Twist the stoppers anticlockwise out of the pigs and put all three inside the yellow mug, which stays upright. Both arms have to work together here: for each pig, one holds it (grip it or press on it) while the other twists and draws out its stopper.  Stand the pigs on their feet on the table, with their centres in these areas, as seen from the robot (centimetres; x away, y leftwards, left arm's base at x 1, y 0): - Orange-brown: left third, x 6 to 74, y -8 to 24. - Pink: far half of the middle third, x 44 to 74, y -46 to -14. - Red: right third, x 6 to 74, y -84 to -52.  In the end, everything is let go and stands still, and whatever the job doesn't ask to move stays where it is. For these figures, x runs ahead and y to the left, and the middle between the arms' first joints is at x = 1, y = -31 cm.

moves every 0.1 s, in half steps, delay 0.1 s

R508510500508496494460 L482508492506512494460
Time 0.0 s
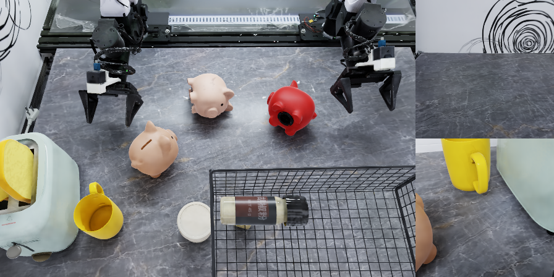C563 R437665340489534406401502512094 L593653343507512401400503493094

R516520500516492486460 L464516482510522488460
R524516496522486476460 L434522468516540482472
R530500490522482468460 L410520453518554478491
R534480492526480460464 L386520451522568478495
R542474502530476454483 L366526457526580478500
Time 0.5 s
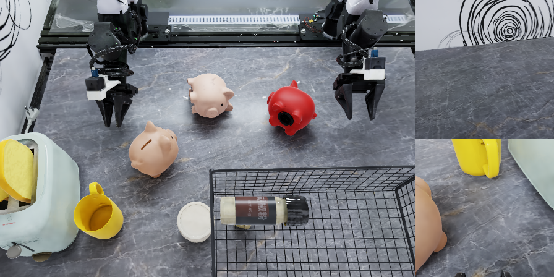C563 R439668339498544410401510507019 L586656338492520402401510510047

R550472516538472448500 L358524481530586482500
R556474530544472442500 L358522501534588484500
R568474539552472438500 L366514529536584484500
R578470545556472436500 L374506545536582484500
R590462551560472436500 L388504565534578480500
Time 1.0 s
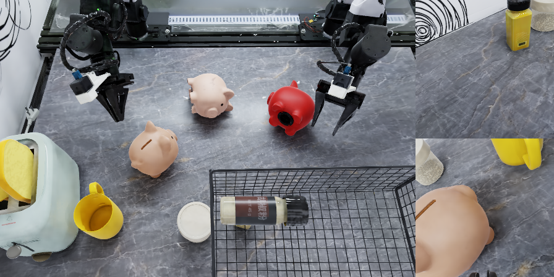C563 R448658340529557423410543497007 L560657333449540424421513560047

R594458555562474436500 L403500575532576476500
R590458561560474440500 L415500585528574472500
R584462565558476444500 L421502591526574468500
R572468565552478452500 L425506597524574464500
R562466562542482458500 L429512599522576462500
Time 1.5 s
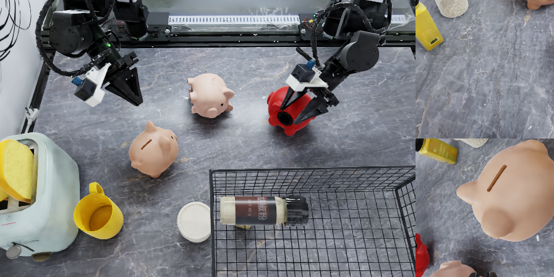C563 R461649347557562447428570504007 L543654343432560458456514589047

R544470548532488466500 L429516603520574462500
R534472536522490474500 L431516607516570462500
R526476522514492482500 L439506602510562468500
R518480512508494488500 L447498592504554472500
R514484506504496492500 L465496570502540478500
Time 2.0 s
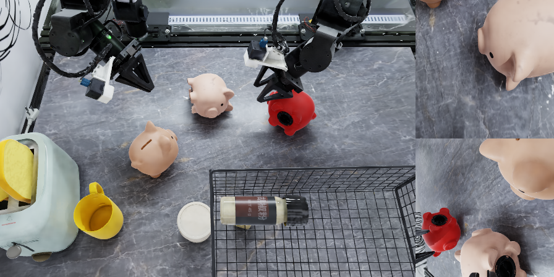C563 R466646352567560457438577511007 L527654359435576490501513599047

R512486504502496494500 L472496552502530484500
R512486504500496494500 L488498530502518490500
R512486504500496494500 L496498516502510494500
R510486502500496496500 L500498506502506496500
R506490500 L498496504
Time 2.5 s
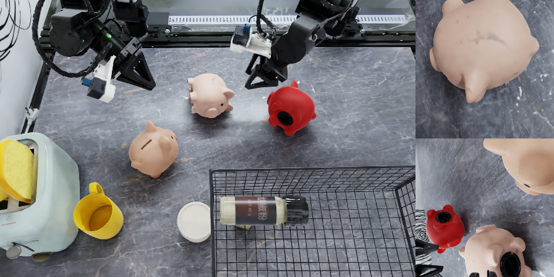C563 R467645353569559458439579512007 L524654365440580498513513598047

R504494500 L496494502
L496494502
L496494502
L496498504
L498500504
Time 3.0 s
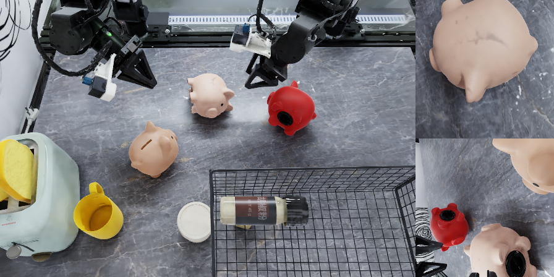C563 R468644353570559459440579511007 L523653365440580498514513598047

hold
hold
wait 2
R498502500516512490500 L488504488494498502500
R498502500532526482500 L478508476488496504500
R498502500556544470500 L464524476486496504500
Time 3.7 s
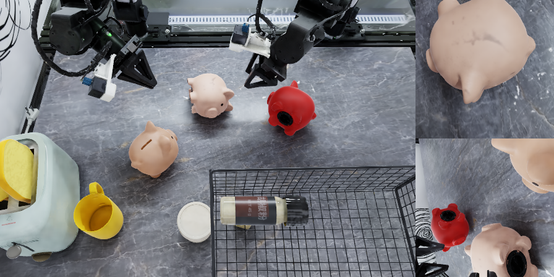C563 R468644353570559459441580514007 L523654365440580499515513598047

R498502500572558459500 L456538478486496502500
R498500500586570451500 L458548486490496502500
R498500500596578445500 L466556490494494500500
R498500500598578445500 L476552494498494498500
R498500500594576445500 L480548496500494498500
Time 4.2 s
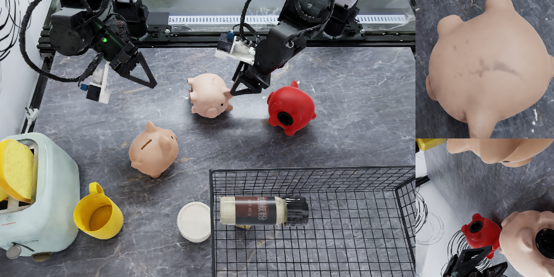C563 R468644353570559460476572565007 L514660364439579496517519597047

R498500500582566453500 L490532496500494498500
R498500500572558459500 L498522498500494498500
R498500500552544472500 L504514498500494498500
R498500500538532478500 L506514498500494498500
R498500500524520488500 L506514500
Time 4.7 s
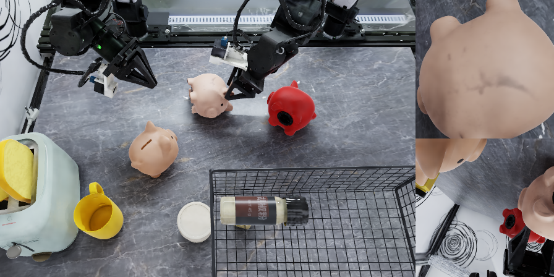C563 R469644353571559461518538591007 L512664363439579495517519597047

R498500500514512492500 L506514500
R498500500508508496500 L506510500
R498500500504504498500 L502506500
hold
hold
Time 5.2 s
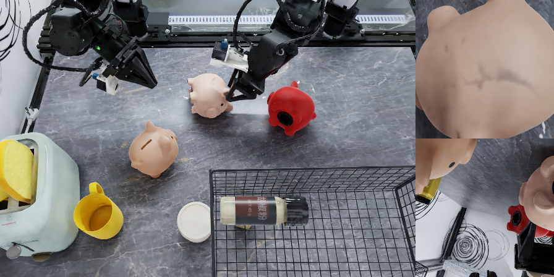C563 R469644353571559461525530592007 L513665363440580494515518597047

hold
hold
hold
L502500500500500500460
L500498500500500500460
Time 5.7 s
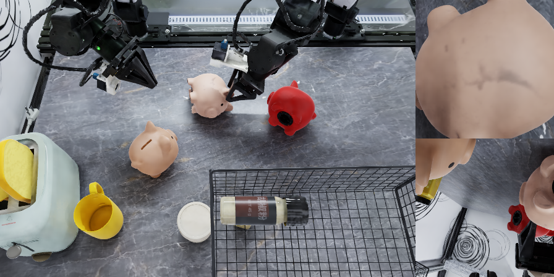C563 R469644353571559461526530592007 L513665363440580494515518597036

L500498500500500500475
L502500502500500500478
L502500502500500500478
L502500502500500500478
L504500504
L504500506504500498490
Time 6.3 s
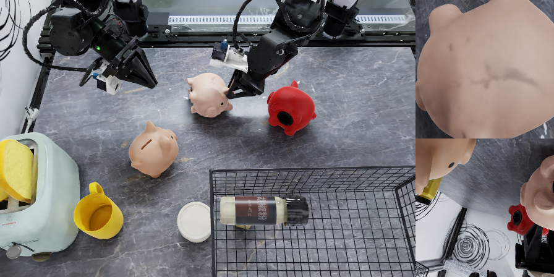C563 R469644353571559461526530592007 L512665363440580494515519597023

L502486498498502500490
R500500502 L498470490492502502490
R502498504502498500500 L490444476474502512490
R504496506504496500500 L484418460454504520490
R508490508506490498500 L486408454434504530490
R512482506506486498500 L484406450420504539490
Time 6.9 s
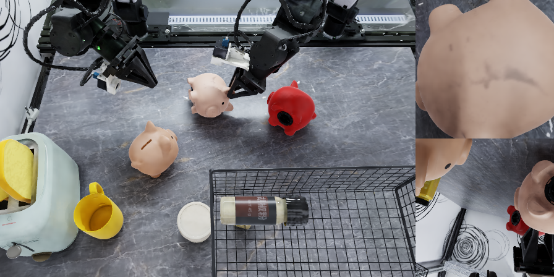C563 R469644354571560463525528593007 L513662361437576485514530594023

R518474506508480498500 L486414452414502539490
R524472510512478496500 L484410448412500541490
R530468512514472494500 L482400446410498541490
R536466514516468492500 L484390444408494543490
R538464514518468492500 L488380448406490543490
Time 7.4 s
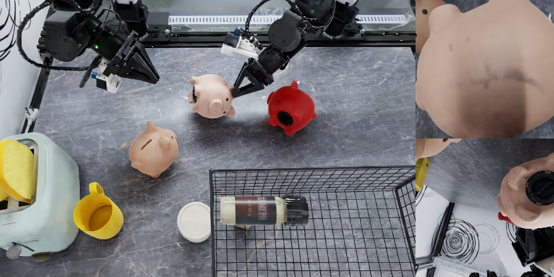C563 R471638353575560473516524596007 L515660359428558462509562578023

R538462514518468490500 L494374452408488543490
R536466508516472490500 L500370458410484543490
R534472500516478490500 L504368460414482541490
R542490502514482492500 L508384468422480539490
R550502506512484492500 L512404474432480533490
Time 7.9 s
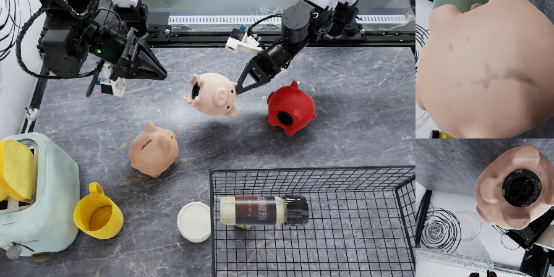C563 R477631350581558488502518598007 L517652356425526439494589546023

R548512512510488494500 L514418482442482528490
R540514510508492496500 L514424484450484526490
R528514508506496496500 L510430488458486524490
R520516508508498498500 L508440490466490520490
R514514508508498498500 L504444492474492516490
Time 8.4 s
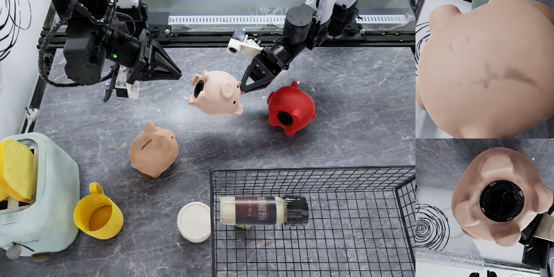C563 R484632351582557495495515599007 L519649355428506431484596524023

R510508506506500498500 L504448492480494514490
R508508506506500498500 L502452494482496512490
R508508508506498498500 L502458494484496512490
R508508508506498498500 L502460494486496510490
R506506508 L502462494488496510490
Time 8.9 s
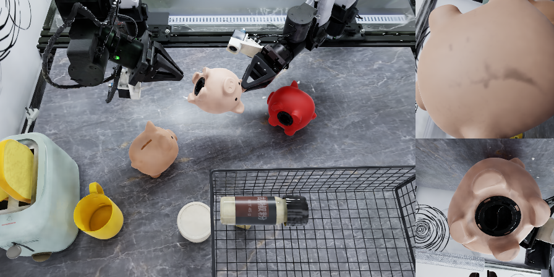C563 R485633351582557496495514599007 L519647355429500430481596519023

R504506506 L500468496490498508490
R502504504 L500474496492498508490
L498480498494500506490
L498486498
L498494498
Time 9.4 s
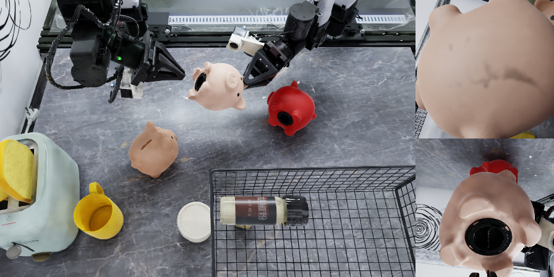C563 R485633352583556497495513599007 L519643354430495429477596515023

L498498498
L498498498
L498498498
hold
hold
hold
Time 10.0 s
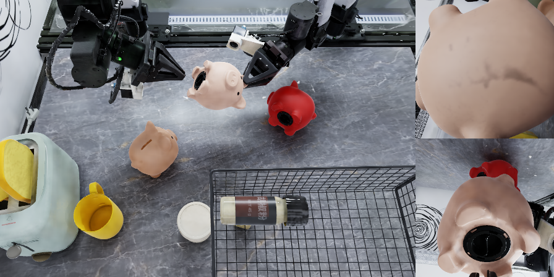C563 R485633352583556497495513599007 L519642354430493429477596514023

hold
R504504498502502504500
R508508496504506506500
R516512498504506506500
R518514496502506508500
R518512496498504508500
R518510494496502508500
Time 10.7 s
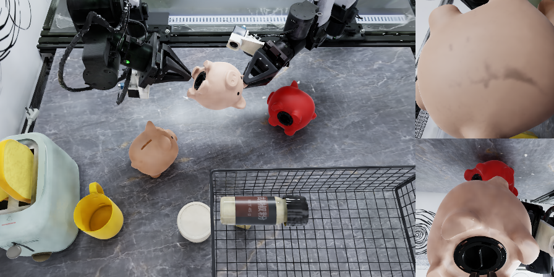C563 R489635353583556500496507600007 L519642354430494429477596514023

R512506496494502506500
R508504496494502506500
R500502494492502506500
R496496494492502506500
R494496492492502506500
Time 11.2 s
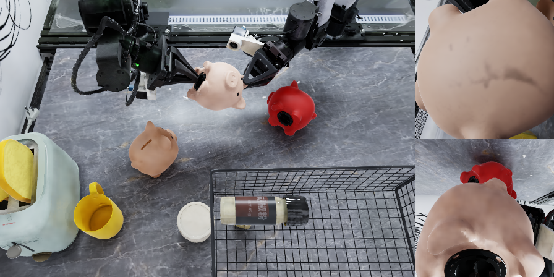C563 R492637353582557501495506600007 L519643354430494429477596514023

R494496494492502506500
R494494494492502506500
R494494494492502504500
R494494496492502504500
R496492498494502502500
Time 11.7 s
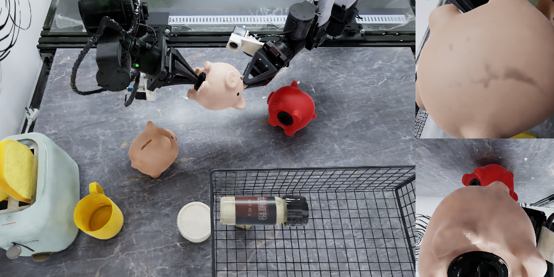C563 R492638353581558500495507600007 L519643354430494429477596514023

R498492498
hold
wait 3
R502504498
R504508496
R504510496
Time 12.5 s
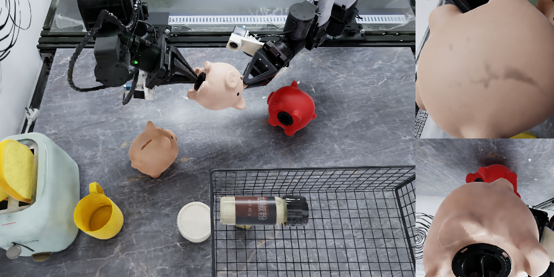C563 R492637352581559498496509599007 L519643354430494429477596514023

R506514496
R508514496
R512514498
R514516498
R514518498
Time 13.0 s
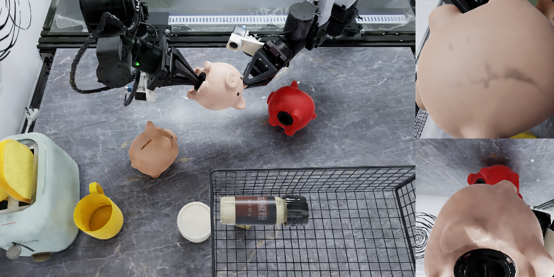C563 R493638352581558497496510599007 L519643354430494429477596514023

R512516500
R512516500
R508512500
R506508498
R504506498
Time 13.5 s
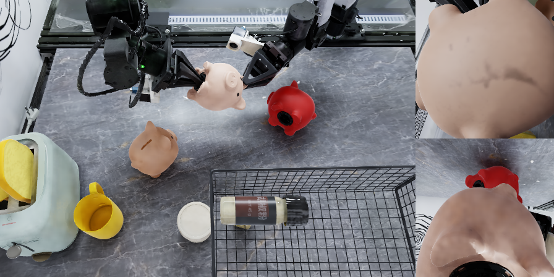C563 R495639352581558498496509599007 L519643354430495429478596515023

R504506498
R504506500
R502506500
R502506500
R500506500
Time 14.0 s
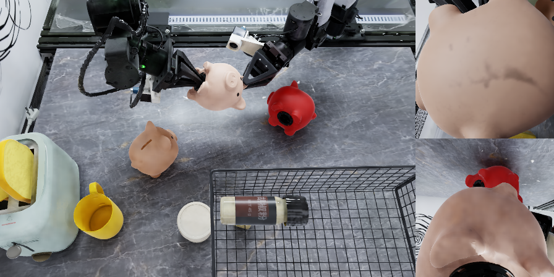C563 R495640352581558498496509599007 L519643354430495429478596515023

R500506500
R500506500
R500504500
R500504500
R500504500
R500504500
R500504500
R500504500
R500504500
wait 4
R500502500500500500493
R500502500500500500493
hold
hold
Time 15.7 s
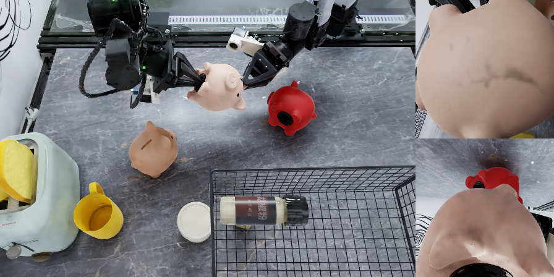C563 R495640352581558498496509599001 L519643354430495429478596515023

hold
R498498500480486502500 L500496500
R494496500458470502500
R490494500432452503500 L498496500
R486490502414440505500
R484488500402432505500
R482484500396426505500 L500496498
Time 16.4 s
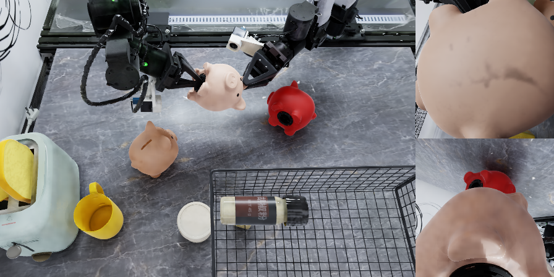C563 R495640352581559497471544585001 L519643354430495429478596515023

R480482500392424505500 L502496498
R478480498390424503500 L502496498
R480480498390424503500 L502498496
R484482496388424503500 L504498496
R484484494408440503500 L506500494
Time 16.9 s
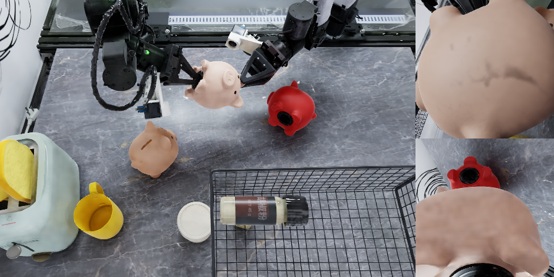C563 R493640353581559498444577531001 L518643355428495431478596515023

R484484494430456501500 L506500494
R484484492448468500500 L506500494
R482484492458476502500 L506502494
R482484494464480502500 L506502494
R482486494466482502500 L506502494
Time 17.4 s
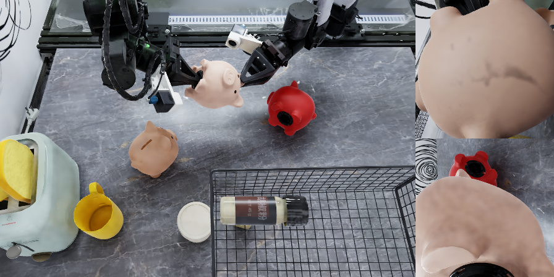C563 R493640352581558498442580483001 L518642355428494431478596515022

R480484494470484502500 L506504494
R478484494472486502500 L506504494
R474482494488496502500 L506504494
R470480494502506502500 L506504494
R468480494514516502500 L506504494
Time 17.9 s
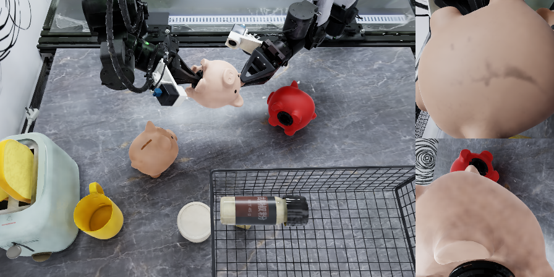C563 R493639352582558498445577469001 L518642355428493431477596515022

R468482494522520502500 L506506496
R478484498520516500500 L500508500
R490480498510510498500 L488514510504506494490
R494474494502506496500 L482520516504510492490
R494472492498504496500 L482520516504510492490
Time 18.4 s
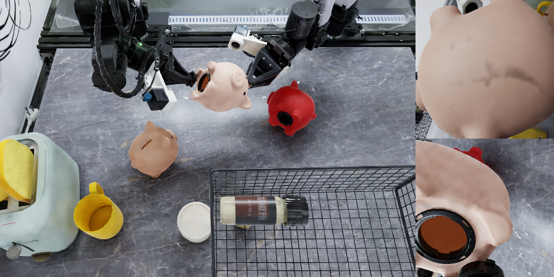C563 R489640353580560499441579483001 L521640352434490426473596511022

R494472490496504496500 L484520512504510492490
R494472490494504496500 L486520512504510492490
R496474490494502496500 L490516508504506494490
R498480496 L494510506502504496490
R502484500 L498506504
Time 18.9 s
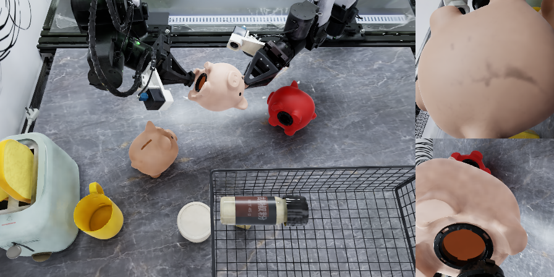C563 R488638352580560497441579484001 L519642354431493428476596514022

R502490502 L500502500
R502492502
R502492502
R502492502
R502494502
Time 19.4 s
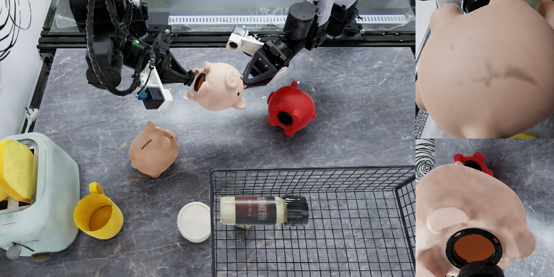C563 R488637352580559497441579484001 L519643354430494429477596514022

R500494502
R500496500
hold
hold
hold
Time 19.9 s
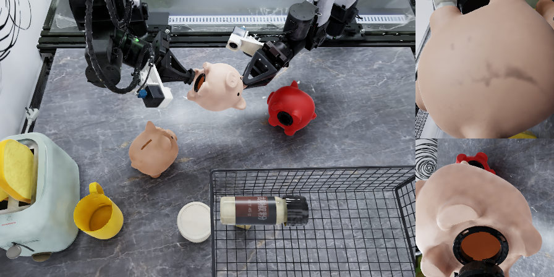C563 R488636352581559497442580483001 L519643354430494429477596514022

R488498502496496504500 L496506500512502504490
R478494504490492508500 L490516498524506510490
R456494478474488518500 L486522492542510518490
R440502452462484528500 L480518486554512526490
R429520425450478542500 L480514478566512532490
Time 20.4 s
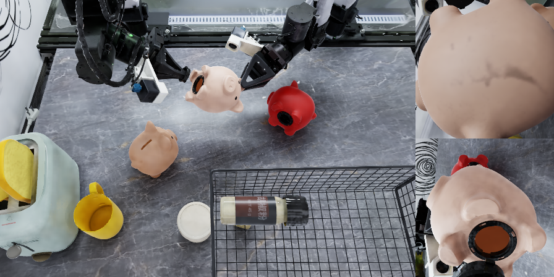C563 R485633350580560494441576474001 L518645354428499430474593525022

R427546409448474552500 L484508472574510535490
R425560403448468558500 L486502472580508539490
R423562397446464562500 L486496474584506541490
R419558393446462566500 L486496478586504541490
R417556393447460568500 L486498480588502539490
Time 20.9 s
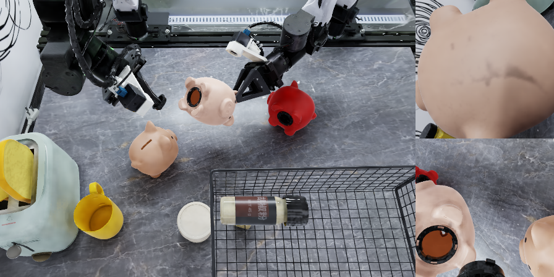C563 R471634329562576478432537437001 L514648346424515436457563565022

R417556393449458570500 L488498482590500537490
R415554391451458572500 L490498482590498535490
R413554387455458576500 L492496484590496535490
R411552385457458578500 L492496486590494533490
R411552383461458578500 L492500488592490531490
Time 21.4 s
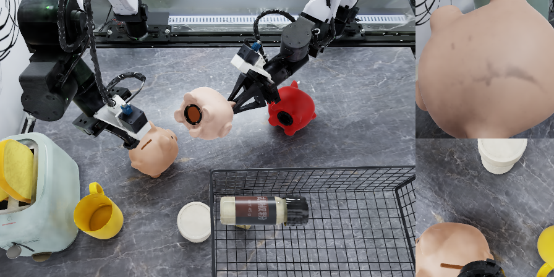C563 R460638310540585465445492417001 L512648340422527444447519583022

R409552383463458580500 L492504488592488527490
R413552387469462576500 L494512488594486525490
R417552393473466574500 L496520490596486523490
R429550407478474564500 L498524492598484521490
R437550420482480556500 L500522494598482519490
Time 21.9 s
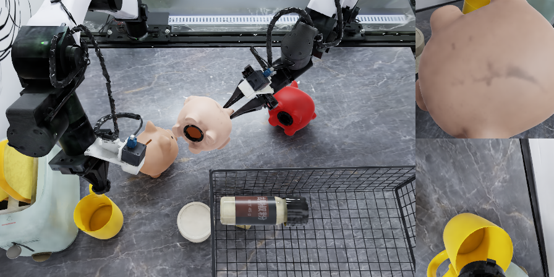C563 R447643290516586451480454413001 L510646335420539454441468574022

R452544440488488544500 L500516494596478519490
R460540452492494534500 L500512496594476517490
R470534466496498522500 L500512498594474517490
R478530476498502516500 L500512498594474515490
R482530484500504512500 L502512498594472515490
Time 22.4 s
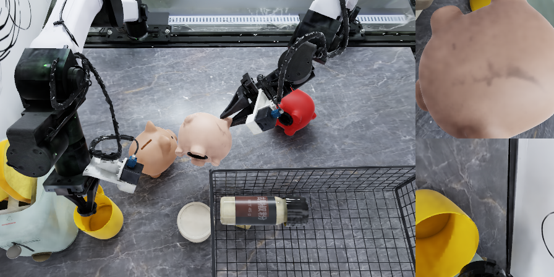C563 R442645282505584446498446416001 L509647331421550465439430537022

R484530484500506508500 L502512498594470513490
R484532486502506508500 L504510498594468513490
R486532488502506506500 L502508500594466511490
R488530490502506506500 L504508500594466511490
R492522492502504504500 L504508500594464509490
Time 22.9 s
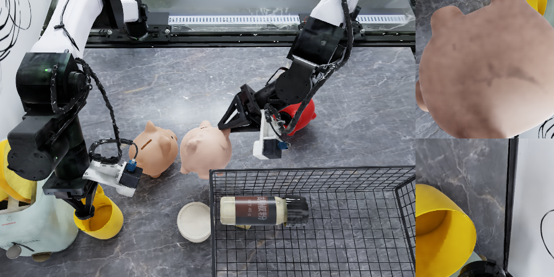C563 R440647280502584445500445416001 L508647327421557477444418486022

R494514498 L504508502594464509490
R498510500 L506508502594462507490
L506508504594462507490
L506508504594462505490
L506508502586464505490
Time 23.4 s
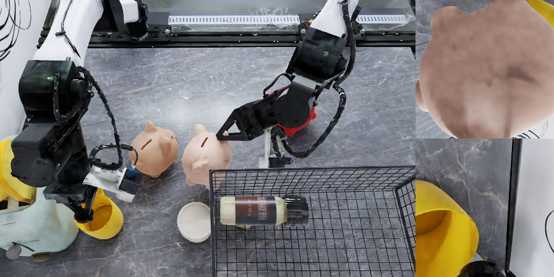C563 R439649279499584446500446416001 L506646322421561488461436434022

L506510502580466505490
L506522504566472504490
L506532504554478504490
L508542510542486502490
L508548516534492500490
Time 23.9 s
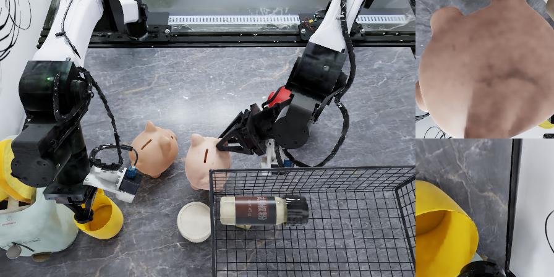C563 R439649279499584446500446416001 L506649319421561493475458413022

L508532518524498500490
L508522518518500500490
L508518518516500500490
L508518518516500500490
L508518518516500500490
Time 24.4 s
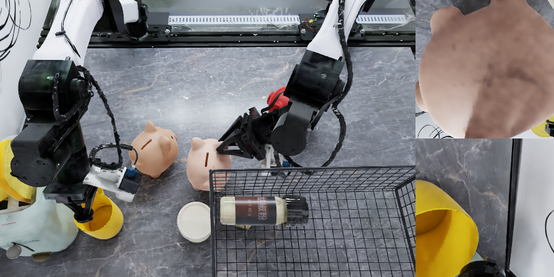C563 R439649280499584446500446416001 L506652319421562495477463410022

L508516516514500500490
L506514514512500500490
L506510512510500500490
L504506508508500500490
L502502506
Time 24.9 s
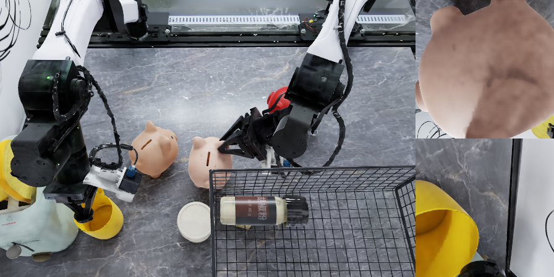C563 R439649280499584446500446416001 L507653320421562498477468408022

hold
hold
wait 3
R500516504504500500500 L500510498496502496490
R500530508510500500500 L500522496492504494490
R500552508514500500500 L500530498492506494490
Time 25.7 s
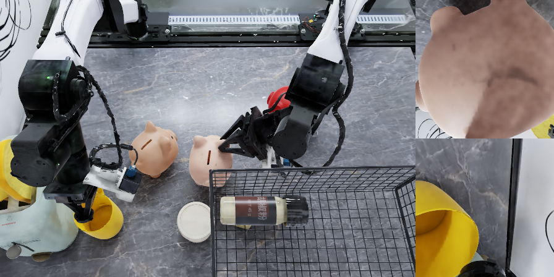C563 R439649280500584446500446416001 L507654321421562499477470407022

R498570508518500500500 L498536498492506492490
R500576508518500500500 L498528498492504494490
R500570508518500500500 L500520498492504494490
R500558506514500500500 L500510496492502496490
R500550506512500500500 L498510498492502494490
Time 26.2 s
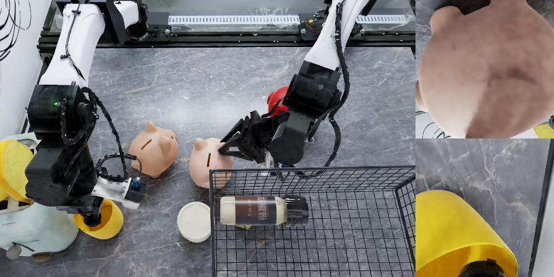C563 R439662280500589455500455411001 L507658321422563501475470408022

R500532508508500500500 L498510498492502494490
R500516506 L498510496492502496490
R500508506 L502508496494500496490
R500508506 L502508496
R500506506 L502508498
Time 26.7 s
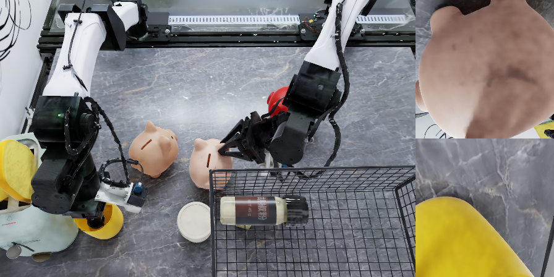C563 R439667281500591458499458409001 L507658321422563500474467409022

R500506506 L504508498
R500504504 L504506500
L504506500
R500496500 L504506500
R500492498 L504506500
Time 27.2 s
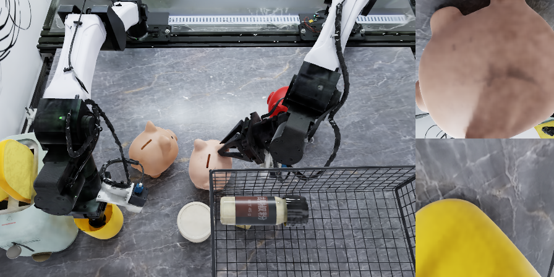C563 R439669281500591460499460409001 L507658320422562500474467409022

R500492498 L504506502
R500492498 L504506500
R500492498 L504506502
R500492498 L504506502
R500492498 L502504502
R500492498 L502504502
R500492498498500500514 L504502504502500496514
R500492498498500500509 L504500508504500496514
R500478498496500500505 L512490512504504496512
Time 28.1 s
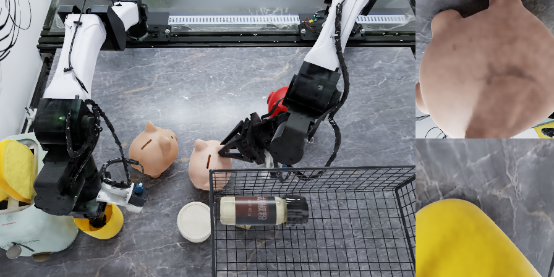C563 R439669281500591459499459409007 L508659320424565498474467409028

R500466498494500500500 L510466520504508506500
R502434498488502498500 L526438514490518508500
R504406500482502496500 L540410510478526510500
R510388512480504490500 L530402516452548512500
R518386524482506484500 L512392516428566519500
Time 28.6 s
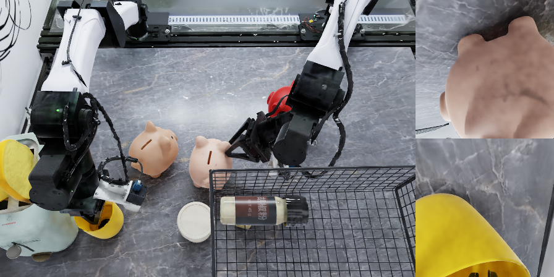C563 R439662281500589455498455411008 L513661322429570502465466413034

R522426550494508474500 L484386526408586525500
R527470568504512468500 L470386534396598527500
R529502586510514462500 L462390538390606529500
R531508588508514460500 L458392542388610531500
R533496586500516458500 L458392544386610535500
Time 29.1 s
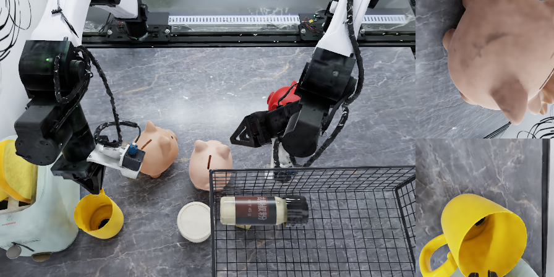C563 R443651295511589455486457411008 L515655326430571504432436464034

R535486584494516458500 L458392542386610537500
R537482586488516458500 L460388544384610539500
R539484586486516456500 L460392546384610541500
R539488590484516456500 L460396548386610541500
R539488590482514454500 L460400548386610543500
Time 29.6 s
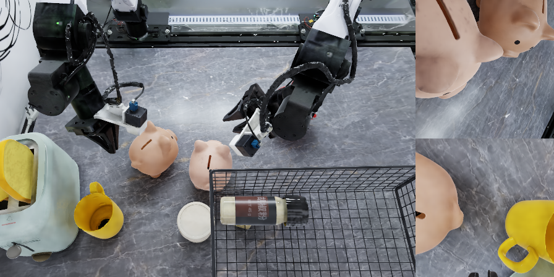C563 R448651317526585454466463413008 L511649332429570507442436551034

R537488592480512456500 L460400550386610545500
R535486590478510458500 L462398550386610547500
R531486576480508464500 L462396552388608549500
R526488564480506470500 L462396552390606549500
R520494544484504478500 L462398552396598549500
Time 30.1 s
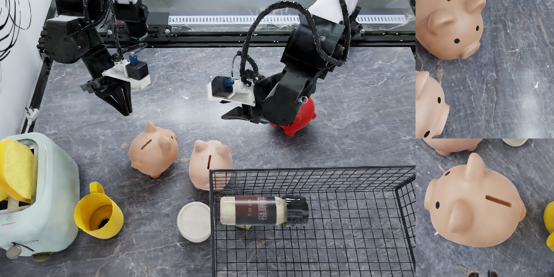C563 R453650339540572443450464421008 L507645338428568511499483599034

R516502536490502482500 L464398552404592549500
R510502516494500488500 L466402546418580547500
R508504506496500492500 L468404540432568547500
R506504500 L472410536450552542500
R506508502 L476414534464540538500
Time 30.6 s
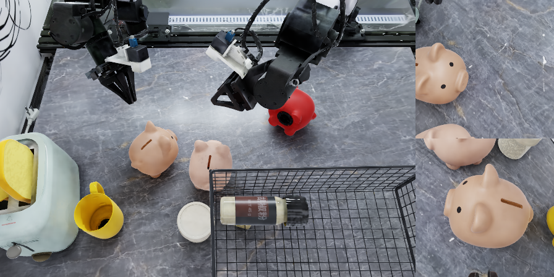C563 R455649344543565438446463424008 L504640343427567514544531584034

R506508502 L478416528478528534500
R506508504 L478416522488520532500
R504506502 L478420520494516532500
R504502502 L478420520496512530500
L478420520498512530500
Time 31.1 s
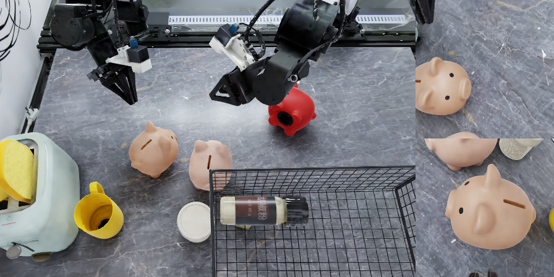C563 R455649344545564438446464424008 L503639345426566515553542574034

L480424516500510528500
L482434514500508526500
L486456514504508520500
L492480512506506512500
L494496506506504506500
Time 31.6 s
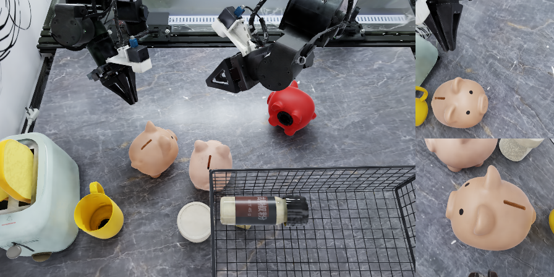C563 R456649344545564438446464424008 L501629347420557517550550571034

L496504502
L498508500
L500510498
L500512498
L500512498
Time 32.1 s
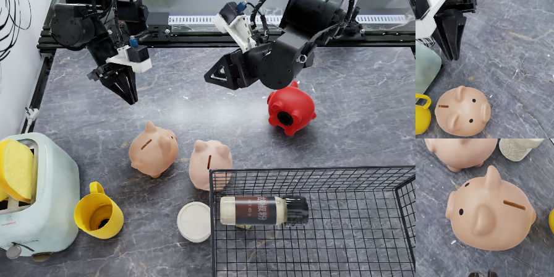C563 R456649344545564438446464424008 L501628347419555518550550571034

L500514498
L502514498
L500514498
L500512498
L500510498
L502506498
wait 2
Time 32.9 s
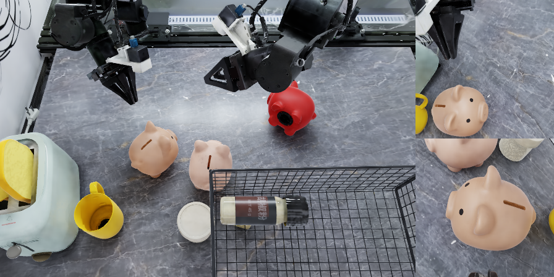C563 R456649344545564438446464424008 L501629347419556519550549571034

hold
R500502482498506500538
R502504464494512498538
R518520452496512498520
R538540446498508498500
R540548448
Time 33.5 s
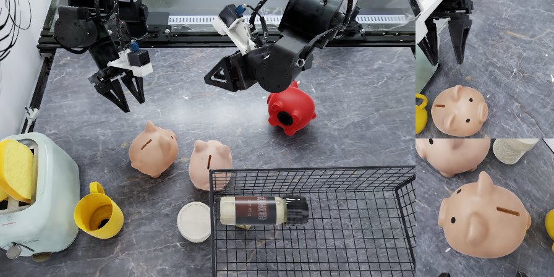C563 R458651341544563436443464426045 L501629347419556519550549572034

R532542450498506502500
R520534454498506502500
R518530460498504502500
R510520470
R506506476
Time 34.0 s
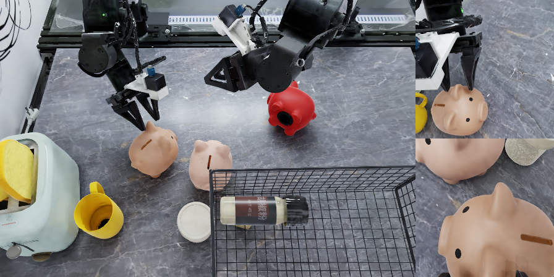C563 R464660336545565439443468424045 L501629347419556518550549571034

R502496480494502504500
R500498484496502504500
R500498486
R500498486
R500498486
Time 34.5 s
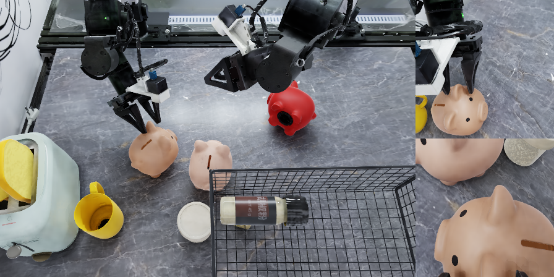C563 R465661334544565438443467425045 L501629347419556518550549571034

R500496488
R500492490
R500492492
R500494496
hold
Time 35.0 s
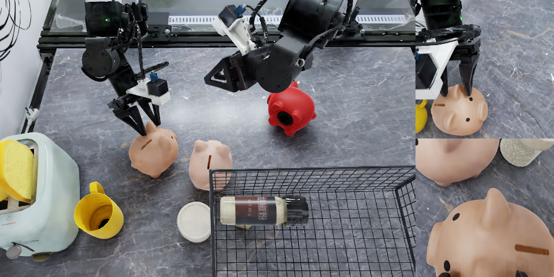C563 R465661333543564437443465426045 L501629347419556518550549571034

hold
hold
R500502502500500500460
R500502502500500500460
R500502502500500500475
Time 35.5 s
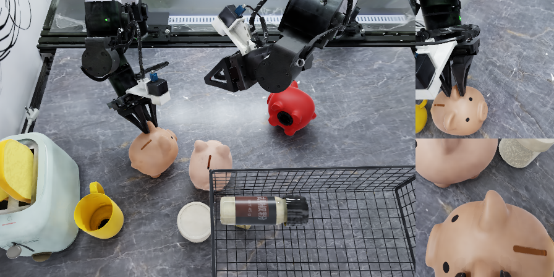C563 R465660333543564437443465426024 L501629347419556518550549571034

R500502502500500500477
R500502502500500500477
R500502502500500500477
R500504506504500500490
R500506508
R502500516508498500490
R504492524510494502490
R516480556510486502490
R527472584508480504490
R539470608502472502490
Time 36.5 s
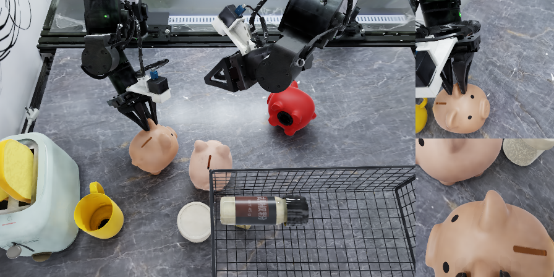C563 R466658337544566439445467424024 L501629347419556518550549571034

R547478618498468502490
R541500602498470500490
R535512580498474500490
R520528554500480500490
R514538540504486500490
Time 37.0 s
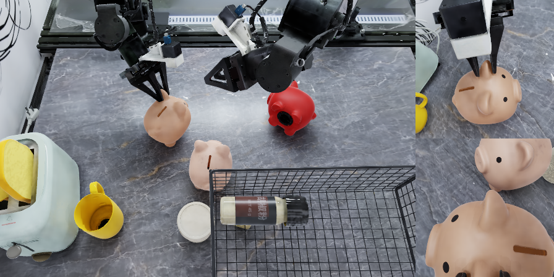C563 R472656352551565444456464418024 L501629347419556518550549571034

R510526524502490498490
R510510512498492498490
R510500506496492496490
R510500508496492496490
R508500508498492498490
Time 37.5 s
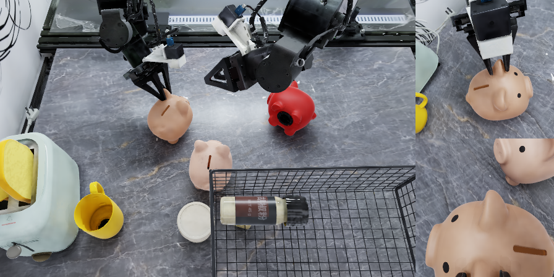C563 R472660355551567446458465416024 L501629347419556518550549571034

R508500508498492498490
R506498506498494498490
R506500506
R502498504
hold
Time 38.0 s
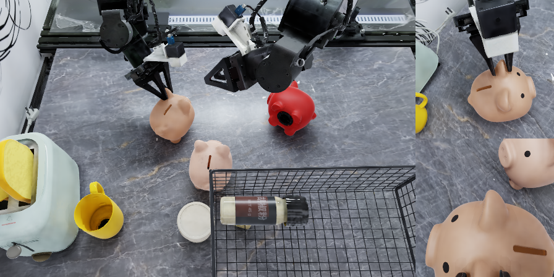C563 R473660356553566447460465415024 L501629347419556518550549571034

hold
hold
hold
hold
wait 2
R500500504504500500514 L500502500500500500511
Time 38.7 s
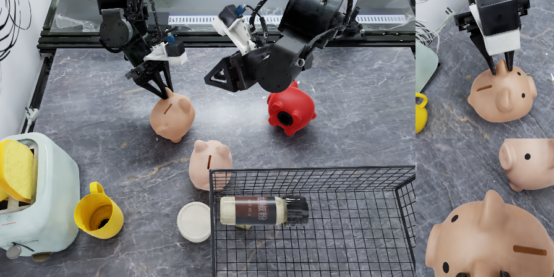C563 R474660356554565447460464415024 L501629347419556518550549571034

R500500510506498500514 L500502500500500500511
R496494520508496500513 L498518498504500498506
R492488530512494500500 L496534498508500494500
R480446514500504492500 L494570492516498490500
R470402492488514484500 L492602488524498484500
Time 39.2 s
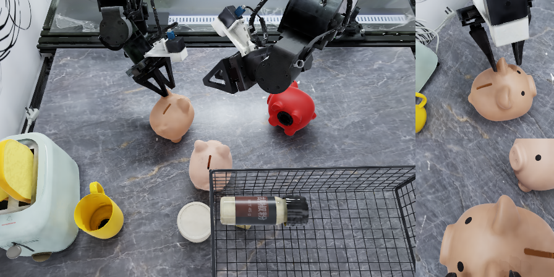C563 R474659360556566450462467414037 L500631347420557519551548572045

R478360464470524468500 L492606488524498484500
R494340448460526454500 L494592492522498486500
R510334442458524442500 L498550496512498492500
R514326436454524434500 L500518498506498496500
R514322438453518430500
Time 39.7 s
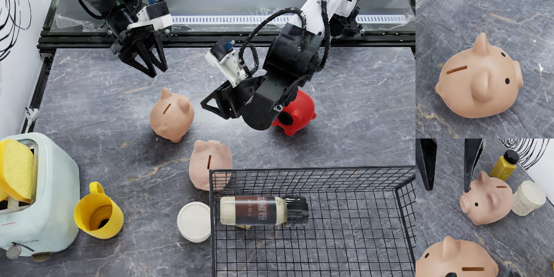C563 R472630353561536429442459430037 L499647345424560526554535577045

R512320444453514428500
R510336452459508430500 L500506500
R510352458464504434500 L500506500
R508376466472500442500 L500506500
R504392472476500450500 L500506500
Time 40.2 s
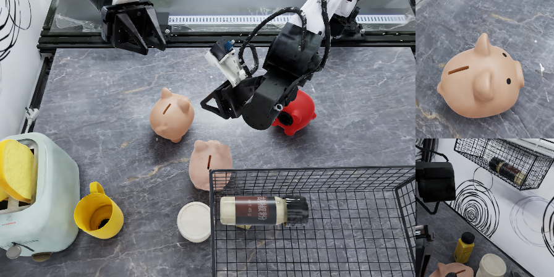C563 R475606344563497423426468441037 L499647345424560526554535577045

R500414478482500462500 L500506500
R498430480486502470500 L500504500
R496444482488504478500 L500504500
R494456486492506484500
R490466486494508490500
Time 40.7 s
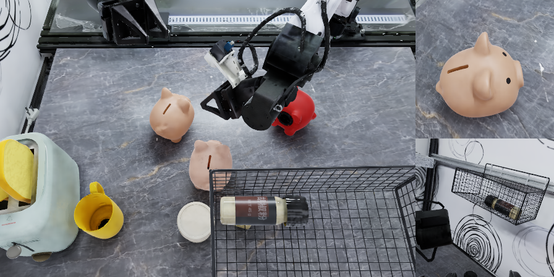C563 R477597342565480426424477440037 L499647345424560526553534577045

R488472486496510492500
R488474484496510492500
R488476484496510492500
R490480486498508494500
R494490490500506496500
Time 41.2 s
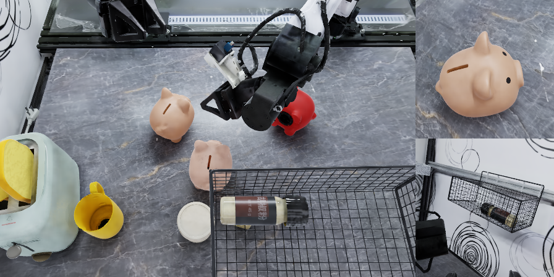C563 R476594341562477425422477442037 L499647345424560526553534577045

R496498494
R498502496
R500504498
hold
hold
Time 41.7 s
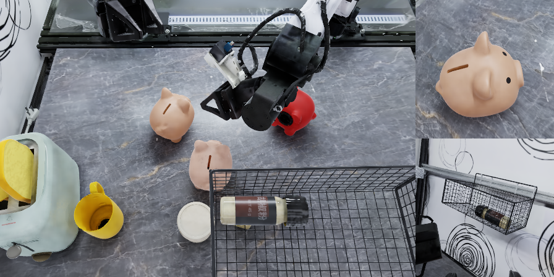C563 R475593340560476424420478444037 L499647345424560526553534577045

hold
R502502502500500502471 L484508496498498500500
R502502502500500502471 L470514492496494502500
R502502502500500500486 L448530506
L432544521498498500500
L434550524
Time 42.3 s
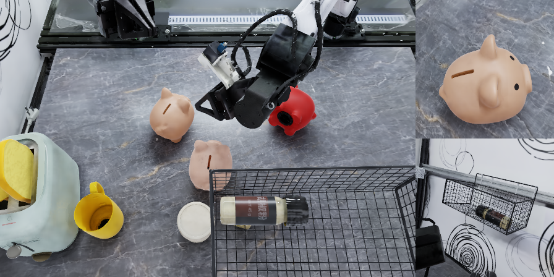C563 R476593340560476424420478443007 L494649345424560524552535578045

L440548520
L456546514502498498500
L466544512
L480532506
L492522500
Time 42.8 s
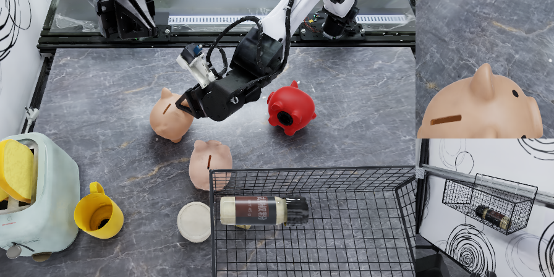C563 R476593340560476424420479444007 L484656351425561526554534577045

L498514498
L500512500
L500514502
L502514502
L500508502
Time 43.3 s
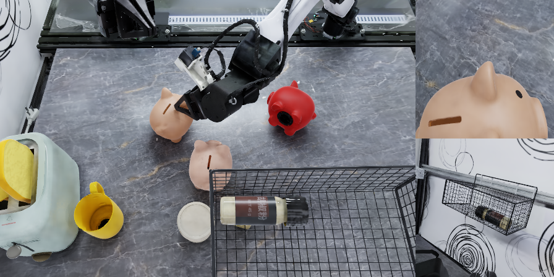C563 R476592340560476424420478444007 L483658351425561525553534578045

R500504500
R500504498
R498504498
hold
hold
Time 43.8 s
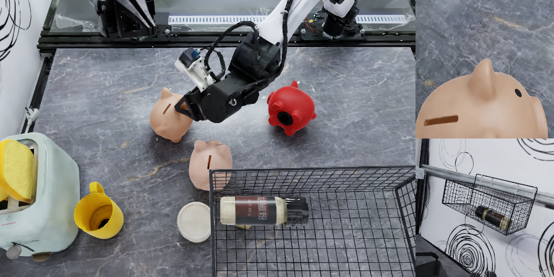C563 R476593340560476424420479444007 L483659351425561525553534578045

hold
hold
hold
L502500500500502500460
L502500500500502500460
L504502502502502498477
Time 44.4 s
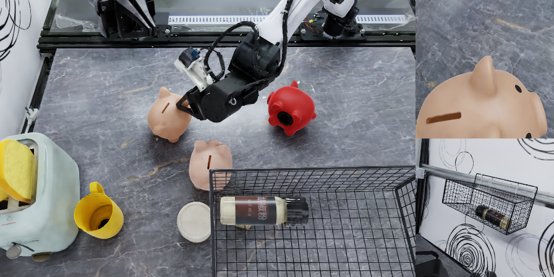C563 R476593340560476424420479444007 L483658350424560525553535577023

L504504502502502498478
L504502502502500498478
L502502500
L504502502
L504502504504500496490
L502486502508498496490
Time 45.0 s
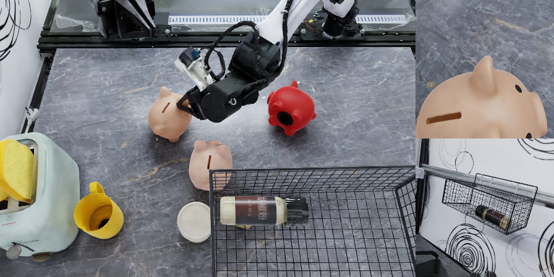C563 R476593340560476424420479444007 L483658351424560525553535577023

L500472502512494498490
L496442488520484506490
L492410472524474514490
L500386454538462524490
L510370440550456534490
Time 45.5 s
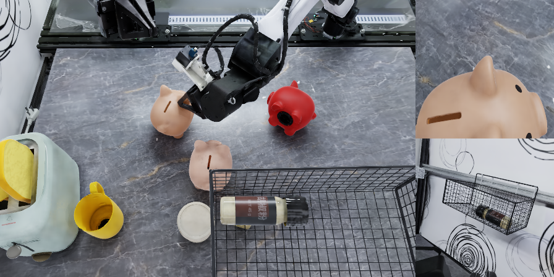C563 R476593340561476424420478443007 L483655350425560526546521586023

R502500500 L521360432560454540490
R500500500 L528346434562458546490
R502506500502498502500 L534342444566464546490
R504510498 L540344452566468546490
R514522494506494502500 L552358454568468539490
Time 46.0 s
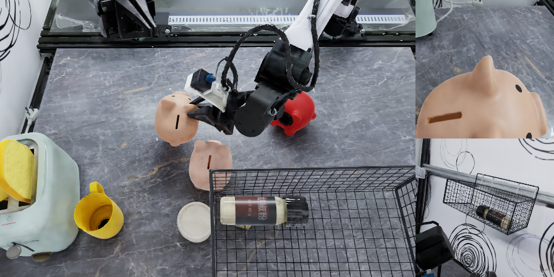C563 R476593340561476424421478443007 L490645336411542520516488598023

R520534490510494502500 L564372454568468533490
R528548486514492502500 L572382449564464526490
R538558488516488502500 L576390447562460522490
R546570486520486504500 L578396447560458520490
R550578484522486504500 L580402449558456518490
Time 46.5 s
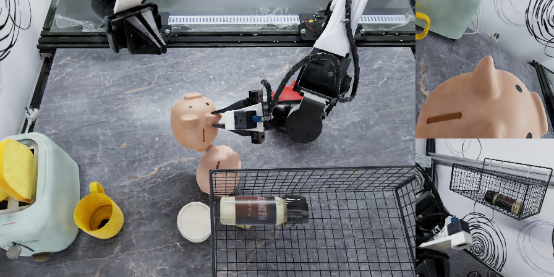C563 R481604337565485425424484437007 L506637325404527507488437577023

R554582482524486504500 L580406449556458520490
R556586482524486506500 L580410449556458520490
R552580482522488506500 L580414449550460522490
R548570482520492506500 L578416451546462522490
R546550480514494504500 L568418459536468522490
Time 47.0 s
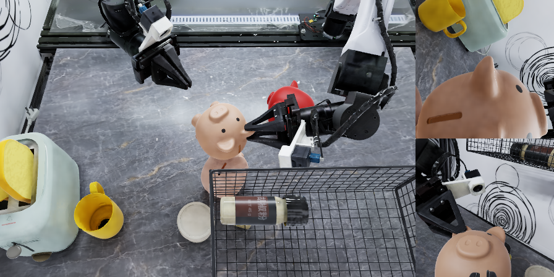C563 R490621333571500430430493429007 L521634316403523492476411539023

R546532474508496502500 L560418468526472522490
R542510468 L544422480512480518490
R540490466496500500500 L534424486500486516490
R532476472492502498500 L522424492490492512490
R526474476492502498500 L514426498482496510490
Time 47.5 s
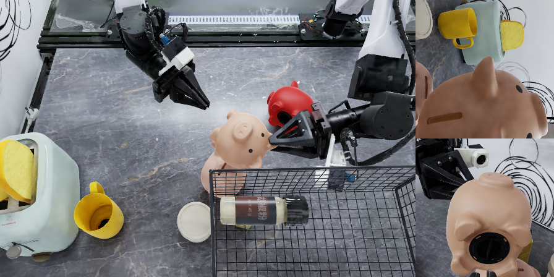C563 R498632330574508433433498425007 L530633310404521482477403510023

R516476482494502498500 L508428502478498508490
R508478486494502498500 L506428504476498506490
R506476488494502498500 L508428504476498506490
R506478490494502498500 L506428504476498506490
R506478490494502498500 L506434502476498506490
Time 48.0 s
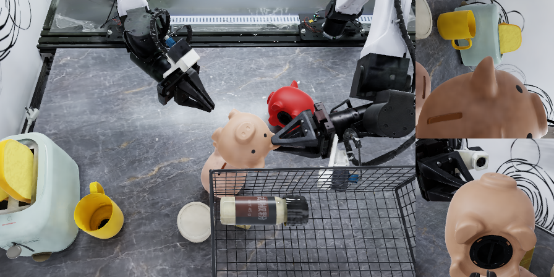C563 R500631328574508434433498425007 L531631310404520481478403509023

R506478490494502498500 L506452498480500504490
R506480492 L504478496488500502490
R504488496 L502502496
R502496498 L498508498
L498508498
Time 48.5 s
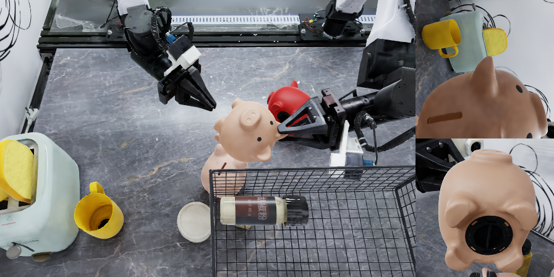C563 R501629327574505433433497426007 L532623310404515478481404519023

L498508500
L498508500
L498508500
L498508500
L498508500
L498508500
L498508500
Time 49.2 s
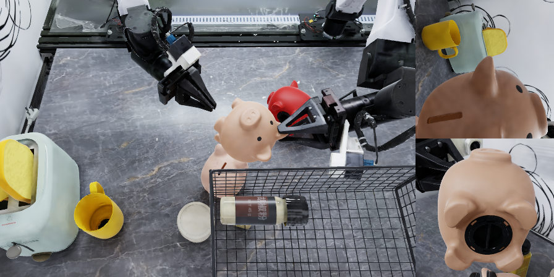C563 R501629327574505433433497426007 L532623310404515478480404519023

R506496494508494494500 L498508500
R512492488516490488500 L498508500
R512492478518490486500 L498508500
R510498476520492488500 L498506500
R512510480518494494500 L498504500
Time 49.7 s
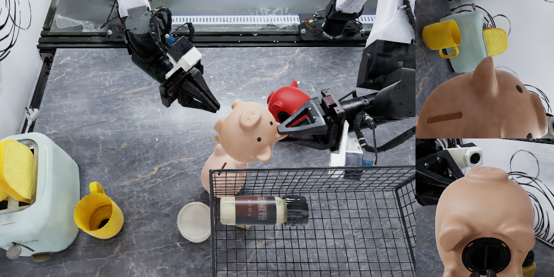C563 R503626324575503434434501425007 L532623310404515478480404519023

R518516484516494496500
R516520490512496498500
R514520494510496500500
R512518500510496500500
R508510502508496500500
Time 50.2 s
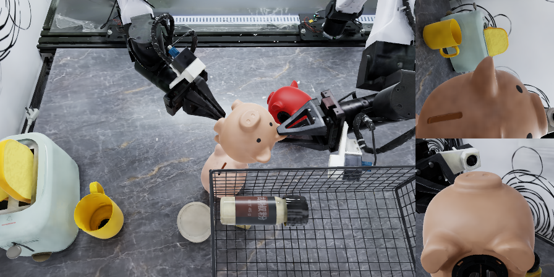C563 R505626320576504436435506424007 L532624310404516479480404519023

R504510502506496500500
R502512504508498500500
R500514504508498502500
R500512504508498502500
R502510504506498500500
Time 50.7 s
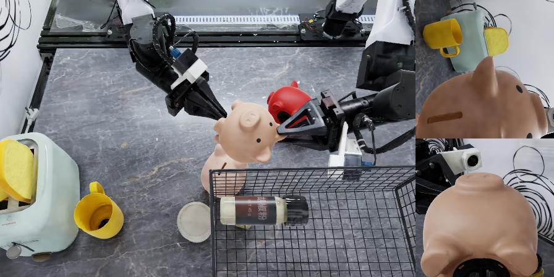C563 R506627320577505436436507424007 L532624310404516479480404518023

R500506502
R502502502
hold
hold
hold
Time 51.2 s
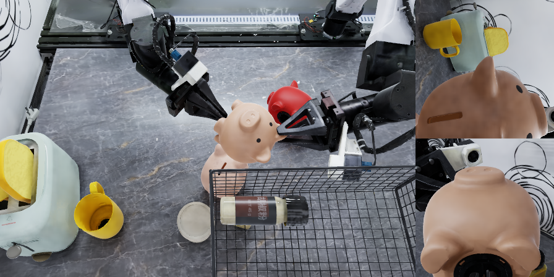C563 R506628321577506437436509423007 L532624310404516479480404518023

R500504500
R502506498
R504508496
R504508496
R504502498
R502494500
R502492500
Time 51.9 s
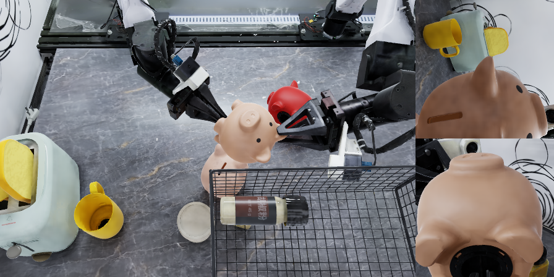C563 R506630320577508437436510423007 L532624310404516479480404518023

R502492500
R502490500
R500492500
R500496498
hold
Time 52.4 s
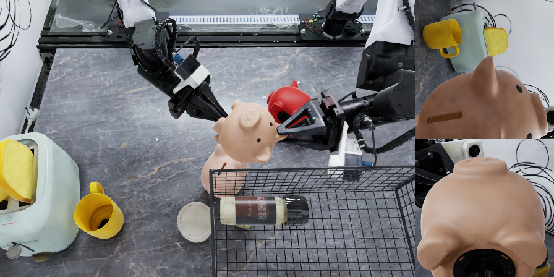C563 R507629320577506437437509423007 L532624310404516479480404519023

hold
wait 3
R500502498
R500500494
R502500492
R506498490
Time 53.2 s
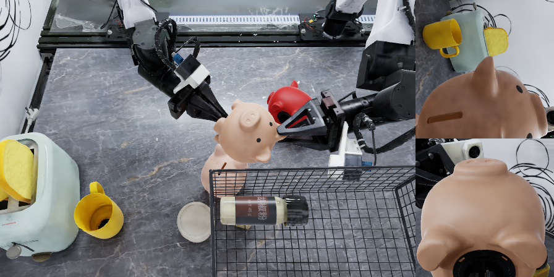C563 R507629320577506437437509423007 L532624310404516479480404519023

R508496490
R512494490
R510496490
R508498490
R504498492
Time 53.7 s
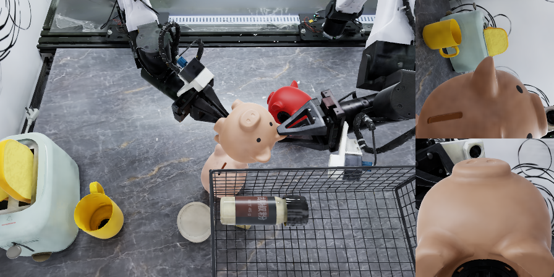C563 R509630319578506438437509422007 L532624310404516479480404519023

R502496492
R502494494
R502494496
R500496496
R502496496
R500496496
R500496496
R500496498
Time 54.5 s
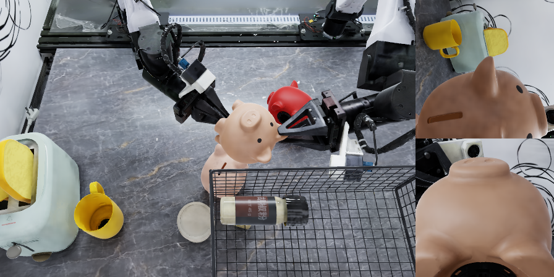C563 R509630318578506437437509423007 L532624310404516478480404519023

hold
hold
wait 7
R500496500500500500493
R500498500500500500493
hold
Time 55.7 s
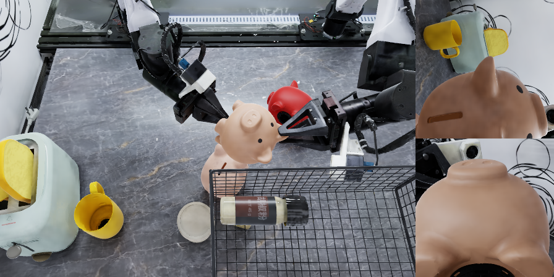C563 R509629318577506437437509423001 L532624310404516478480404519023

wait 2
R496498504476498518500
R492498506452496536500
R488498510422494561500
R484498514403492577500
R478498516389492587500
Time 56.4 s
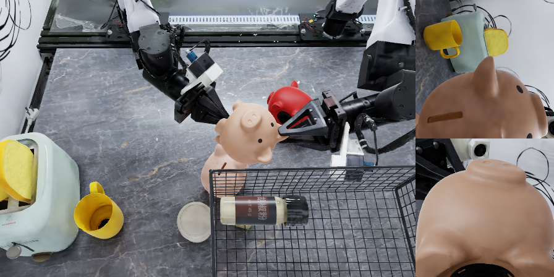C563 R509629318578506437439482423001 L532624310404516478480404519023

R476498522383490593500
R478498522379490595500
R478498518379490597500 L502502496
R480498514403492577500 L504502494
R480498514428494557500 L504502496
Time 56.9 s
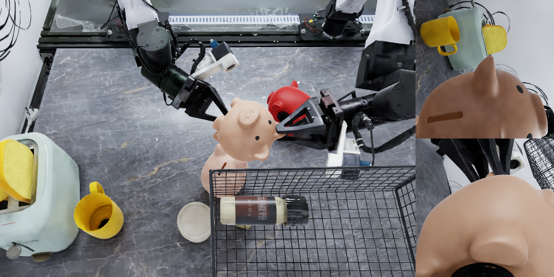C563 R509628320579506438477410463001 L531623311403515480481404519023

R480498514448496540500 L504502494
R480498514458496530500 L504502494
R480498512464496526500 L504502494
R480498514468496524500 L506502494
R480498514470498522500 L506502494
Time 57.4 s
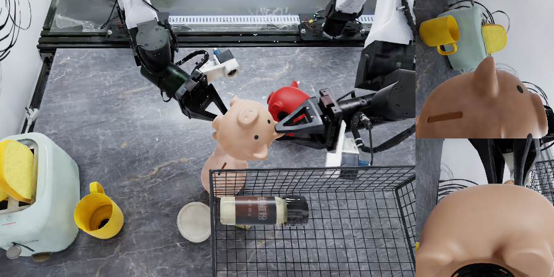C563 R509628320579506439495401484001 L531623311403515480481404519023

R478498516472498520500 L504502494
R476496518488498508500 L504502496
R472496518500500498500 L504502496
R472496520512500490500 L504500496
R478500522520498484500
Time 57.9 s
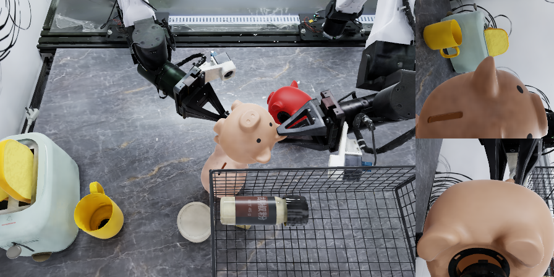C563 R507627321578506438502400493001 L532624310404516478480404518023

R482508520520498486500 L492498508
R486512516516498492500 L492498510
R488514514510498496500 L492498508
R488512514506498498500 L494498508
R488512514506498498500 L496498506
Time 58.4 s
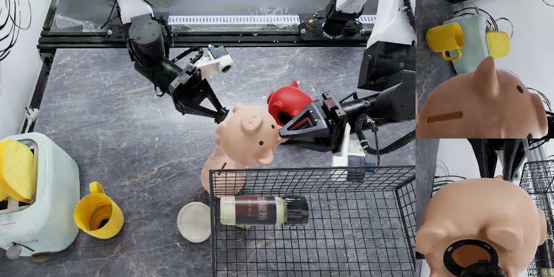C563 R506626322578505438496401487001 L532624309404516477479404518023

R488512514506498498500 L496496506
R490508512 L498498506
R494502506 L498498504
R498500504
hold
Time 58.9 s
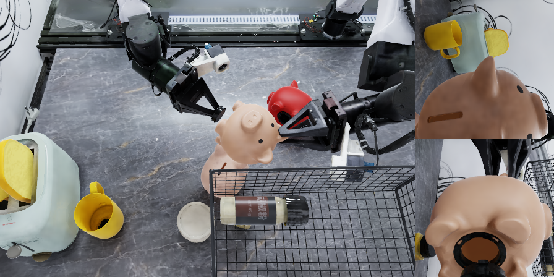C563 R504627323579506439495401485001 L532624310404516478480404518023

hold
hold
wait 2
R488512506506500504500 L508512496492492492490
R478524514514502506500 L516522492484484484490
R454536500528510512500 L536536496474474472490
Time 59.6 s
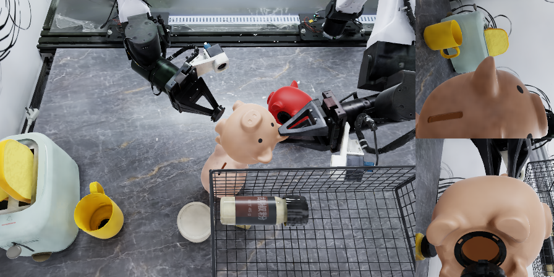C563 R503628324579506439495401484001 L532624310404516478479404520023

R440544484538516516500 L554542502468466462490
R426548461548524520500 L576528517458462448490
R420544443552530522500 L590510523446460440490
R418538437554534526500 L604502529439464430490
R412548435560536530500 L612510529441466424490
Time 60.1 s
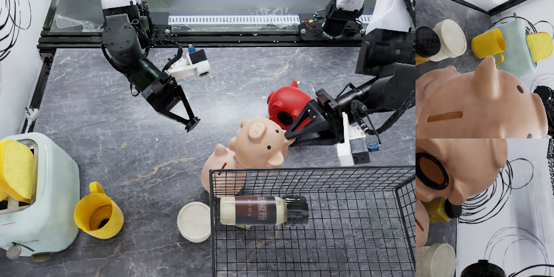C563 R490630318569524432498407464001 L540634315415533460453417531023

R410568437566538534500 L618532531449468416490
R406586441570538535500 L624548539455468412490
R402592449570536539500 L626556549463474408490
R400588453568536539500 L628546555465478406490
R398580457562534540500 L628532557467484406490
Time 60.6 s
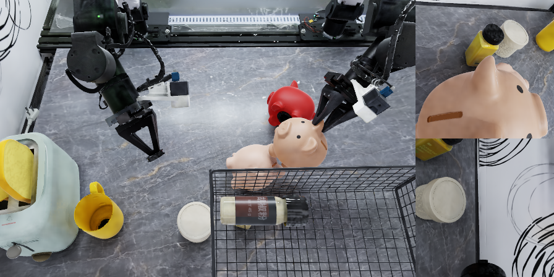C563 R473632301546554429499421439001 L558640325442553438419459541023

R398576461558530540500 L628532563471486406490
R400574467552528538500 L620530563475488410490
R400570467546526538500 L614528563479490416490
R408570473540522536500 L594528551483492432490
R416568475534518534500 L580528541486492446490
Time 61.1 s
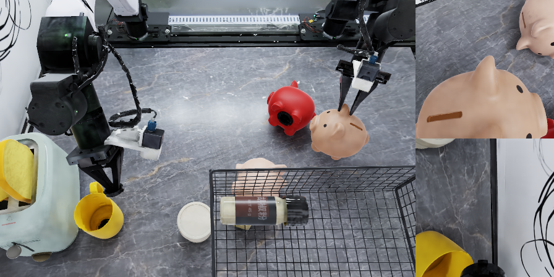C563 R454637287520575437498436423001 L576645338473563427410510542023

R430568485528514530500 L558538528492492464490
R442566490526512526500 L542542518494492476490
R456558498522508520500 L530520504492490486490
R468550498518504516500 L526500496490490492490
R478546508516502512500 L522486490488490494490
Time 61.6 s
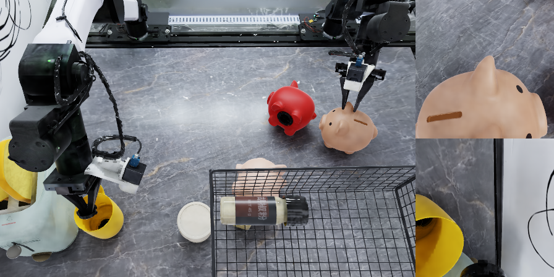C563 R442643280503581442498442419001 L582654344485568428414526543023

R486540510514500508500 L520486490490492496490
R492536510514498506500 L520490494492492496490
R494536510514498506500 L520490494492492496490
R494536508512498506500 L516492496494492496490
R494538508512498506500 L510494498494494498490
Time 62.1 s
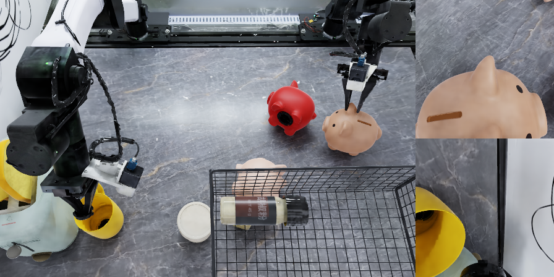C563 R441644280501582443498443418001 L583654343487566426413529540023

R496534508512498504500 L506494500
R498530508510498504500 L502496500
R498516504
R500496502
R502492500
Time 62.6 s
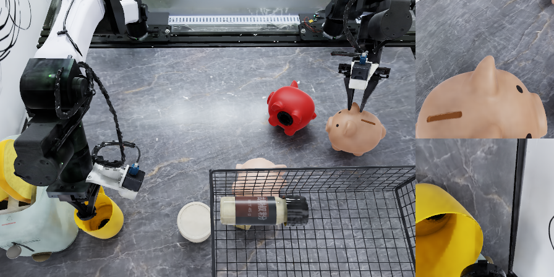C563 R441649281500585448500448415001 L584653343489564424413530539023

R502490500
R502490498
R502490498
R502492498
R502492498
R502494498
R502494498
R502494498
R498508498500500498500 L498508500502504500490
R496524498504502498500 L494516500502508500490
R494548498508502498500 L498526500504510500490
R492572500514502498500 L498538504506510500490
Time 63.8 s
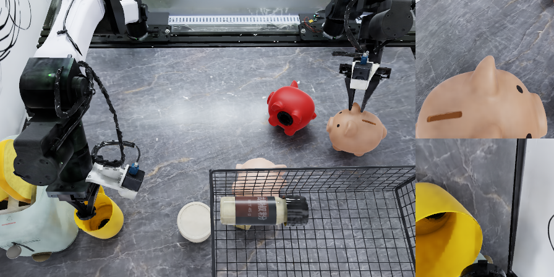C563 R441649281500585448500448415001 L585653343488564424413530539023

R492592500518502500500 L496532502506508498490
R492608502522502498500 L492522502504508498490
R494604504520502498500 L490510498502508500490
R494588506518502498500 L490508498502508500490
R494558504512502500500 L490508500502508500490
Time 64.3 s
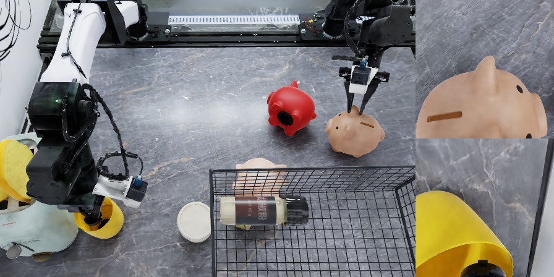C563 R440662281500590456500456410001 L585656343488565425413529540023

R494544502508502500500 L492508500502506500490
R496532502506502500500 L494506500
R496522502 L496504500
R496522502
R496522502
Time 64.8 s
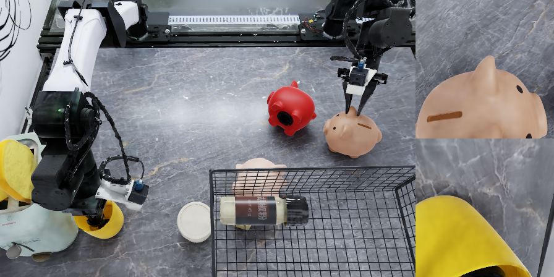C563 R440665281500590457500457410001 L585657343486566426414529542023

R496522502
R496520502
R496516502
R496510502
R498504502
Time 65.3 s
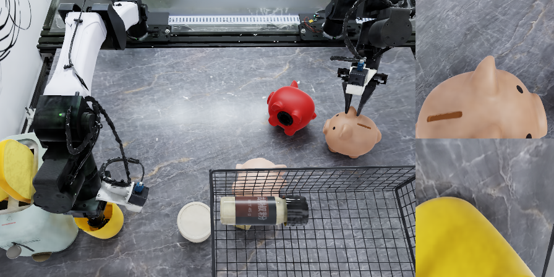C563 R439667281499591458499458409001 L584657343486566426414529543023

R500504502
R502504502
R502504502
hold
hold
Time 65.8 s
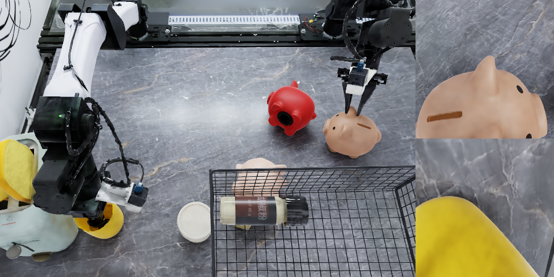C563 R439668281499591459499459409001 L584657343486566426414529543023

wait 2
R502498500500498500514 L500502504502500498514
R502496500500498500509 L500500508504500498514
R502484500496498500505 L502498520508500498512
R502470498494498500500 L504498532514500498500
R504436498488502496500 L514478550514488502500
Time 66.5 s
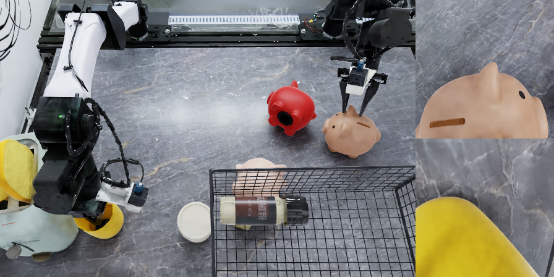C563 R439669282499591460499460409009 L585657345486567427414528543035

R508394494478504492500 L524458562514478508500
R524366500474514476500 L501458578516470516500
R540346504470522464500 L473472592520466522500
R564366518478532444500 L439502608528470526500
R582402527487538432500 L423522617532474528500
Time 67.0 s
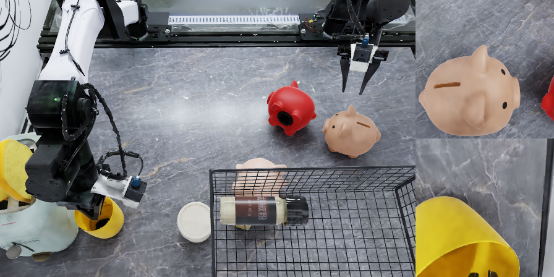C563 R442656283505588452484453413009 L579649357484568429409518537035

R594436537497542422500 L431532615532478524500
R602450539503544418500 L443538608532480520500
R614444539505542416500 L465538592528482514500
R618428535503542414500 L477532578524486510500
R618418535505540412500 L490528560518488504500
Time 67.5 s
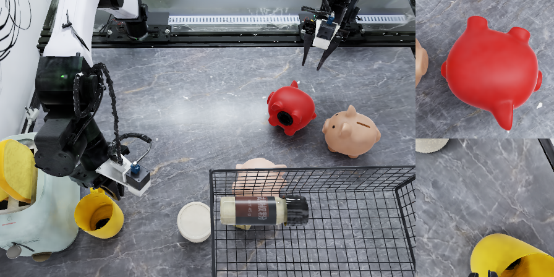C563 R456656293528585455443478421009 L561651375472574438408498538035

R618416535507538410500 L496522546512492500500
R616418537511534410500 L508518530510492496500
R618420541515530410500 L518516518508490494500
R618420547519526410500 L524514512506490494500
R618414549521522410500 L522514510504492492500
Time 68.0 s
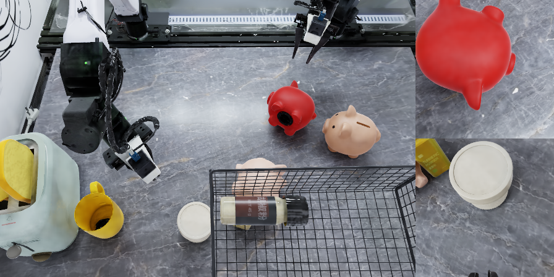C563 R475654303555572457423522440009 L558652380470575441408493538035

R618412553523516412500 L522512510504494492500
R618408555525512412500 L520514510504494492500
R616412559527504420500 L518512510504496492500
R612416563527498424500 L512510506502496494500
R598422559524494436500 L506506504
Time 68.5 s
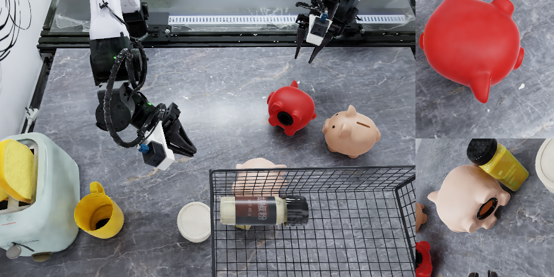C563 R493651315576553463435565460009 L560653381473577441407495535035

R586426557520490446500
R566430544510490460500
R550432536502490470500
R532436524494492478500
R520440514488492484500
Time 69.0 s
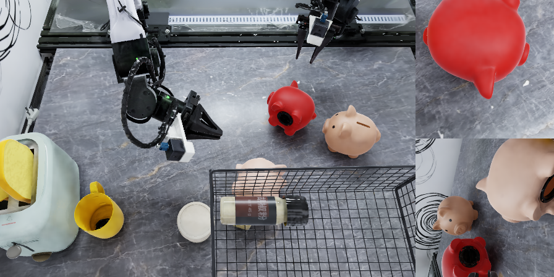C563 R505650324588539472454585474009 L560654381475577441406496534035

R514442510486492488500
R514446510486492492500
R512450510486494492500
R512450510486494494500
R512454508486494494500
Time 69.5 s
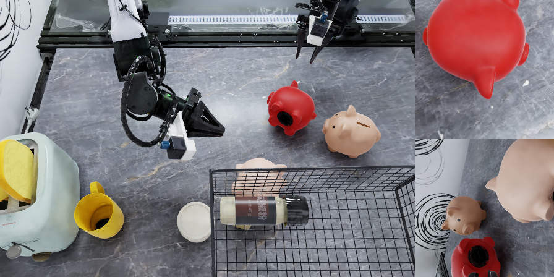C563 R507646325589535472458586473009 L560654381475577441406496534035

R508472506490494496500
R504490502496496498500
hold
R500502496
R500504496
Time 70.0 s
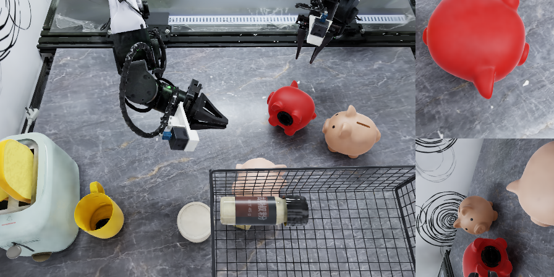C563 R508642326591532473460586469009 L560654381475577441406496534035

R500504496
R500504496
R500502496
R500502496
R498504496
R498506498
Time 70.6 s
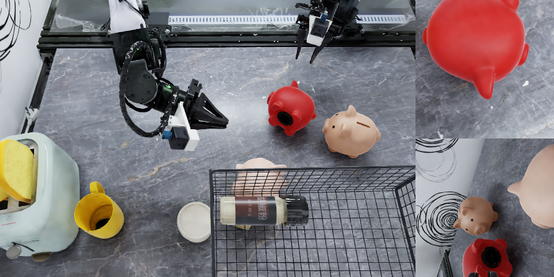C563 R508641326591532473460586467009 L560654381475577441406496534035

R498508500
R498508500
R498508498
R498506498
hold
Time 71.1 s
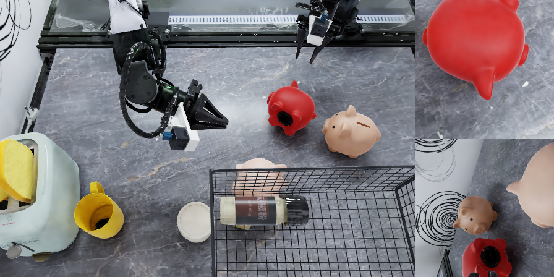C563 R508642326591532474460586468009 L560654381475577441406496534035

hold
hold
hold
L488500488496502504511
L476500476492504510511
L474518464494502508506
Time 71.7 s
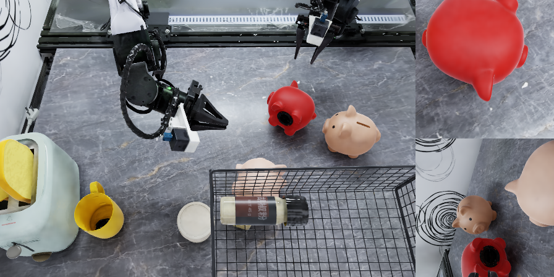C563 R508642326591533474460586468009 L559654380474576440406495535045

L474534458498502506500
L478538456
L478532460496502504500
L478522462494504506500
L480520464494504506500
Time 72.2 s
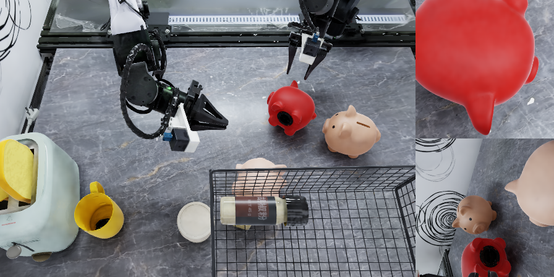C563 R508642326591533474460586468009 L557663375474577441406494534045

L486524470498502502500
L490526478500502500500
L492516486
L496506490
L498498492
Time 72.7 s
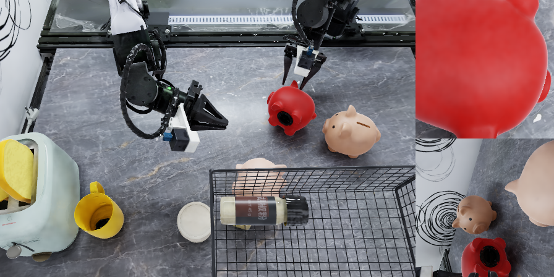C563 R508642326591533474460586468009 L555668371474577441406494533045

L498500494
hold
hold
hold
hold
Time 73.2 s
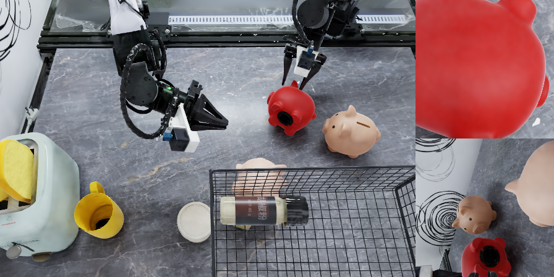C563 R508642326591533474460586468009 L554667370473576441406494534045

hold
hold
hold
L500498500500500500460
L502498500500500500460
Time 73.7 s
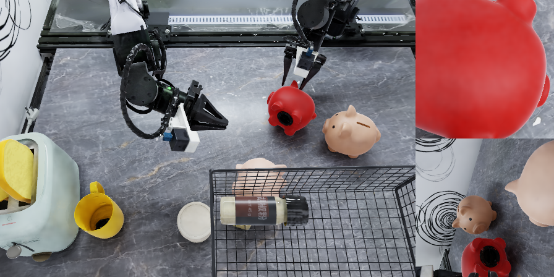C563 R508642326591533474460586468009 L554668370473576441406494534035

L502498500500500500476
L502498500500500500477
L500498500500500500477
L502500502502500498490
L504502506504500496490
L498490508504508496490
L492478512506516494490
L476450494500536494490
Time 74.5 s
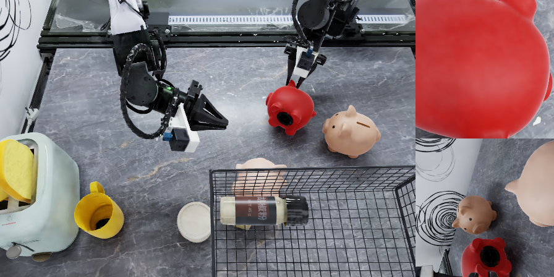C563 R508642326591533474460586468009 L554667371473577443407495537024

L460422474494554494490
L457420432486568496490
L459434404484578496490
L467458398480586496490
L465464402474592502490
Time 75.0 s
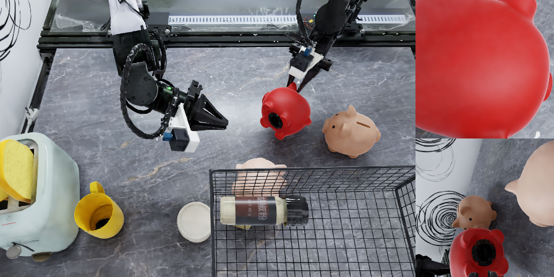C563 R508642326591533474460586468009 L552658358462578450420500560024

R500498498498502500500 L461456410464594510490
R500498496 L461450410456594516490
R504502492 L463452416452586520490
R508506490498504500500 L467454422452578522490
R522514488 L472460438456564522490
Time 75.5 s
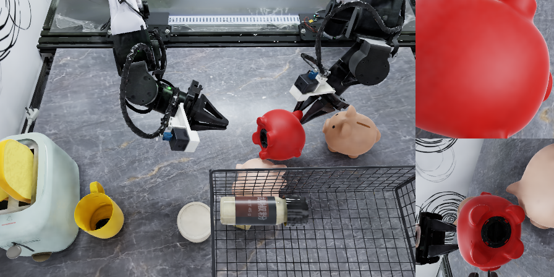C563 R508642325591532473460586467009 L552656337439570462455510589024

R536524488 L474460448460554522490
R542530494506500500500 L478466462468540518490
R540528496508500502500 L480470468474530516490
R524518496506502500500 L482472482482520514490
R512510494 L482472488488514512490
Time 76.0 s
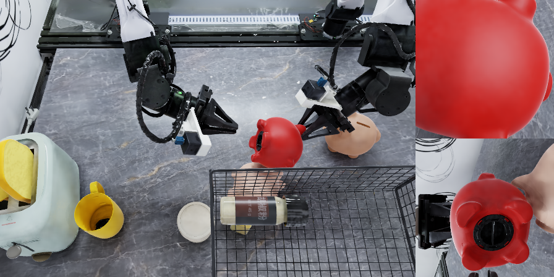C563 R513644324591532473460585466009 L551655328427560467476523594024

R506510496 L482472492490512510490
R504514498 L484474492492510510490
R504514498 L484476494494508510490
R504516498506502502500 L484480496496508510490
R504516500 L488482496498506508490
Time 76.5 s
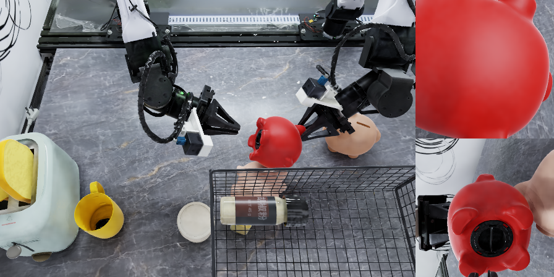C563 R514644323591531472460585466009 L550654327425557467479526594024

R504512502 L490486498498504506490
R502504502 L494494500
hold
hold
hold
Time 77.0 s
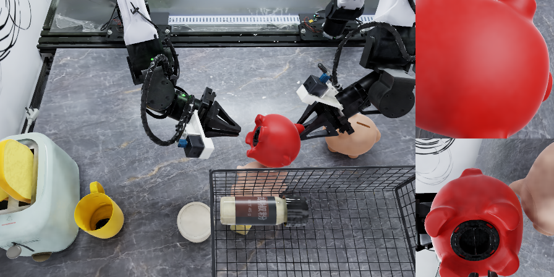C563 R515645323591532472460586468009 L549652326422554468480527594024

hold
R508496500498490496500
R516490500496482494500
R522492494496480492500
R522498492496480494500
R526504500498484494500
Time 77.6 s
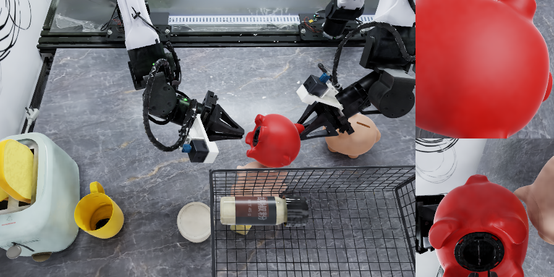C563 R517645320593530477463586465009 L549651326422554468480527594024

R528508506498488496500
R526506514498490498500
R524500510498492498500
R514496504496494496500
R506496500496496496500
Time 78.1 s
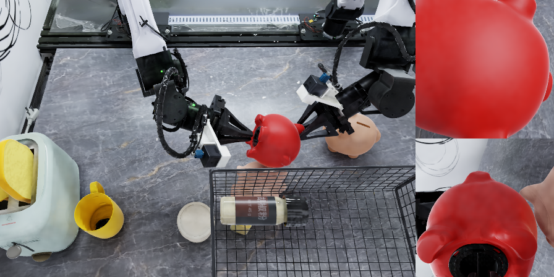C563 R521646321593530481465587464009 L549651326422554468480527594024

hold
hold
hold
hold
hold
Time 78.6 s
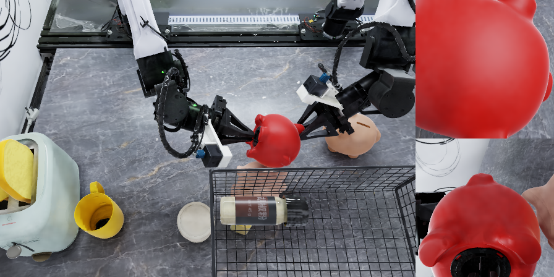C563 R522646321594529481466586463009 L549651326422554468480527594024

hold
hold
hold
hold
hold
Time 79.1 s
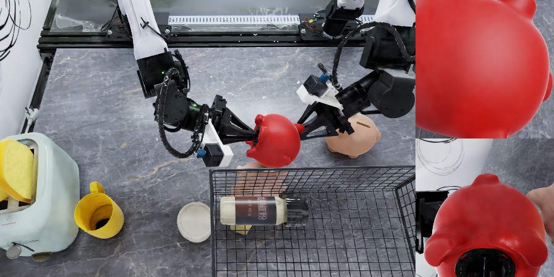C563 R522646321594528482467586462008 L549652326422554468480527594024

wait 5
R502504500
R504506498
R506508498
R508506498
R512502496
R516500496
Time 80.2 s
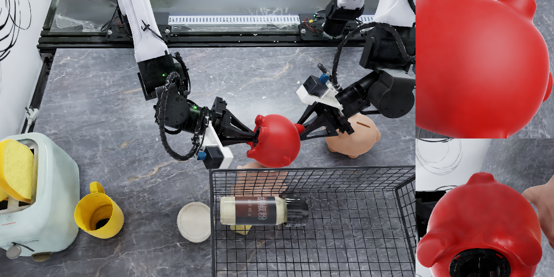C563 R522647321594528482467587463008 L549652326422554468480527594024

R520500498
R522496496
R520494494
R520492492
R518490492
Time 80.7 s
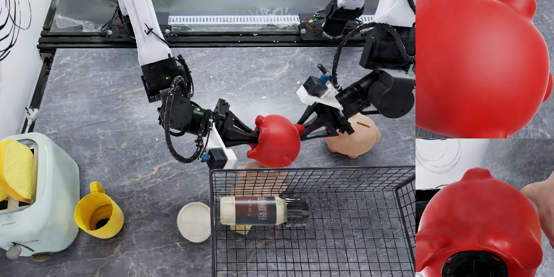C563 R524649321594528483467588464008 L549652326423555468480527594024

R516488494494500500500
R516488494494500500500 L498496502
R516488496494500500500 L498496502
R514488496 L498496502
R514488496 L498496502
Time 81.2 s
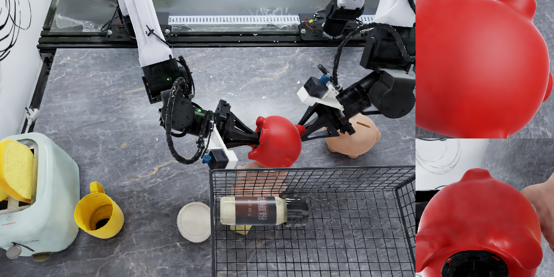C563 R524649321594528483467587464008 L550652326423555467479527594024

R512488496 L498496502
R510490498 L496496504
R506492500 L494498504
L494498504
L496498502
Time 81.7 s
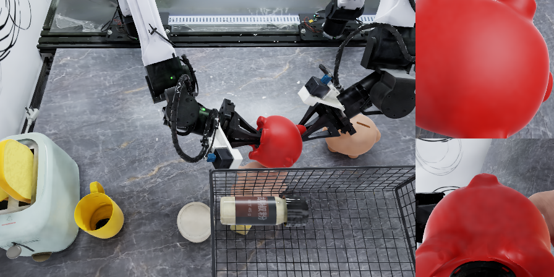C563 R526648321594528482467587462008 L550652326423555467479527594024

L496498502
hold
R498500500500500500491
R498500500500500500491
hold
hold
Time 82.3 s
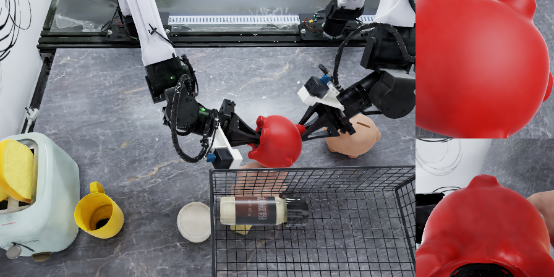C563 R526648320594528482467587462001 L550652326423555468479527594024

hold
R494498502472492506500
R490498502444484510500
R484496504410474517500
R478494504386468521500
R476492506370464523500
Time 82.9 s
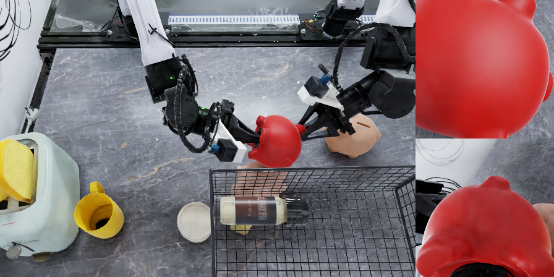C563 R526648320594528482468571438001 L550652326423555468479526594024

R474490508362462525500
R474490508360462525500
R474490508358462525500
R476490506388470519500 L504498498
R478490504418480515500 L506498498
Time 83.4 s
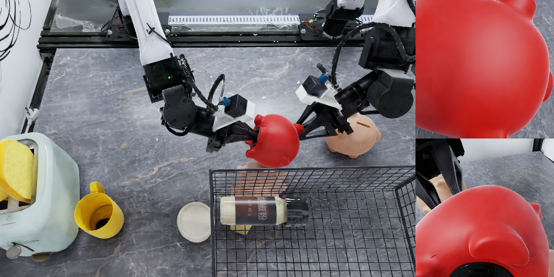C563 R525647321595526484484498401001 L549652326422555469480526594024

R476490504442486510500 L506500496
R476490504456490508500 L506500496
R476490504464492506500 L506500496
R474490504468494506500 L504500498
R472488504472496506500
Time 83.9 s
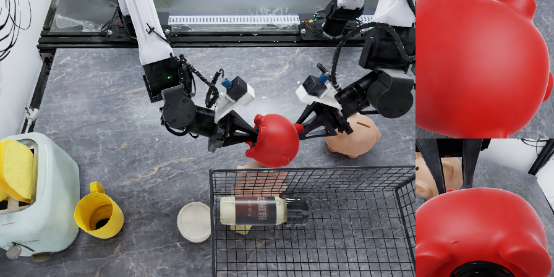C563 R525647321595526485496462407001 L549652327422554469480526594024

R472488504476496506500
R468488504492502502500
R464488504508506500500 L504502498
R462488504518508498500 L504502498
R460488502528510496500 L506502498
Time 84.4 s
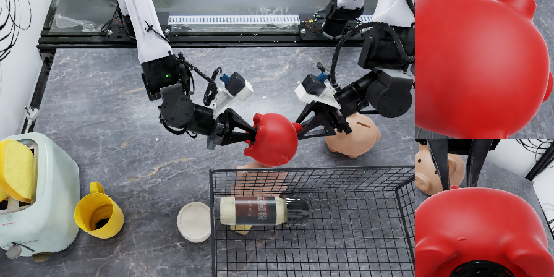C563 R524646321595526485498454411001 L548652327421554469482527594024

R462490502526510498500 L508502496
R464490502520510498500 L508504496
R472492502514508500500 L506502498
R482494508512506500500
R486496510512504500500
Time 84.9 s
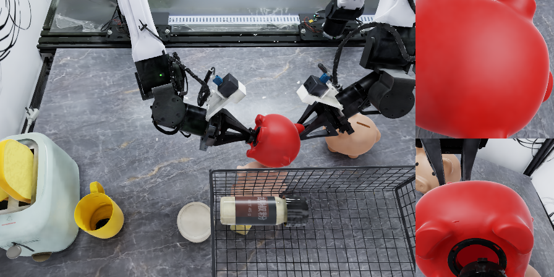C563 R521645320595525484495460408001 L549652326422554469480526594024

R486496510510504500500
R488496506508504500500
R490498504506502502500
R494502502
R498504502
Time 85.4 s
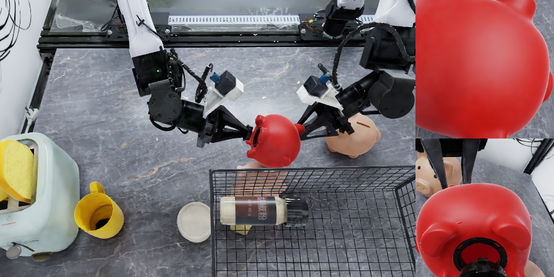C563 R519644322595526483493464407001 L549652326422555468480526594024

R500502500
hold
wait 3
R500496498
R500498498
R500498498
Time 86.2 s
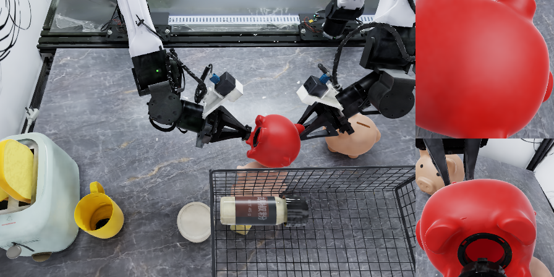C563 R519645322595527484494466406001 L549652326422555468480526594024

R500498498
R488502500502502502500 L500500502
R474508504504502506500 L500502504500502500490
R442512488508512518500 L492500516502506496490
R418514475510522528500 L486500528504510492490
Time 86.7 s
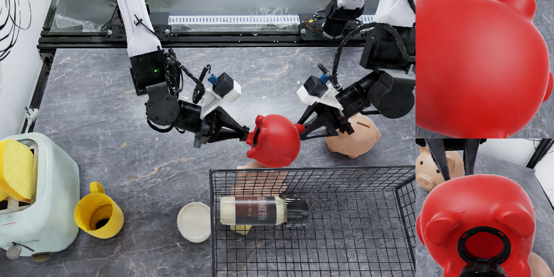C563 R516646322594530482493467406001 L549652327422555469480526595024

R392514449508532542500 L470492546500520482490
R376514435508538552500 L454482560496528474490
R359516427506540564500 L427468571484538460490
R347526427509538574500 L411462577476546448490
R341540431509534580500 L407474571466546438490
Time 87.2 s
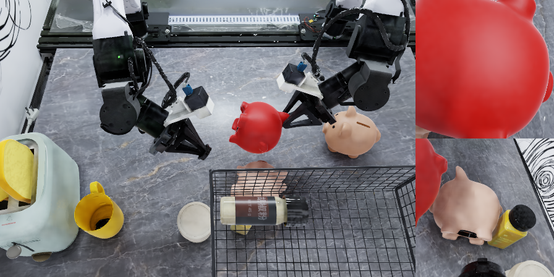C563 R494642308578550462481461410001 L539650335427565479498529596024

R338560435513532586500 L416492563461544432490
R336576443517528588500 L434508550457536428490
R336574447517524588500 L444514536451532426490
R344564449513518582500 L448518528447530428490
R354558453511516576500 L448526522445530428490
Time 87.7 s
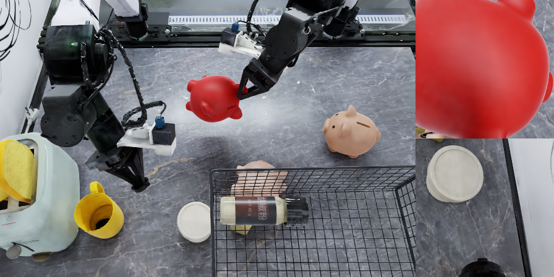C563 R464640290537576446485448416001 L515644348447582478540547579024

R378558463510512564500 L448528524443530428490
R400558471512510554500 L446520522439530430490
R428556481512506540500 L442510526436530434490
R448550486512504530500 L438502530434530438490
R468546496512504518500 L434502536436530444490
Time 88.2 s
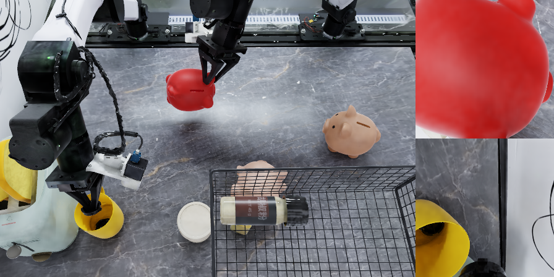C563 R444642281506582443497443418001 L497645360470586458574549546024

R480542500510502512500 L430504541438528448490
R490542502510502506500 L438508536444524456490
R492542502510502504500 L444510530450518462490
R494540502510502504500 L462508518460512472490
R494540502510502504500 L468506510468508478490
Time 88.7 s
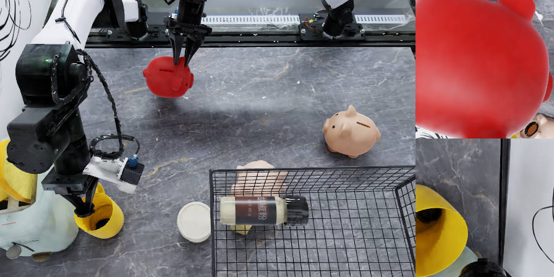C563 R442643281502583444500444417001 L480647374477576439591539514024

R496540502510502502500 L486502498478502484490
R498530500506500502500 L496500488482500490490
R500516500 L506502484486498490490
L508504486488498490490
R500494498 L510506486490496490490
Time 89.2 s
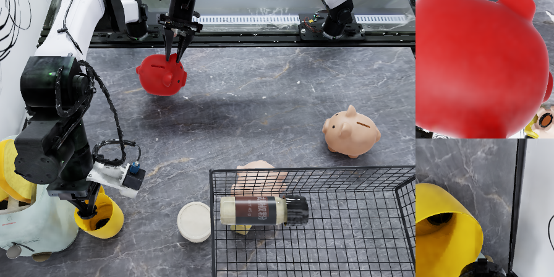C563 R441650282500586449500449414001 L476647376478571434593536507024

R502486496 L508506488492496492490
R502486496 L508508490494498492490
R502488498 L504508494496498494490
R502488500 L504506496
R502488500
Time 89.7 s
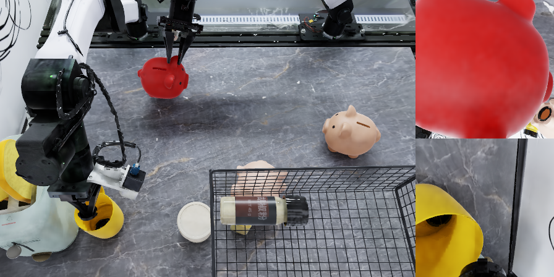C563 R441650281500585448500448415001 L477648374480570431594533507024

R502486502
R502486500
R500486502
R502486500
R500488500
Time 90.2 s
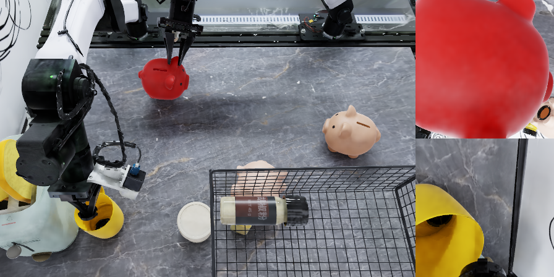C563 R441649281500585448500448415001 L477648374481569430594533507024

R500494500
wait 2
R498514500504500498500
R496528498506502498500
R492552500512502498500
R490580500518502498500
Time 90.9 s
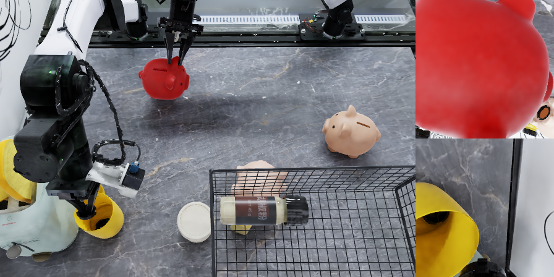C563 R441648281500585447500447415001 L477648374481569431594533507024

R490602500522502498500
R492620504526502498500
R494620508526502498500
R496608510524500498500
R498588510520500498500
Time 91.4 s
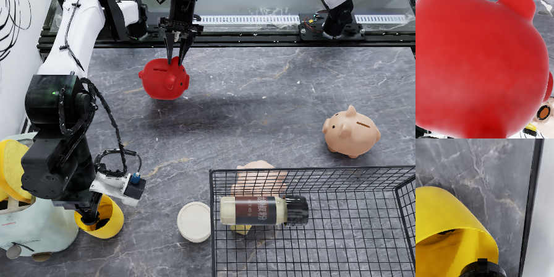C563 R440657280500588452500452412001 L477648374481569431594533507024

R498574510516500498500
R498564508514502498500
R496558508514502498500
R496552506512502498500
R498552506512500498500
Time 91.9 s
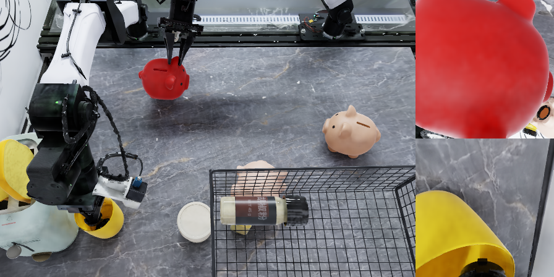C563 R440661281500589454500454411001 L477648374481569431594533507024

R498548508512500498500
R498532506508500500500
R500512504
hold
R502494500
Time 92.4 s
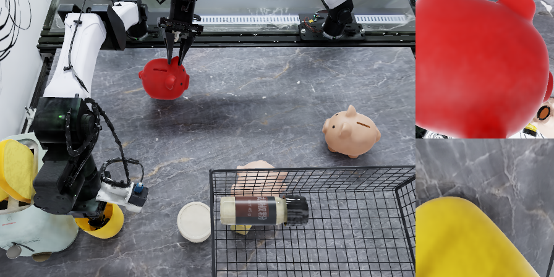C563 R439668282500591459499459409001 L477648374481570431594533507023

R502494500
R502494500
R502494500
R502496500
R502494500
R502496500
R502496500
R502496500
R502494500
R500494498
R500494498
R500492498
R500492498498500500514
R500492498498500500509
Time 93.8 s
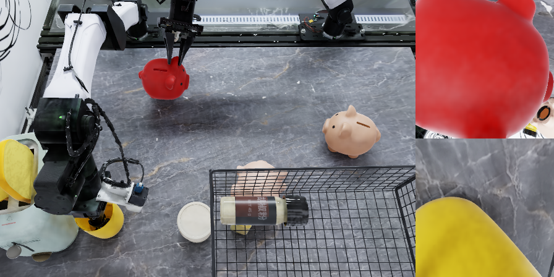C563 R439668282500592460499460408003 L477648374481570431594533507023

R500478498496500500505
R500466498494500500500
R500434500488500498500
R500404502482500498500
R498386522484500498500
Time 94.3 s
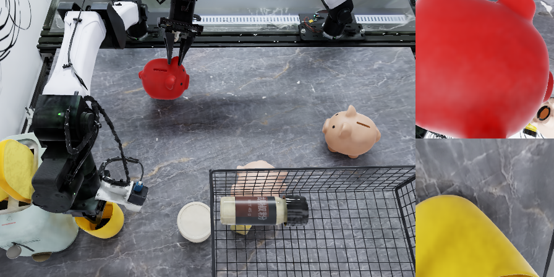C563 R439663282500590457499457410008 L477648374481570431594533507023

R494386538488502498500
R481406578498504498500
R467428614508508496500
R457438642510510496500
R453430642504512498500
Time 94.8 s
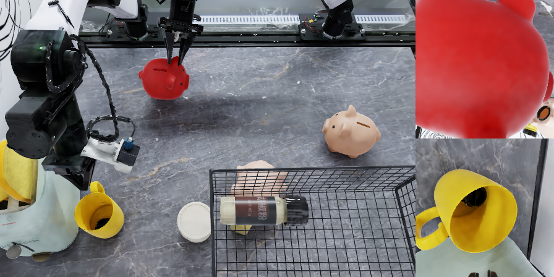C563 R437644296500589455497455411008 L477648374481570431594533507023

R457430640496512498500 L500496498498500500490
R461432634490512498500 L500492494494500500490
R463440632486514500500 L494486496484500496490
R463442626480516502500 L486480496476500494490
R463446622474518504500 L460482514464504490490
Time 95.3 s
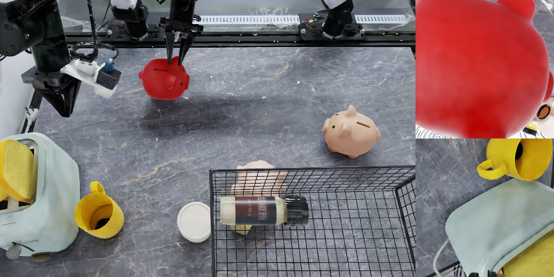C563 R428628330496587450488450414008 L477647374482567428594533507023

R461446618470518506500 L436494536456510488490
R463446608468520510500 L426522553458512486490
R463446598466520512500 L430544557464512486490
R469458580468518512500 L454550532472506490490
R469468568472518512500 L476550510478500494490
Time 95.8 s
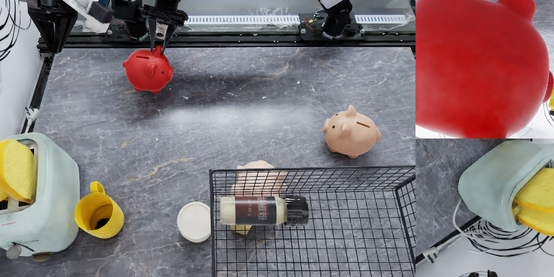C563 R422616355485574435481433428008 L465650385477555420596529492023

R476480544480514510500 L496546494484498494490
R480486528486512508500 L508552486488496492490
R482494506492508506500 L512548490490496488490
R484498496496506504500 L510538490492498488490
R484504488 L510528490492498490490
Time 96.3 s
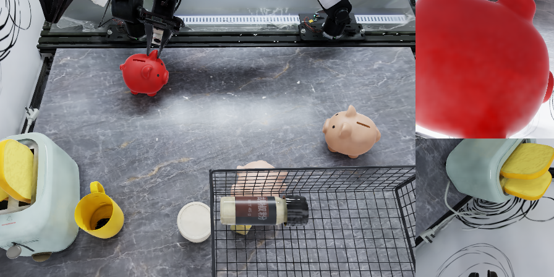C563 R420610366477563426480423440008 L462655387476551417595528490023

R486504488 L512522490492498492490
R486504488 L512524492492498490490
R486504488 L514522492492498490490
R486504490 L510516492494498492490
R490504494 L506514494496498494490
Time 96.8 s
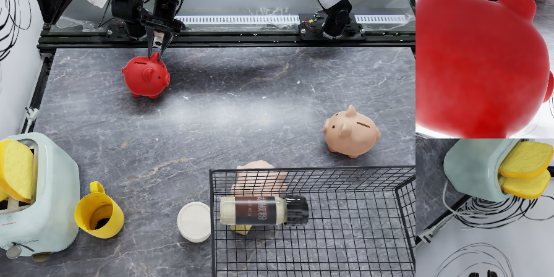C563 R420611365476563426480423440008 L463657386477550416596526490023

R494500498 L504510496
L502508498
L502508498
L502508500
L502508500
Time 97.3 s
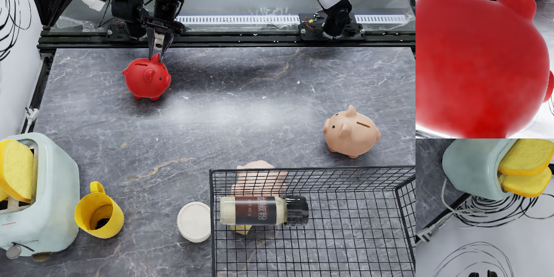C563 R419611364475563427480423440008 L463657386479548415596526490023

L502508500
L502508500
L502508500
L502508500
L502506500
L502506500
L502506500
L504504500502500496514
L508500500502498496514
L514492508502498496512
L516480520502498498500
L516458540
L516434562502502498500
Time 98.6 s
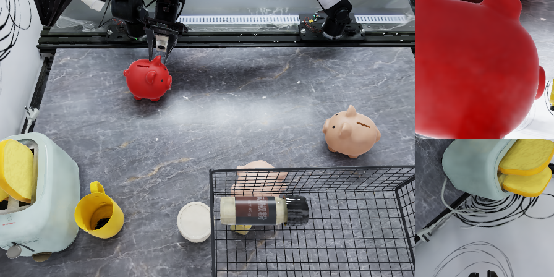C563 R419611364475563427480423440008 L465658385482549414597521492035

L508408564502502504500
L496384562500504514500
L494388542498502518500
L500402526498500518500
L502420516498498516500
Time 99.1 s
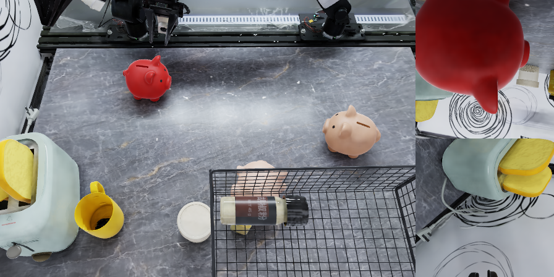C563 R419611364475563427480423440008 L466649394483551416598517490035

L500430512498498518500
L498438510498498518500
L498446510498500518500
L496446510498500518500
L494446510498500518500
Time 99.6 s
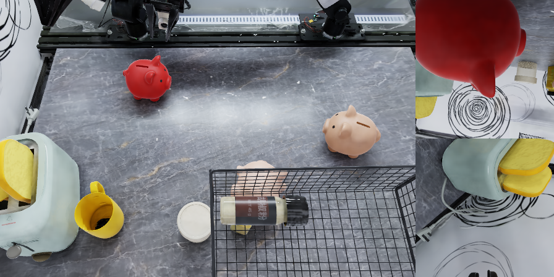C563 R419611364475563427480423440008 L467647394484551416598516491035

L494446510498500518500
L496450508498500516500
L496460504498500514500
L498478500498498508500
L496498498
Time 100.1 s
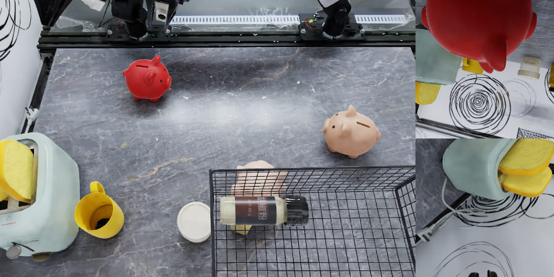C563 R419611365475563427480423440008 L466640396480549415597524491035

L498510500
L500516500
L502520500500500494500
L500520500500502494500
L500520500500502494500
L502518500500502494500
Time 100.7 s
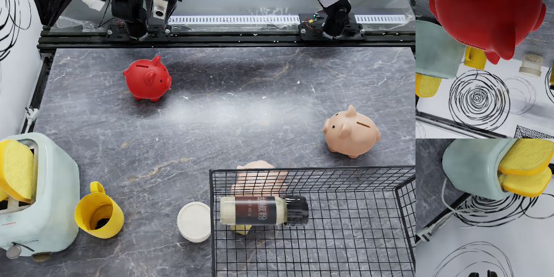C563 R419611365475563427480423440008 L466638395479548415596527491035

L500516500500502494500
L500514500
L498510500
L500508500
L500506500
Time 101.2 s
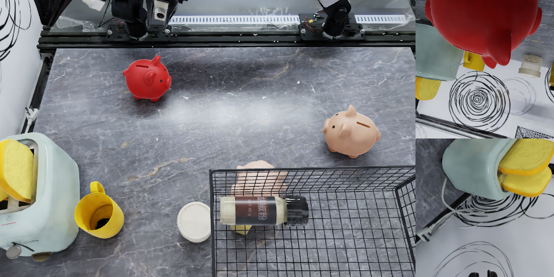C563 R419611365475563427480423440008 L466639395479549415596525491035

L500504500
hold
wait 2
L508514496512498496510
L518526492522498494510
L540532474540494492506
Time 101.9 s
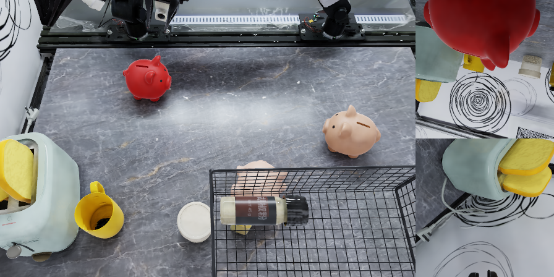C563 R419611365475563427480423440008 L466641396480550416597523490042

L560530450552486494500
L587520419564474500500
L605504403572464505500
L613486403576456517500
L611474411576452527500
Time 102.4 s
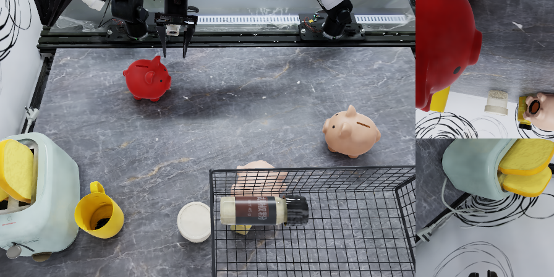C563 R419611365475563427480423440008 L479651379495575434598517512045

L601468421572450537500
L591468429568450541500
L585470431564450548500
L579470431560448552500
L577468431556446556500
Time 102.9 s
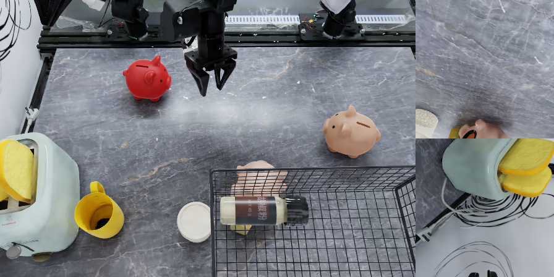C563 R419611365475563427480423440008 L504653351498596471579519558045

L573462429552446560500
L569462427548446564500
L565466426547448568500
L565474422545450570500
L563480416543452572500
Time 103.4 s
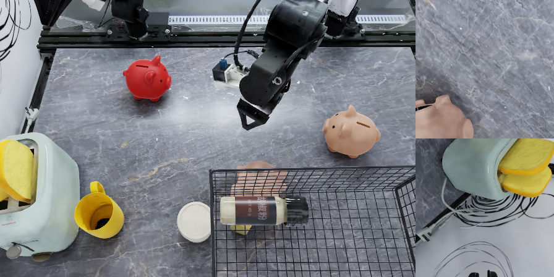C563 R419611365475563427480423440008 L524650332475596489547521586045

L565490416537454572500
L569492415533456570500
L563488428524464564500
L553484432516470558500
L536480452510478546500
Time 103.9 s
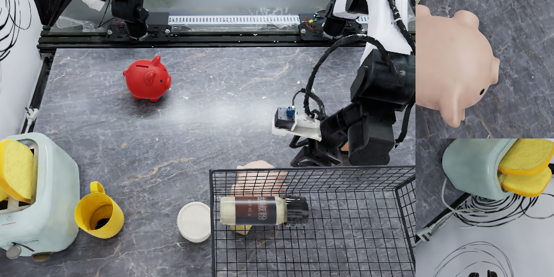C563 R419611365475563427480423440008 L549655311445583493506513599045

L524476464506484538500
L504470482502492528500
L488468492500498522500
L480470498500500518500
L482472500500500516500
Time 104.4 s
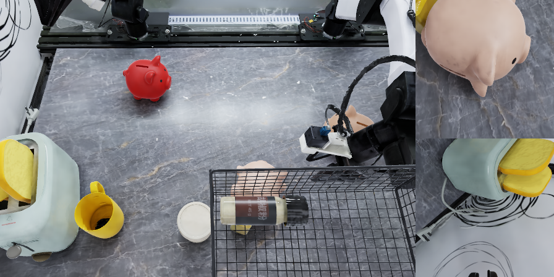C563 R419611365475563427480423440008 L554656306438578490498511599045

L482474500500500514500
L484474500500500514500
L486476500500500512500
L490482502500500508500
L494490502
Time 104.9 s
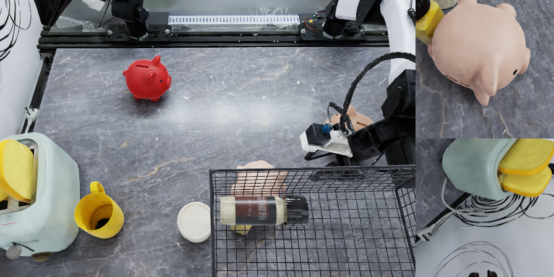C563 R419611365475563427480423440008 L553653306434574490497511599045

L498496502
hold
hold
L502502502
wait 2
L490504500506500506500
L478506500510500514500
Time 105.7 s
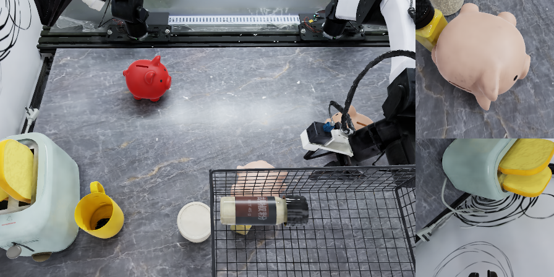C563 R419611365475563427480423440008 L552652306433573489497511599045

L462526492514502518500
L450550488518502518500
L446558492516502514500
L446556500514502508500
L452538506508502506500
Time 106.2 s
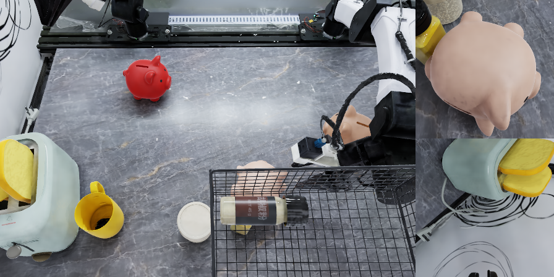C563 R419611365475563427480423440008 L545659304427568495497503600045

L458530508504504504500
L474526506
L486518502
L494514500
L498514500
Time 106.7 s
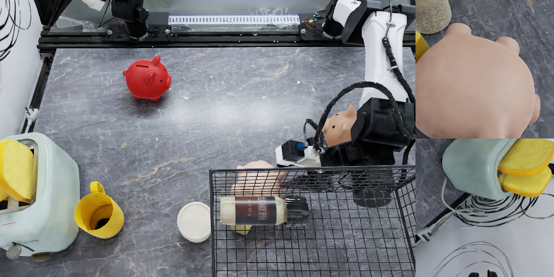C563 R419611365475563427480423440008 L539662305426567498498501600045

L498514502
L498514502
L498514502
L500510502
L500508500
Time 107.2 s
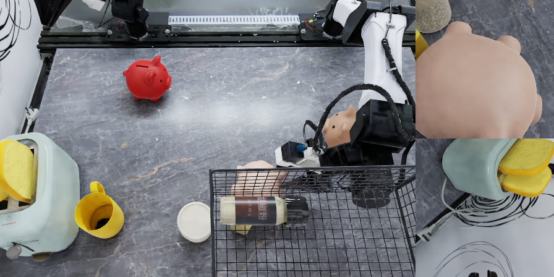C563 R419611365475563427480423440008 L539663305426567498498501600045

L500504500
hold
hold
hold
L500496500
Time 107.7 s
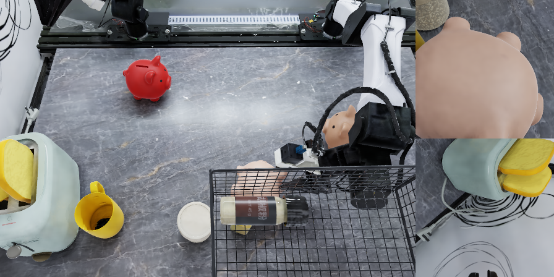C563 R419611365475563427480423440008 L539664305426567499498500600045

L500496500
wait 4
L500496500500500500460
L500496500500500500460
L500496500500500500476
L500496500500500500477
L500496500500500500477
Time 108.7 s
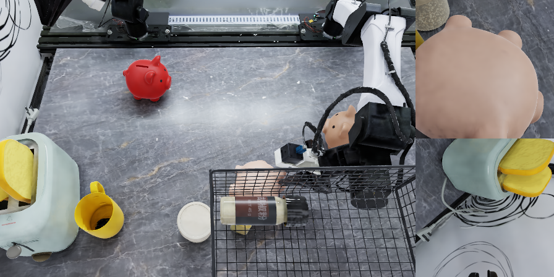C563 R419611365475563427480423440008 L539664305426567499498500600024

hold
L500498500
hold
L506492510500500498490
L512484518502498496490
L530470530502496484490
L546452538500494470490
L548446530492490452490
L544444518486490440490
L540450506478486434490
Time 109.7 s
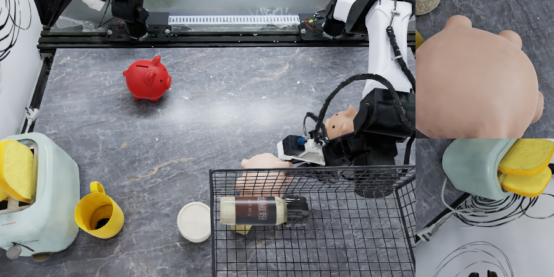C563 R419611365475563427480423440008 L544661309434575498496499600024

L532458500475484430490
L528460500469482428490
L532456496465482428490
L532452504463488428490
L528454510463494428490
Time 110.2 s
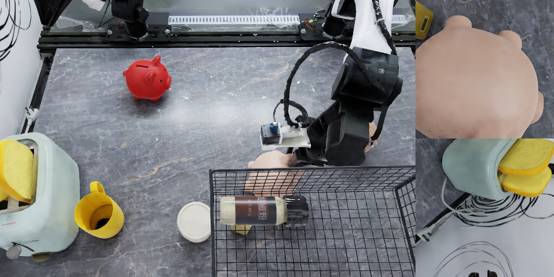C563 R419611365475563427480423440008 L544656311468594486495513599024

L530462514465502428490
L530464512467510426490
L536464508469514426490
L540460504469516426490
L534460500469518430490
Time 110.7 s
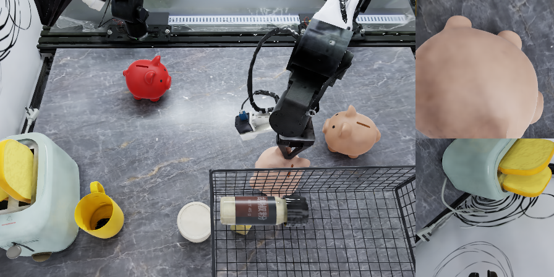C563 R419611365475563427480423440008 L541654316504596472511527596024

L526462498470520434490
L518478500474518444490
L510490502478516454490
L516494496480510468490
L522490492482504478490
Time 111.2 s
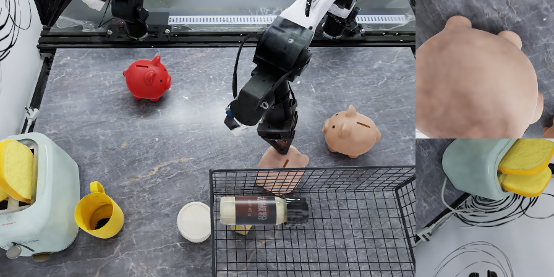C563 R419611365475563427480423440008 L540657320528588463533527590024

L524480488484500486490
L522476488486498490490
L522476488488498492490
L522476490488498492490
L522476490488498492490
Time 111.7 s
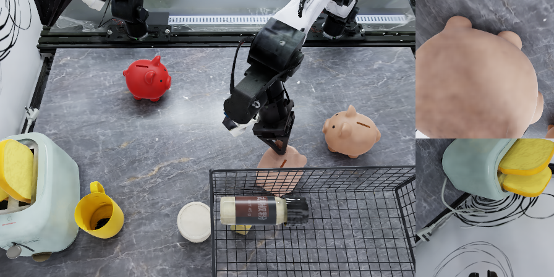C563 R419611365475563427480423440008 L539658320531586460537529589024

L522476492490498492490
L518476492490498492490
L514476492492498494490
L510478494494500496490
L506484496
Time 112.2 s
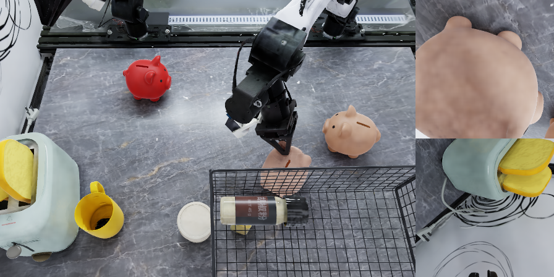C563 R419611365475563427480423440008 L541657319534584457537530588024

L502492498
hold
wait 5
L496508498498500502490
L494512496498500504490
L494520498
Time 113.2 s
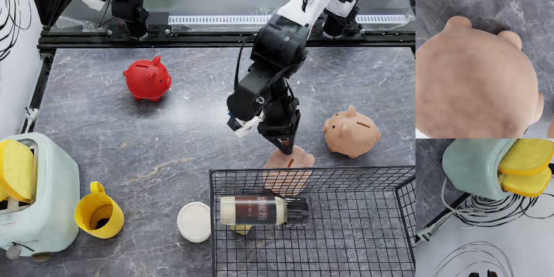C563 R419611365475563427480423440008 L542655319534583456537531587024

L496522500498502504490
L500522502
L502516504
L498508500
L498508500
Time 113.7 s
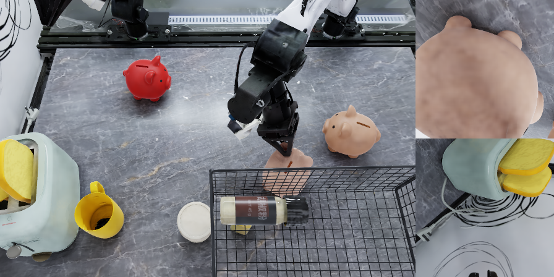C563 R419611365475563427480423440008 L542658319534583455538532587024

L498506500
L498508500
L498508502
L498506502
L498508502
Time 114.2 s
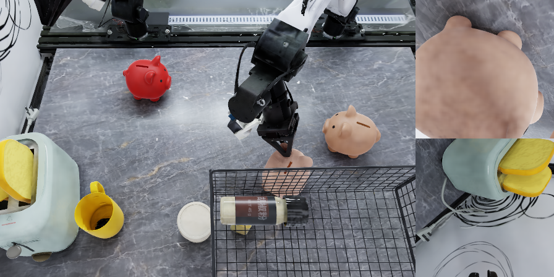C563 R419611365475563427480423440008 L542658319533582454538533586024

L498506502
L498506502
L498506502
L498506502
L498506502
L498506502
L500502504504500500514
L504498506504498500514
L504486514506498498513
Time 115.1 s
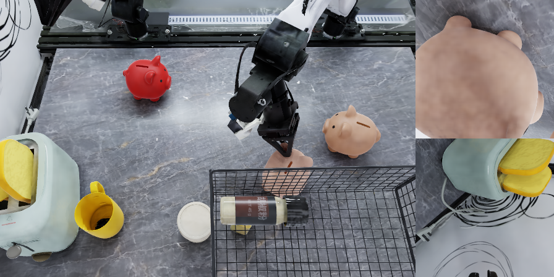C563 R419611365475563427480423440008 L542659319532583454538533586030

L506472522508496494500
L498442532506498494500
L488418538504500494500
L486410536504500496500
L484406532502500496500
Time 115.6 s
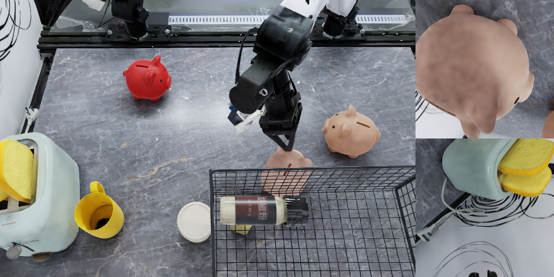C563 R419611365475563427480423440008 L542650321532584455537532587036

L538426518504490496500
L590460505510478492500
L638488499514468488500
L666478491510462492500
L662468493502462496500
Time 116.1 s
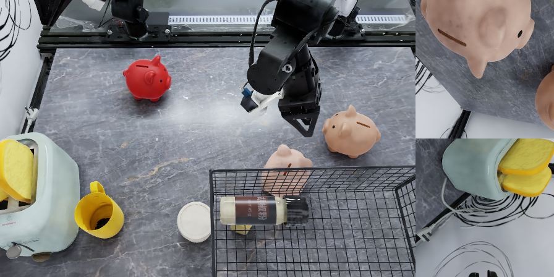C563 R419611365475563427480423440008 L552638321536584459528532590036

L648458497496464498500
L618460503494470498500
L598468501494476498500
L574482505498482498500
L558486506500486496500
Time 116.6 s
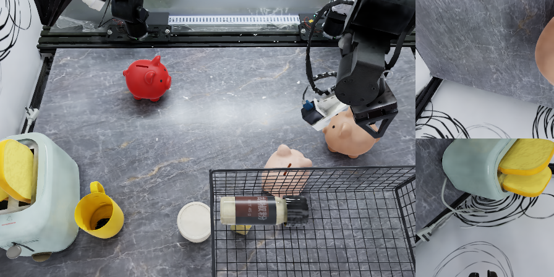C563 R419611365475563427480423440008 L580632318544584467506534594036

L532490506500492496500
L514490508
L504490508
L502490508
L502488508
L504488508
L504488506
L504490504
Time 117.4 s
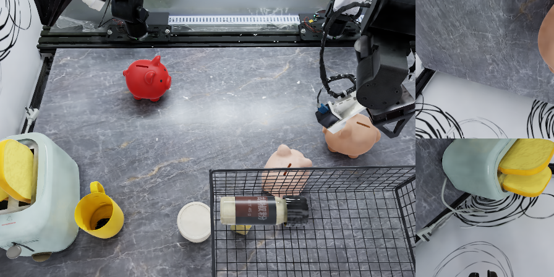C563 R419611365475563427480423440008 L586631318545583469502534594036

L504492502
L502494500
L500494498
L500494498
L498496498
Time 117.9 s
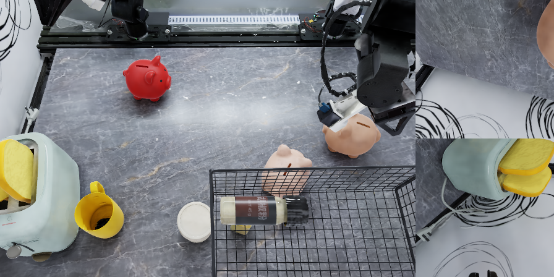C563 R419611365475563427480423440008 L586631319547583469502534594036

hold
hold
hold
hold
hold
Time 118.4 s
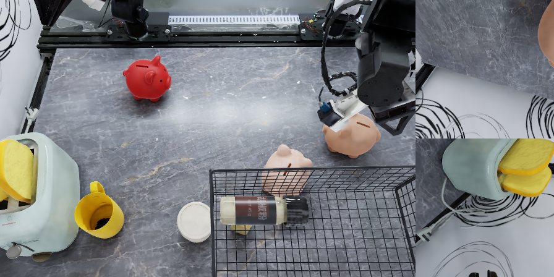C563 R419611365475563427480423440008 L586630319547583469502534594036

hold
hold
hold
hold
hold
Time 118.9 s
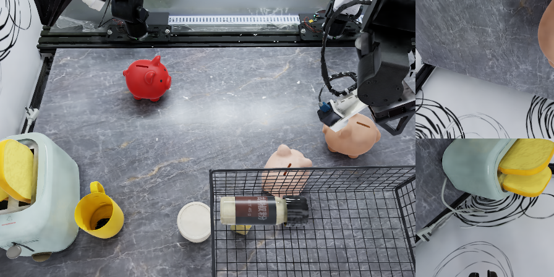C563 R419611365475563427480423440008 L586630319547583469502534594036

hold
hold
hold
hold
hold
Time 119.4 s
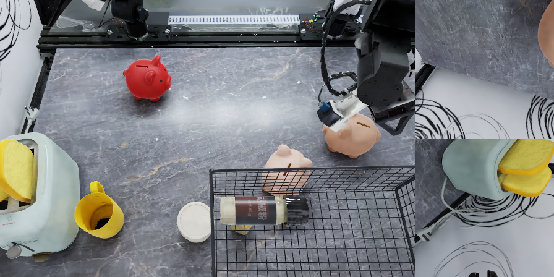C563 R419611365475563427480423440008 L586630319547583469502534594036

done
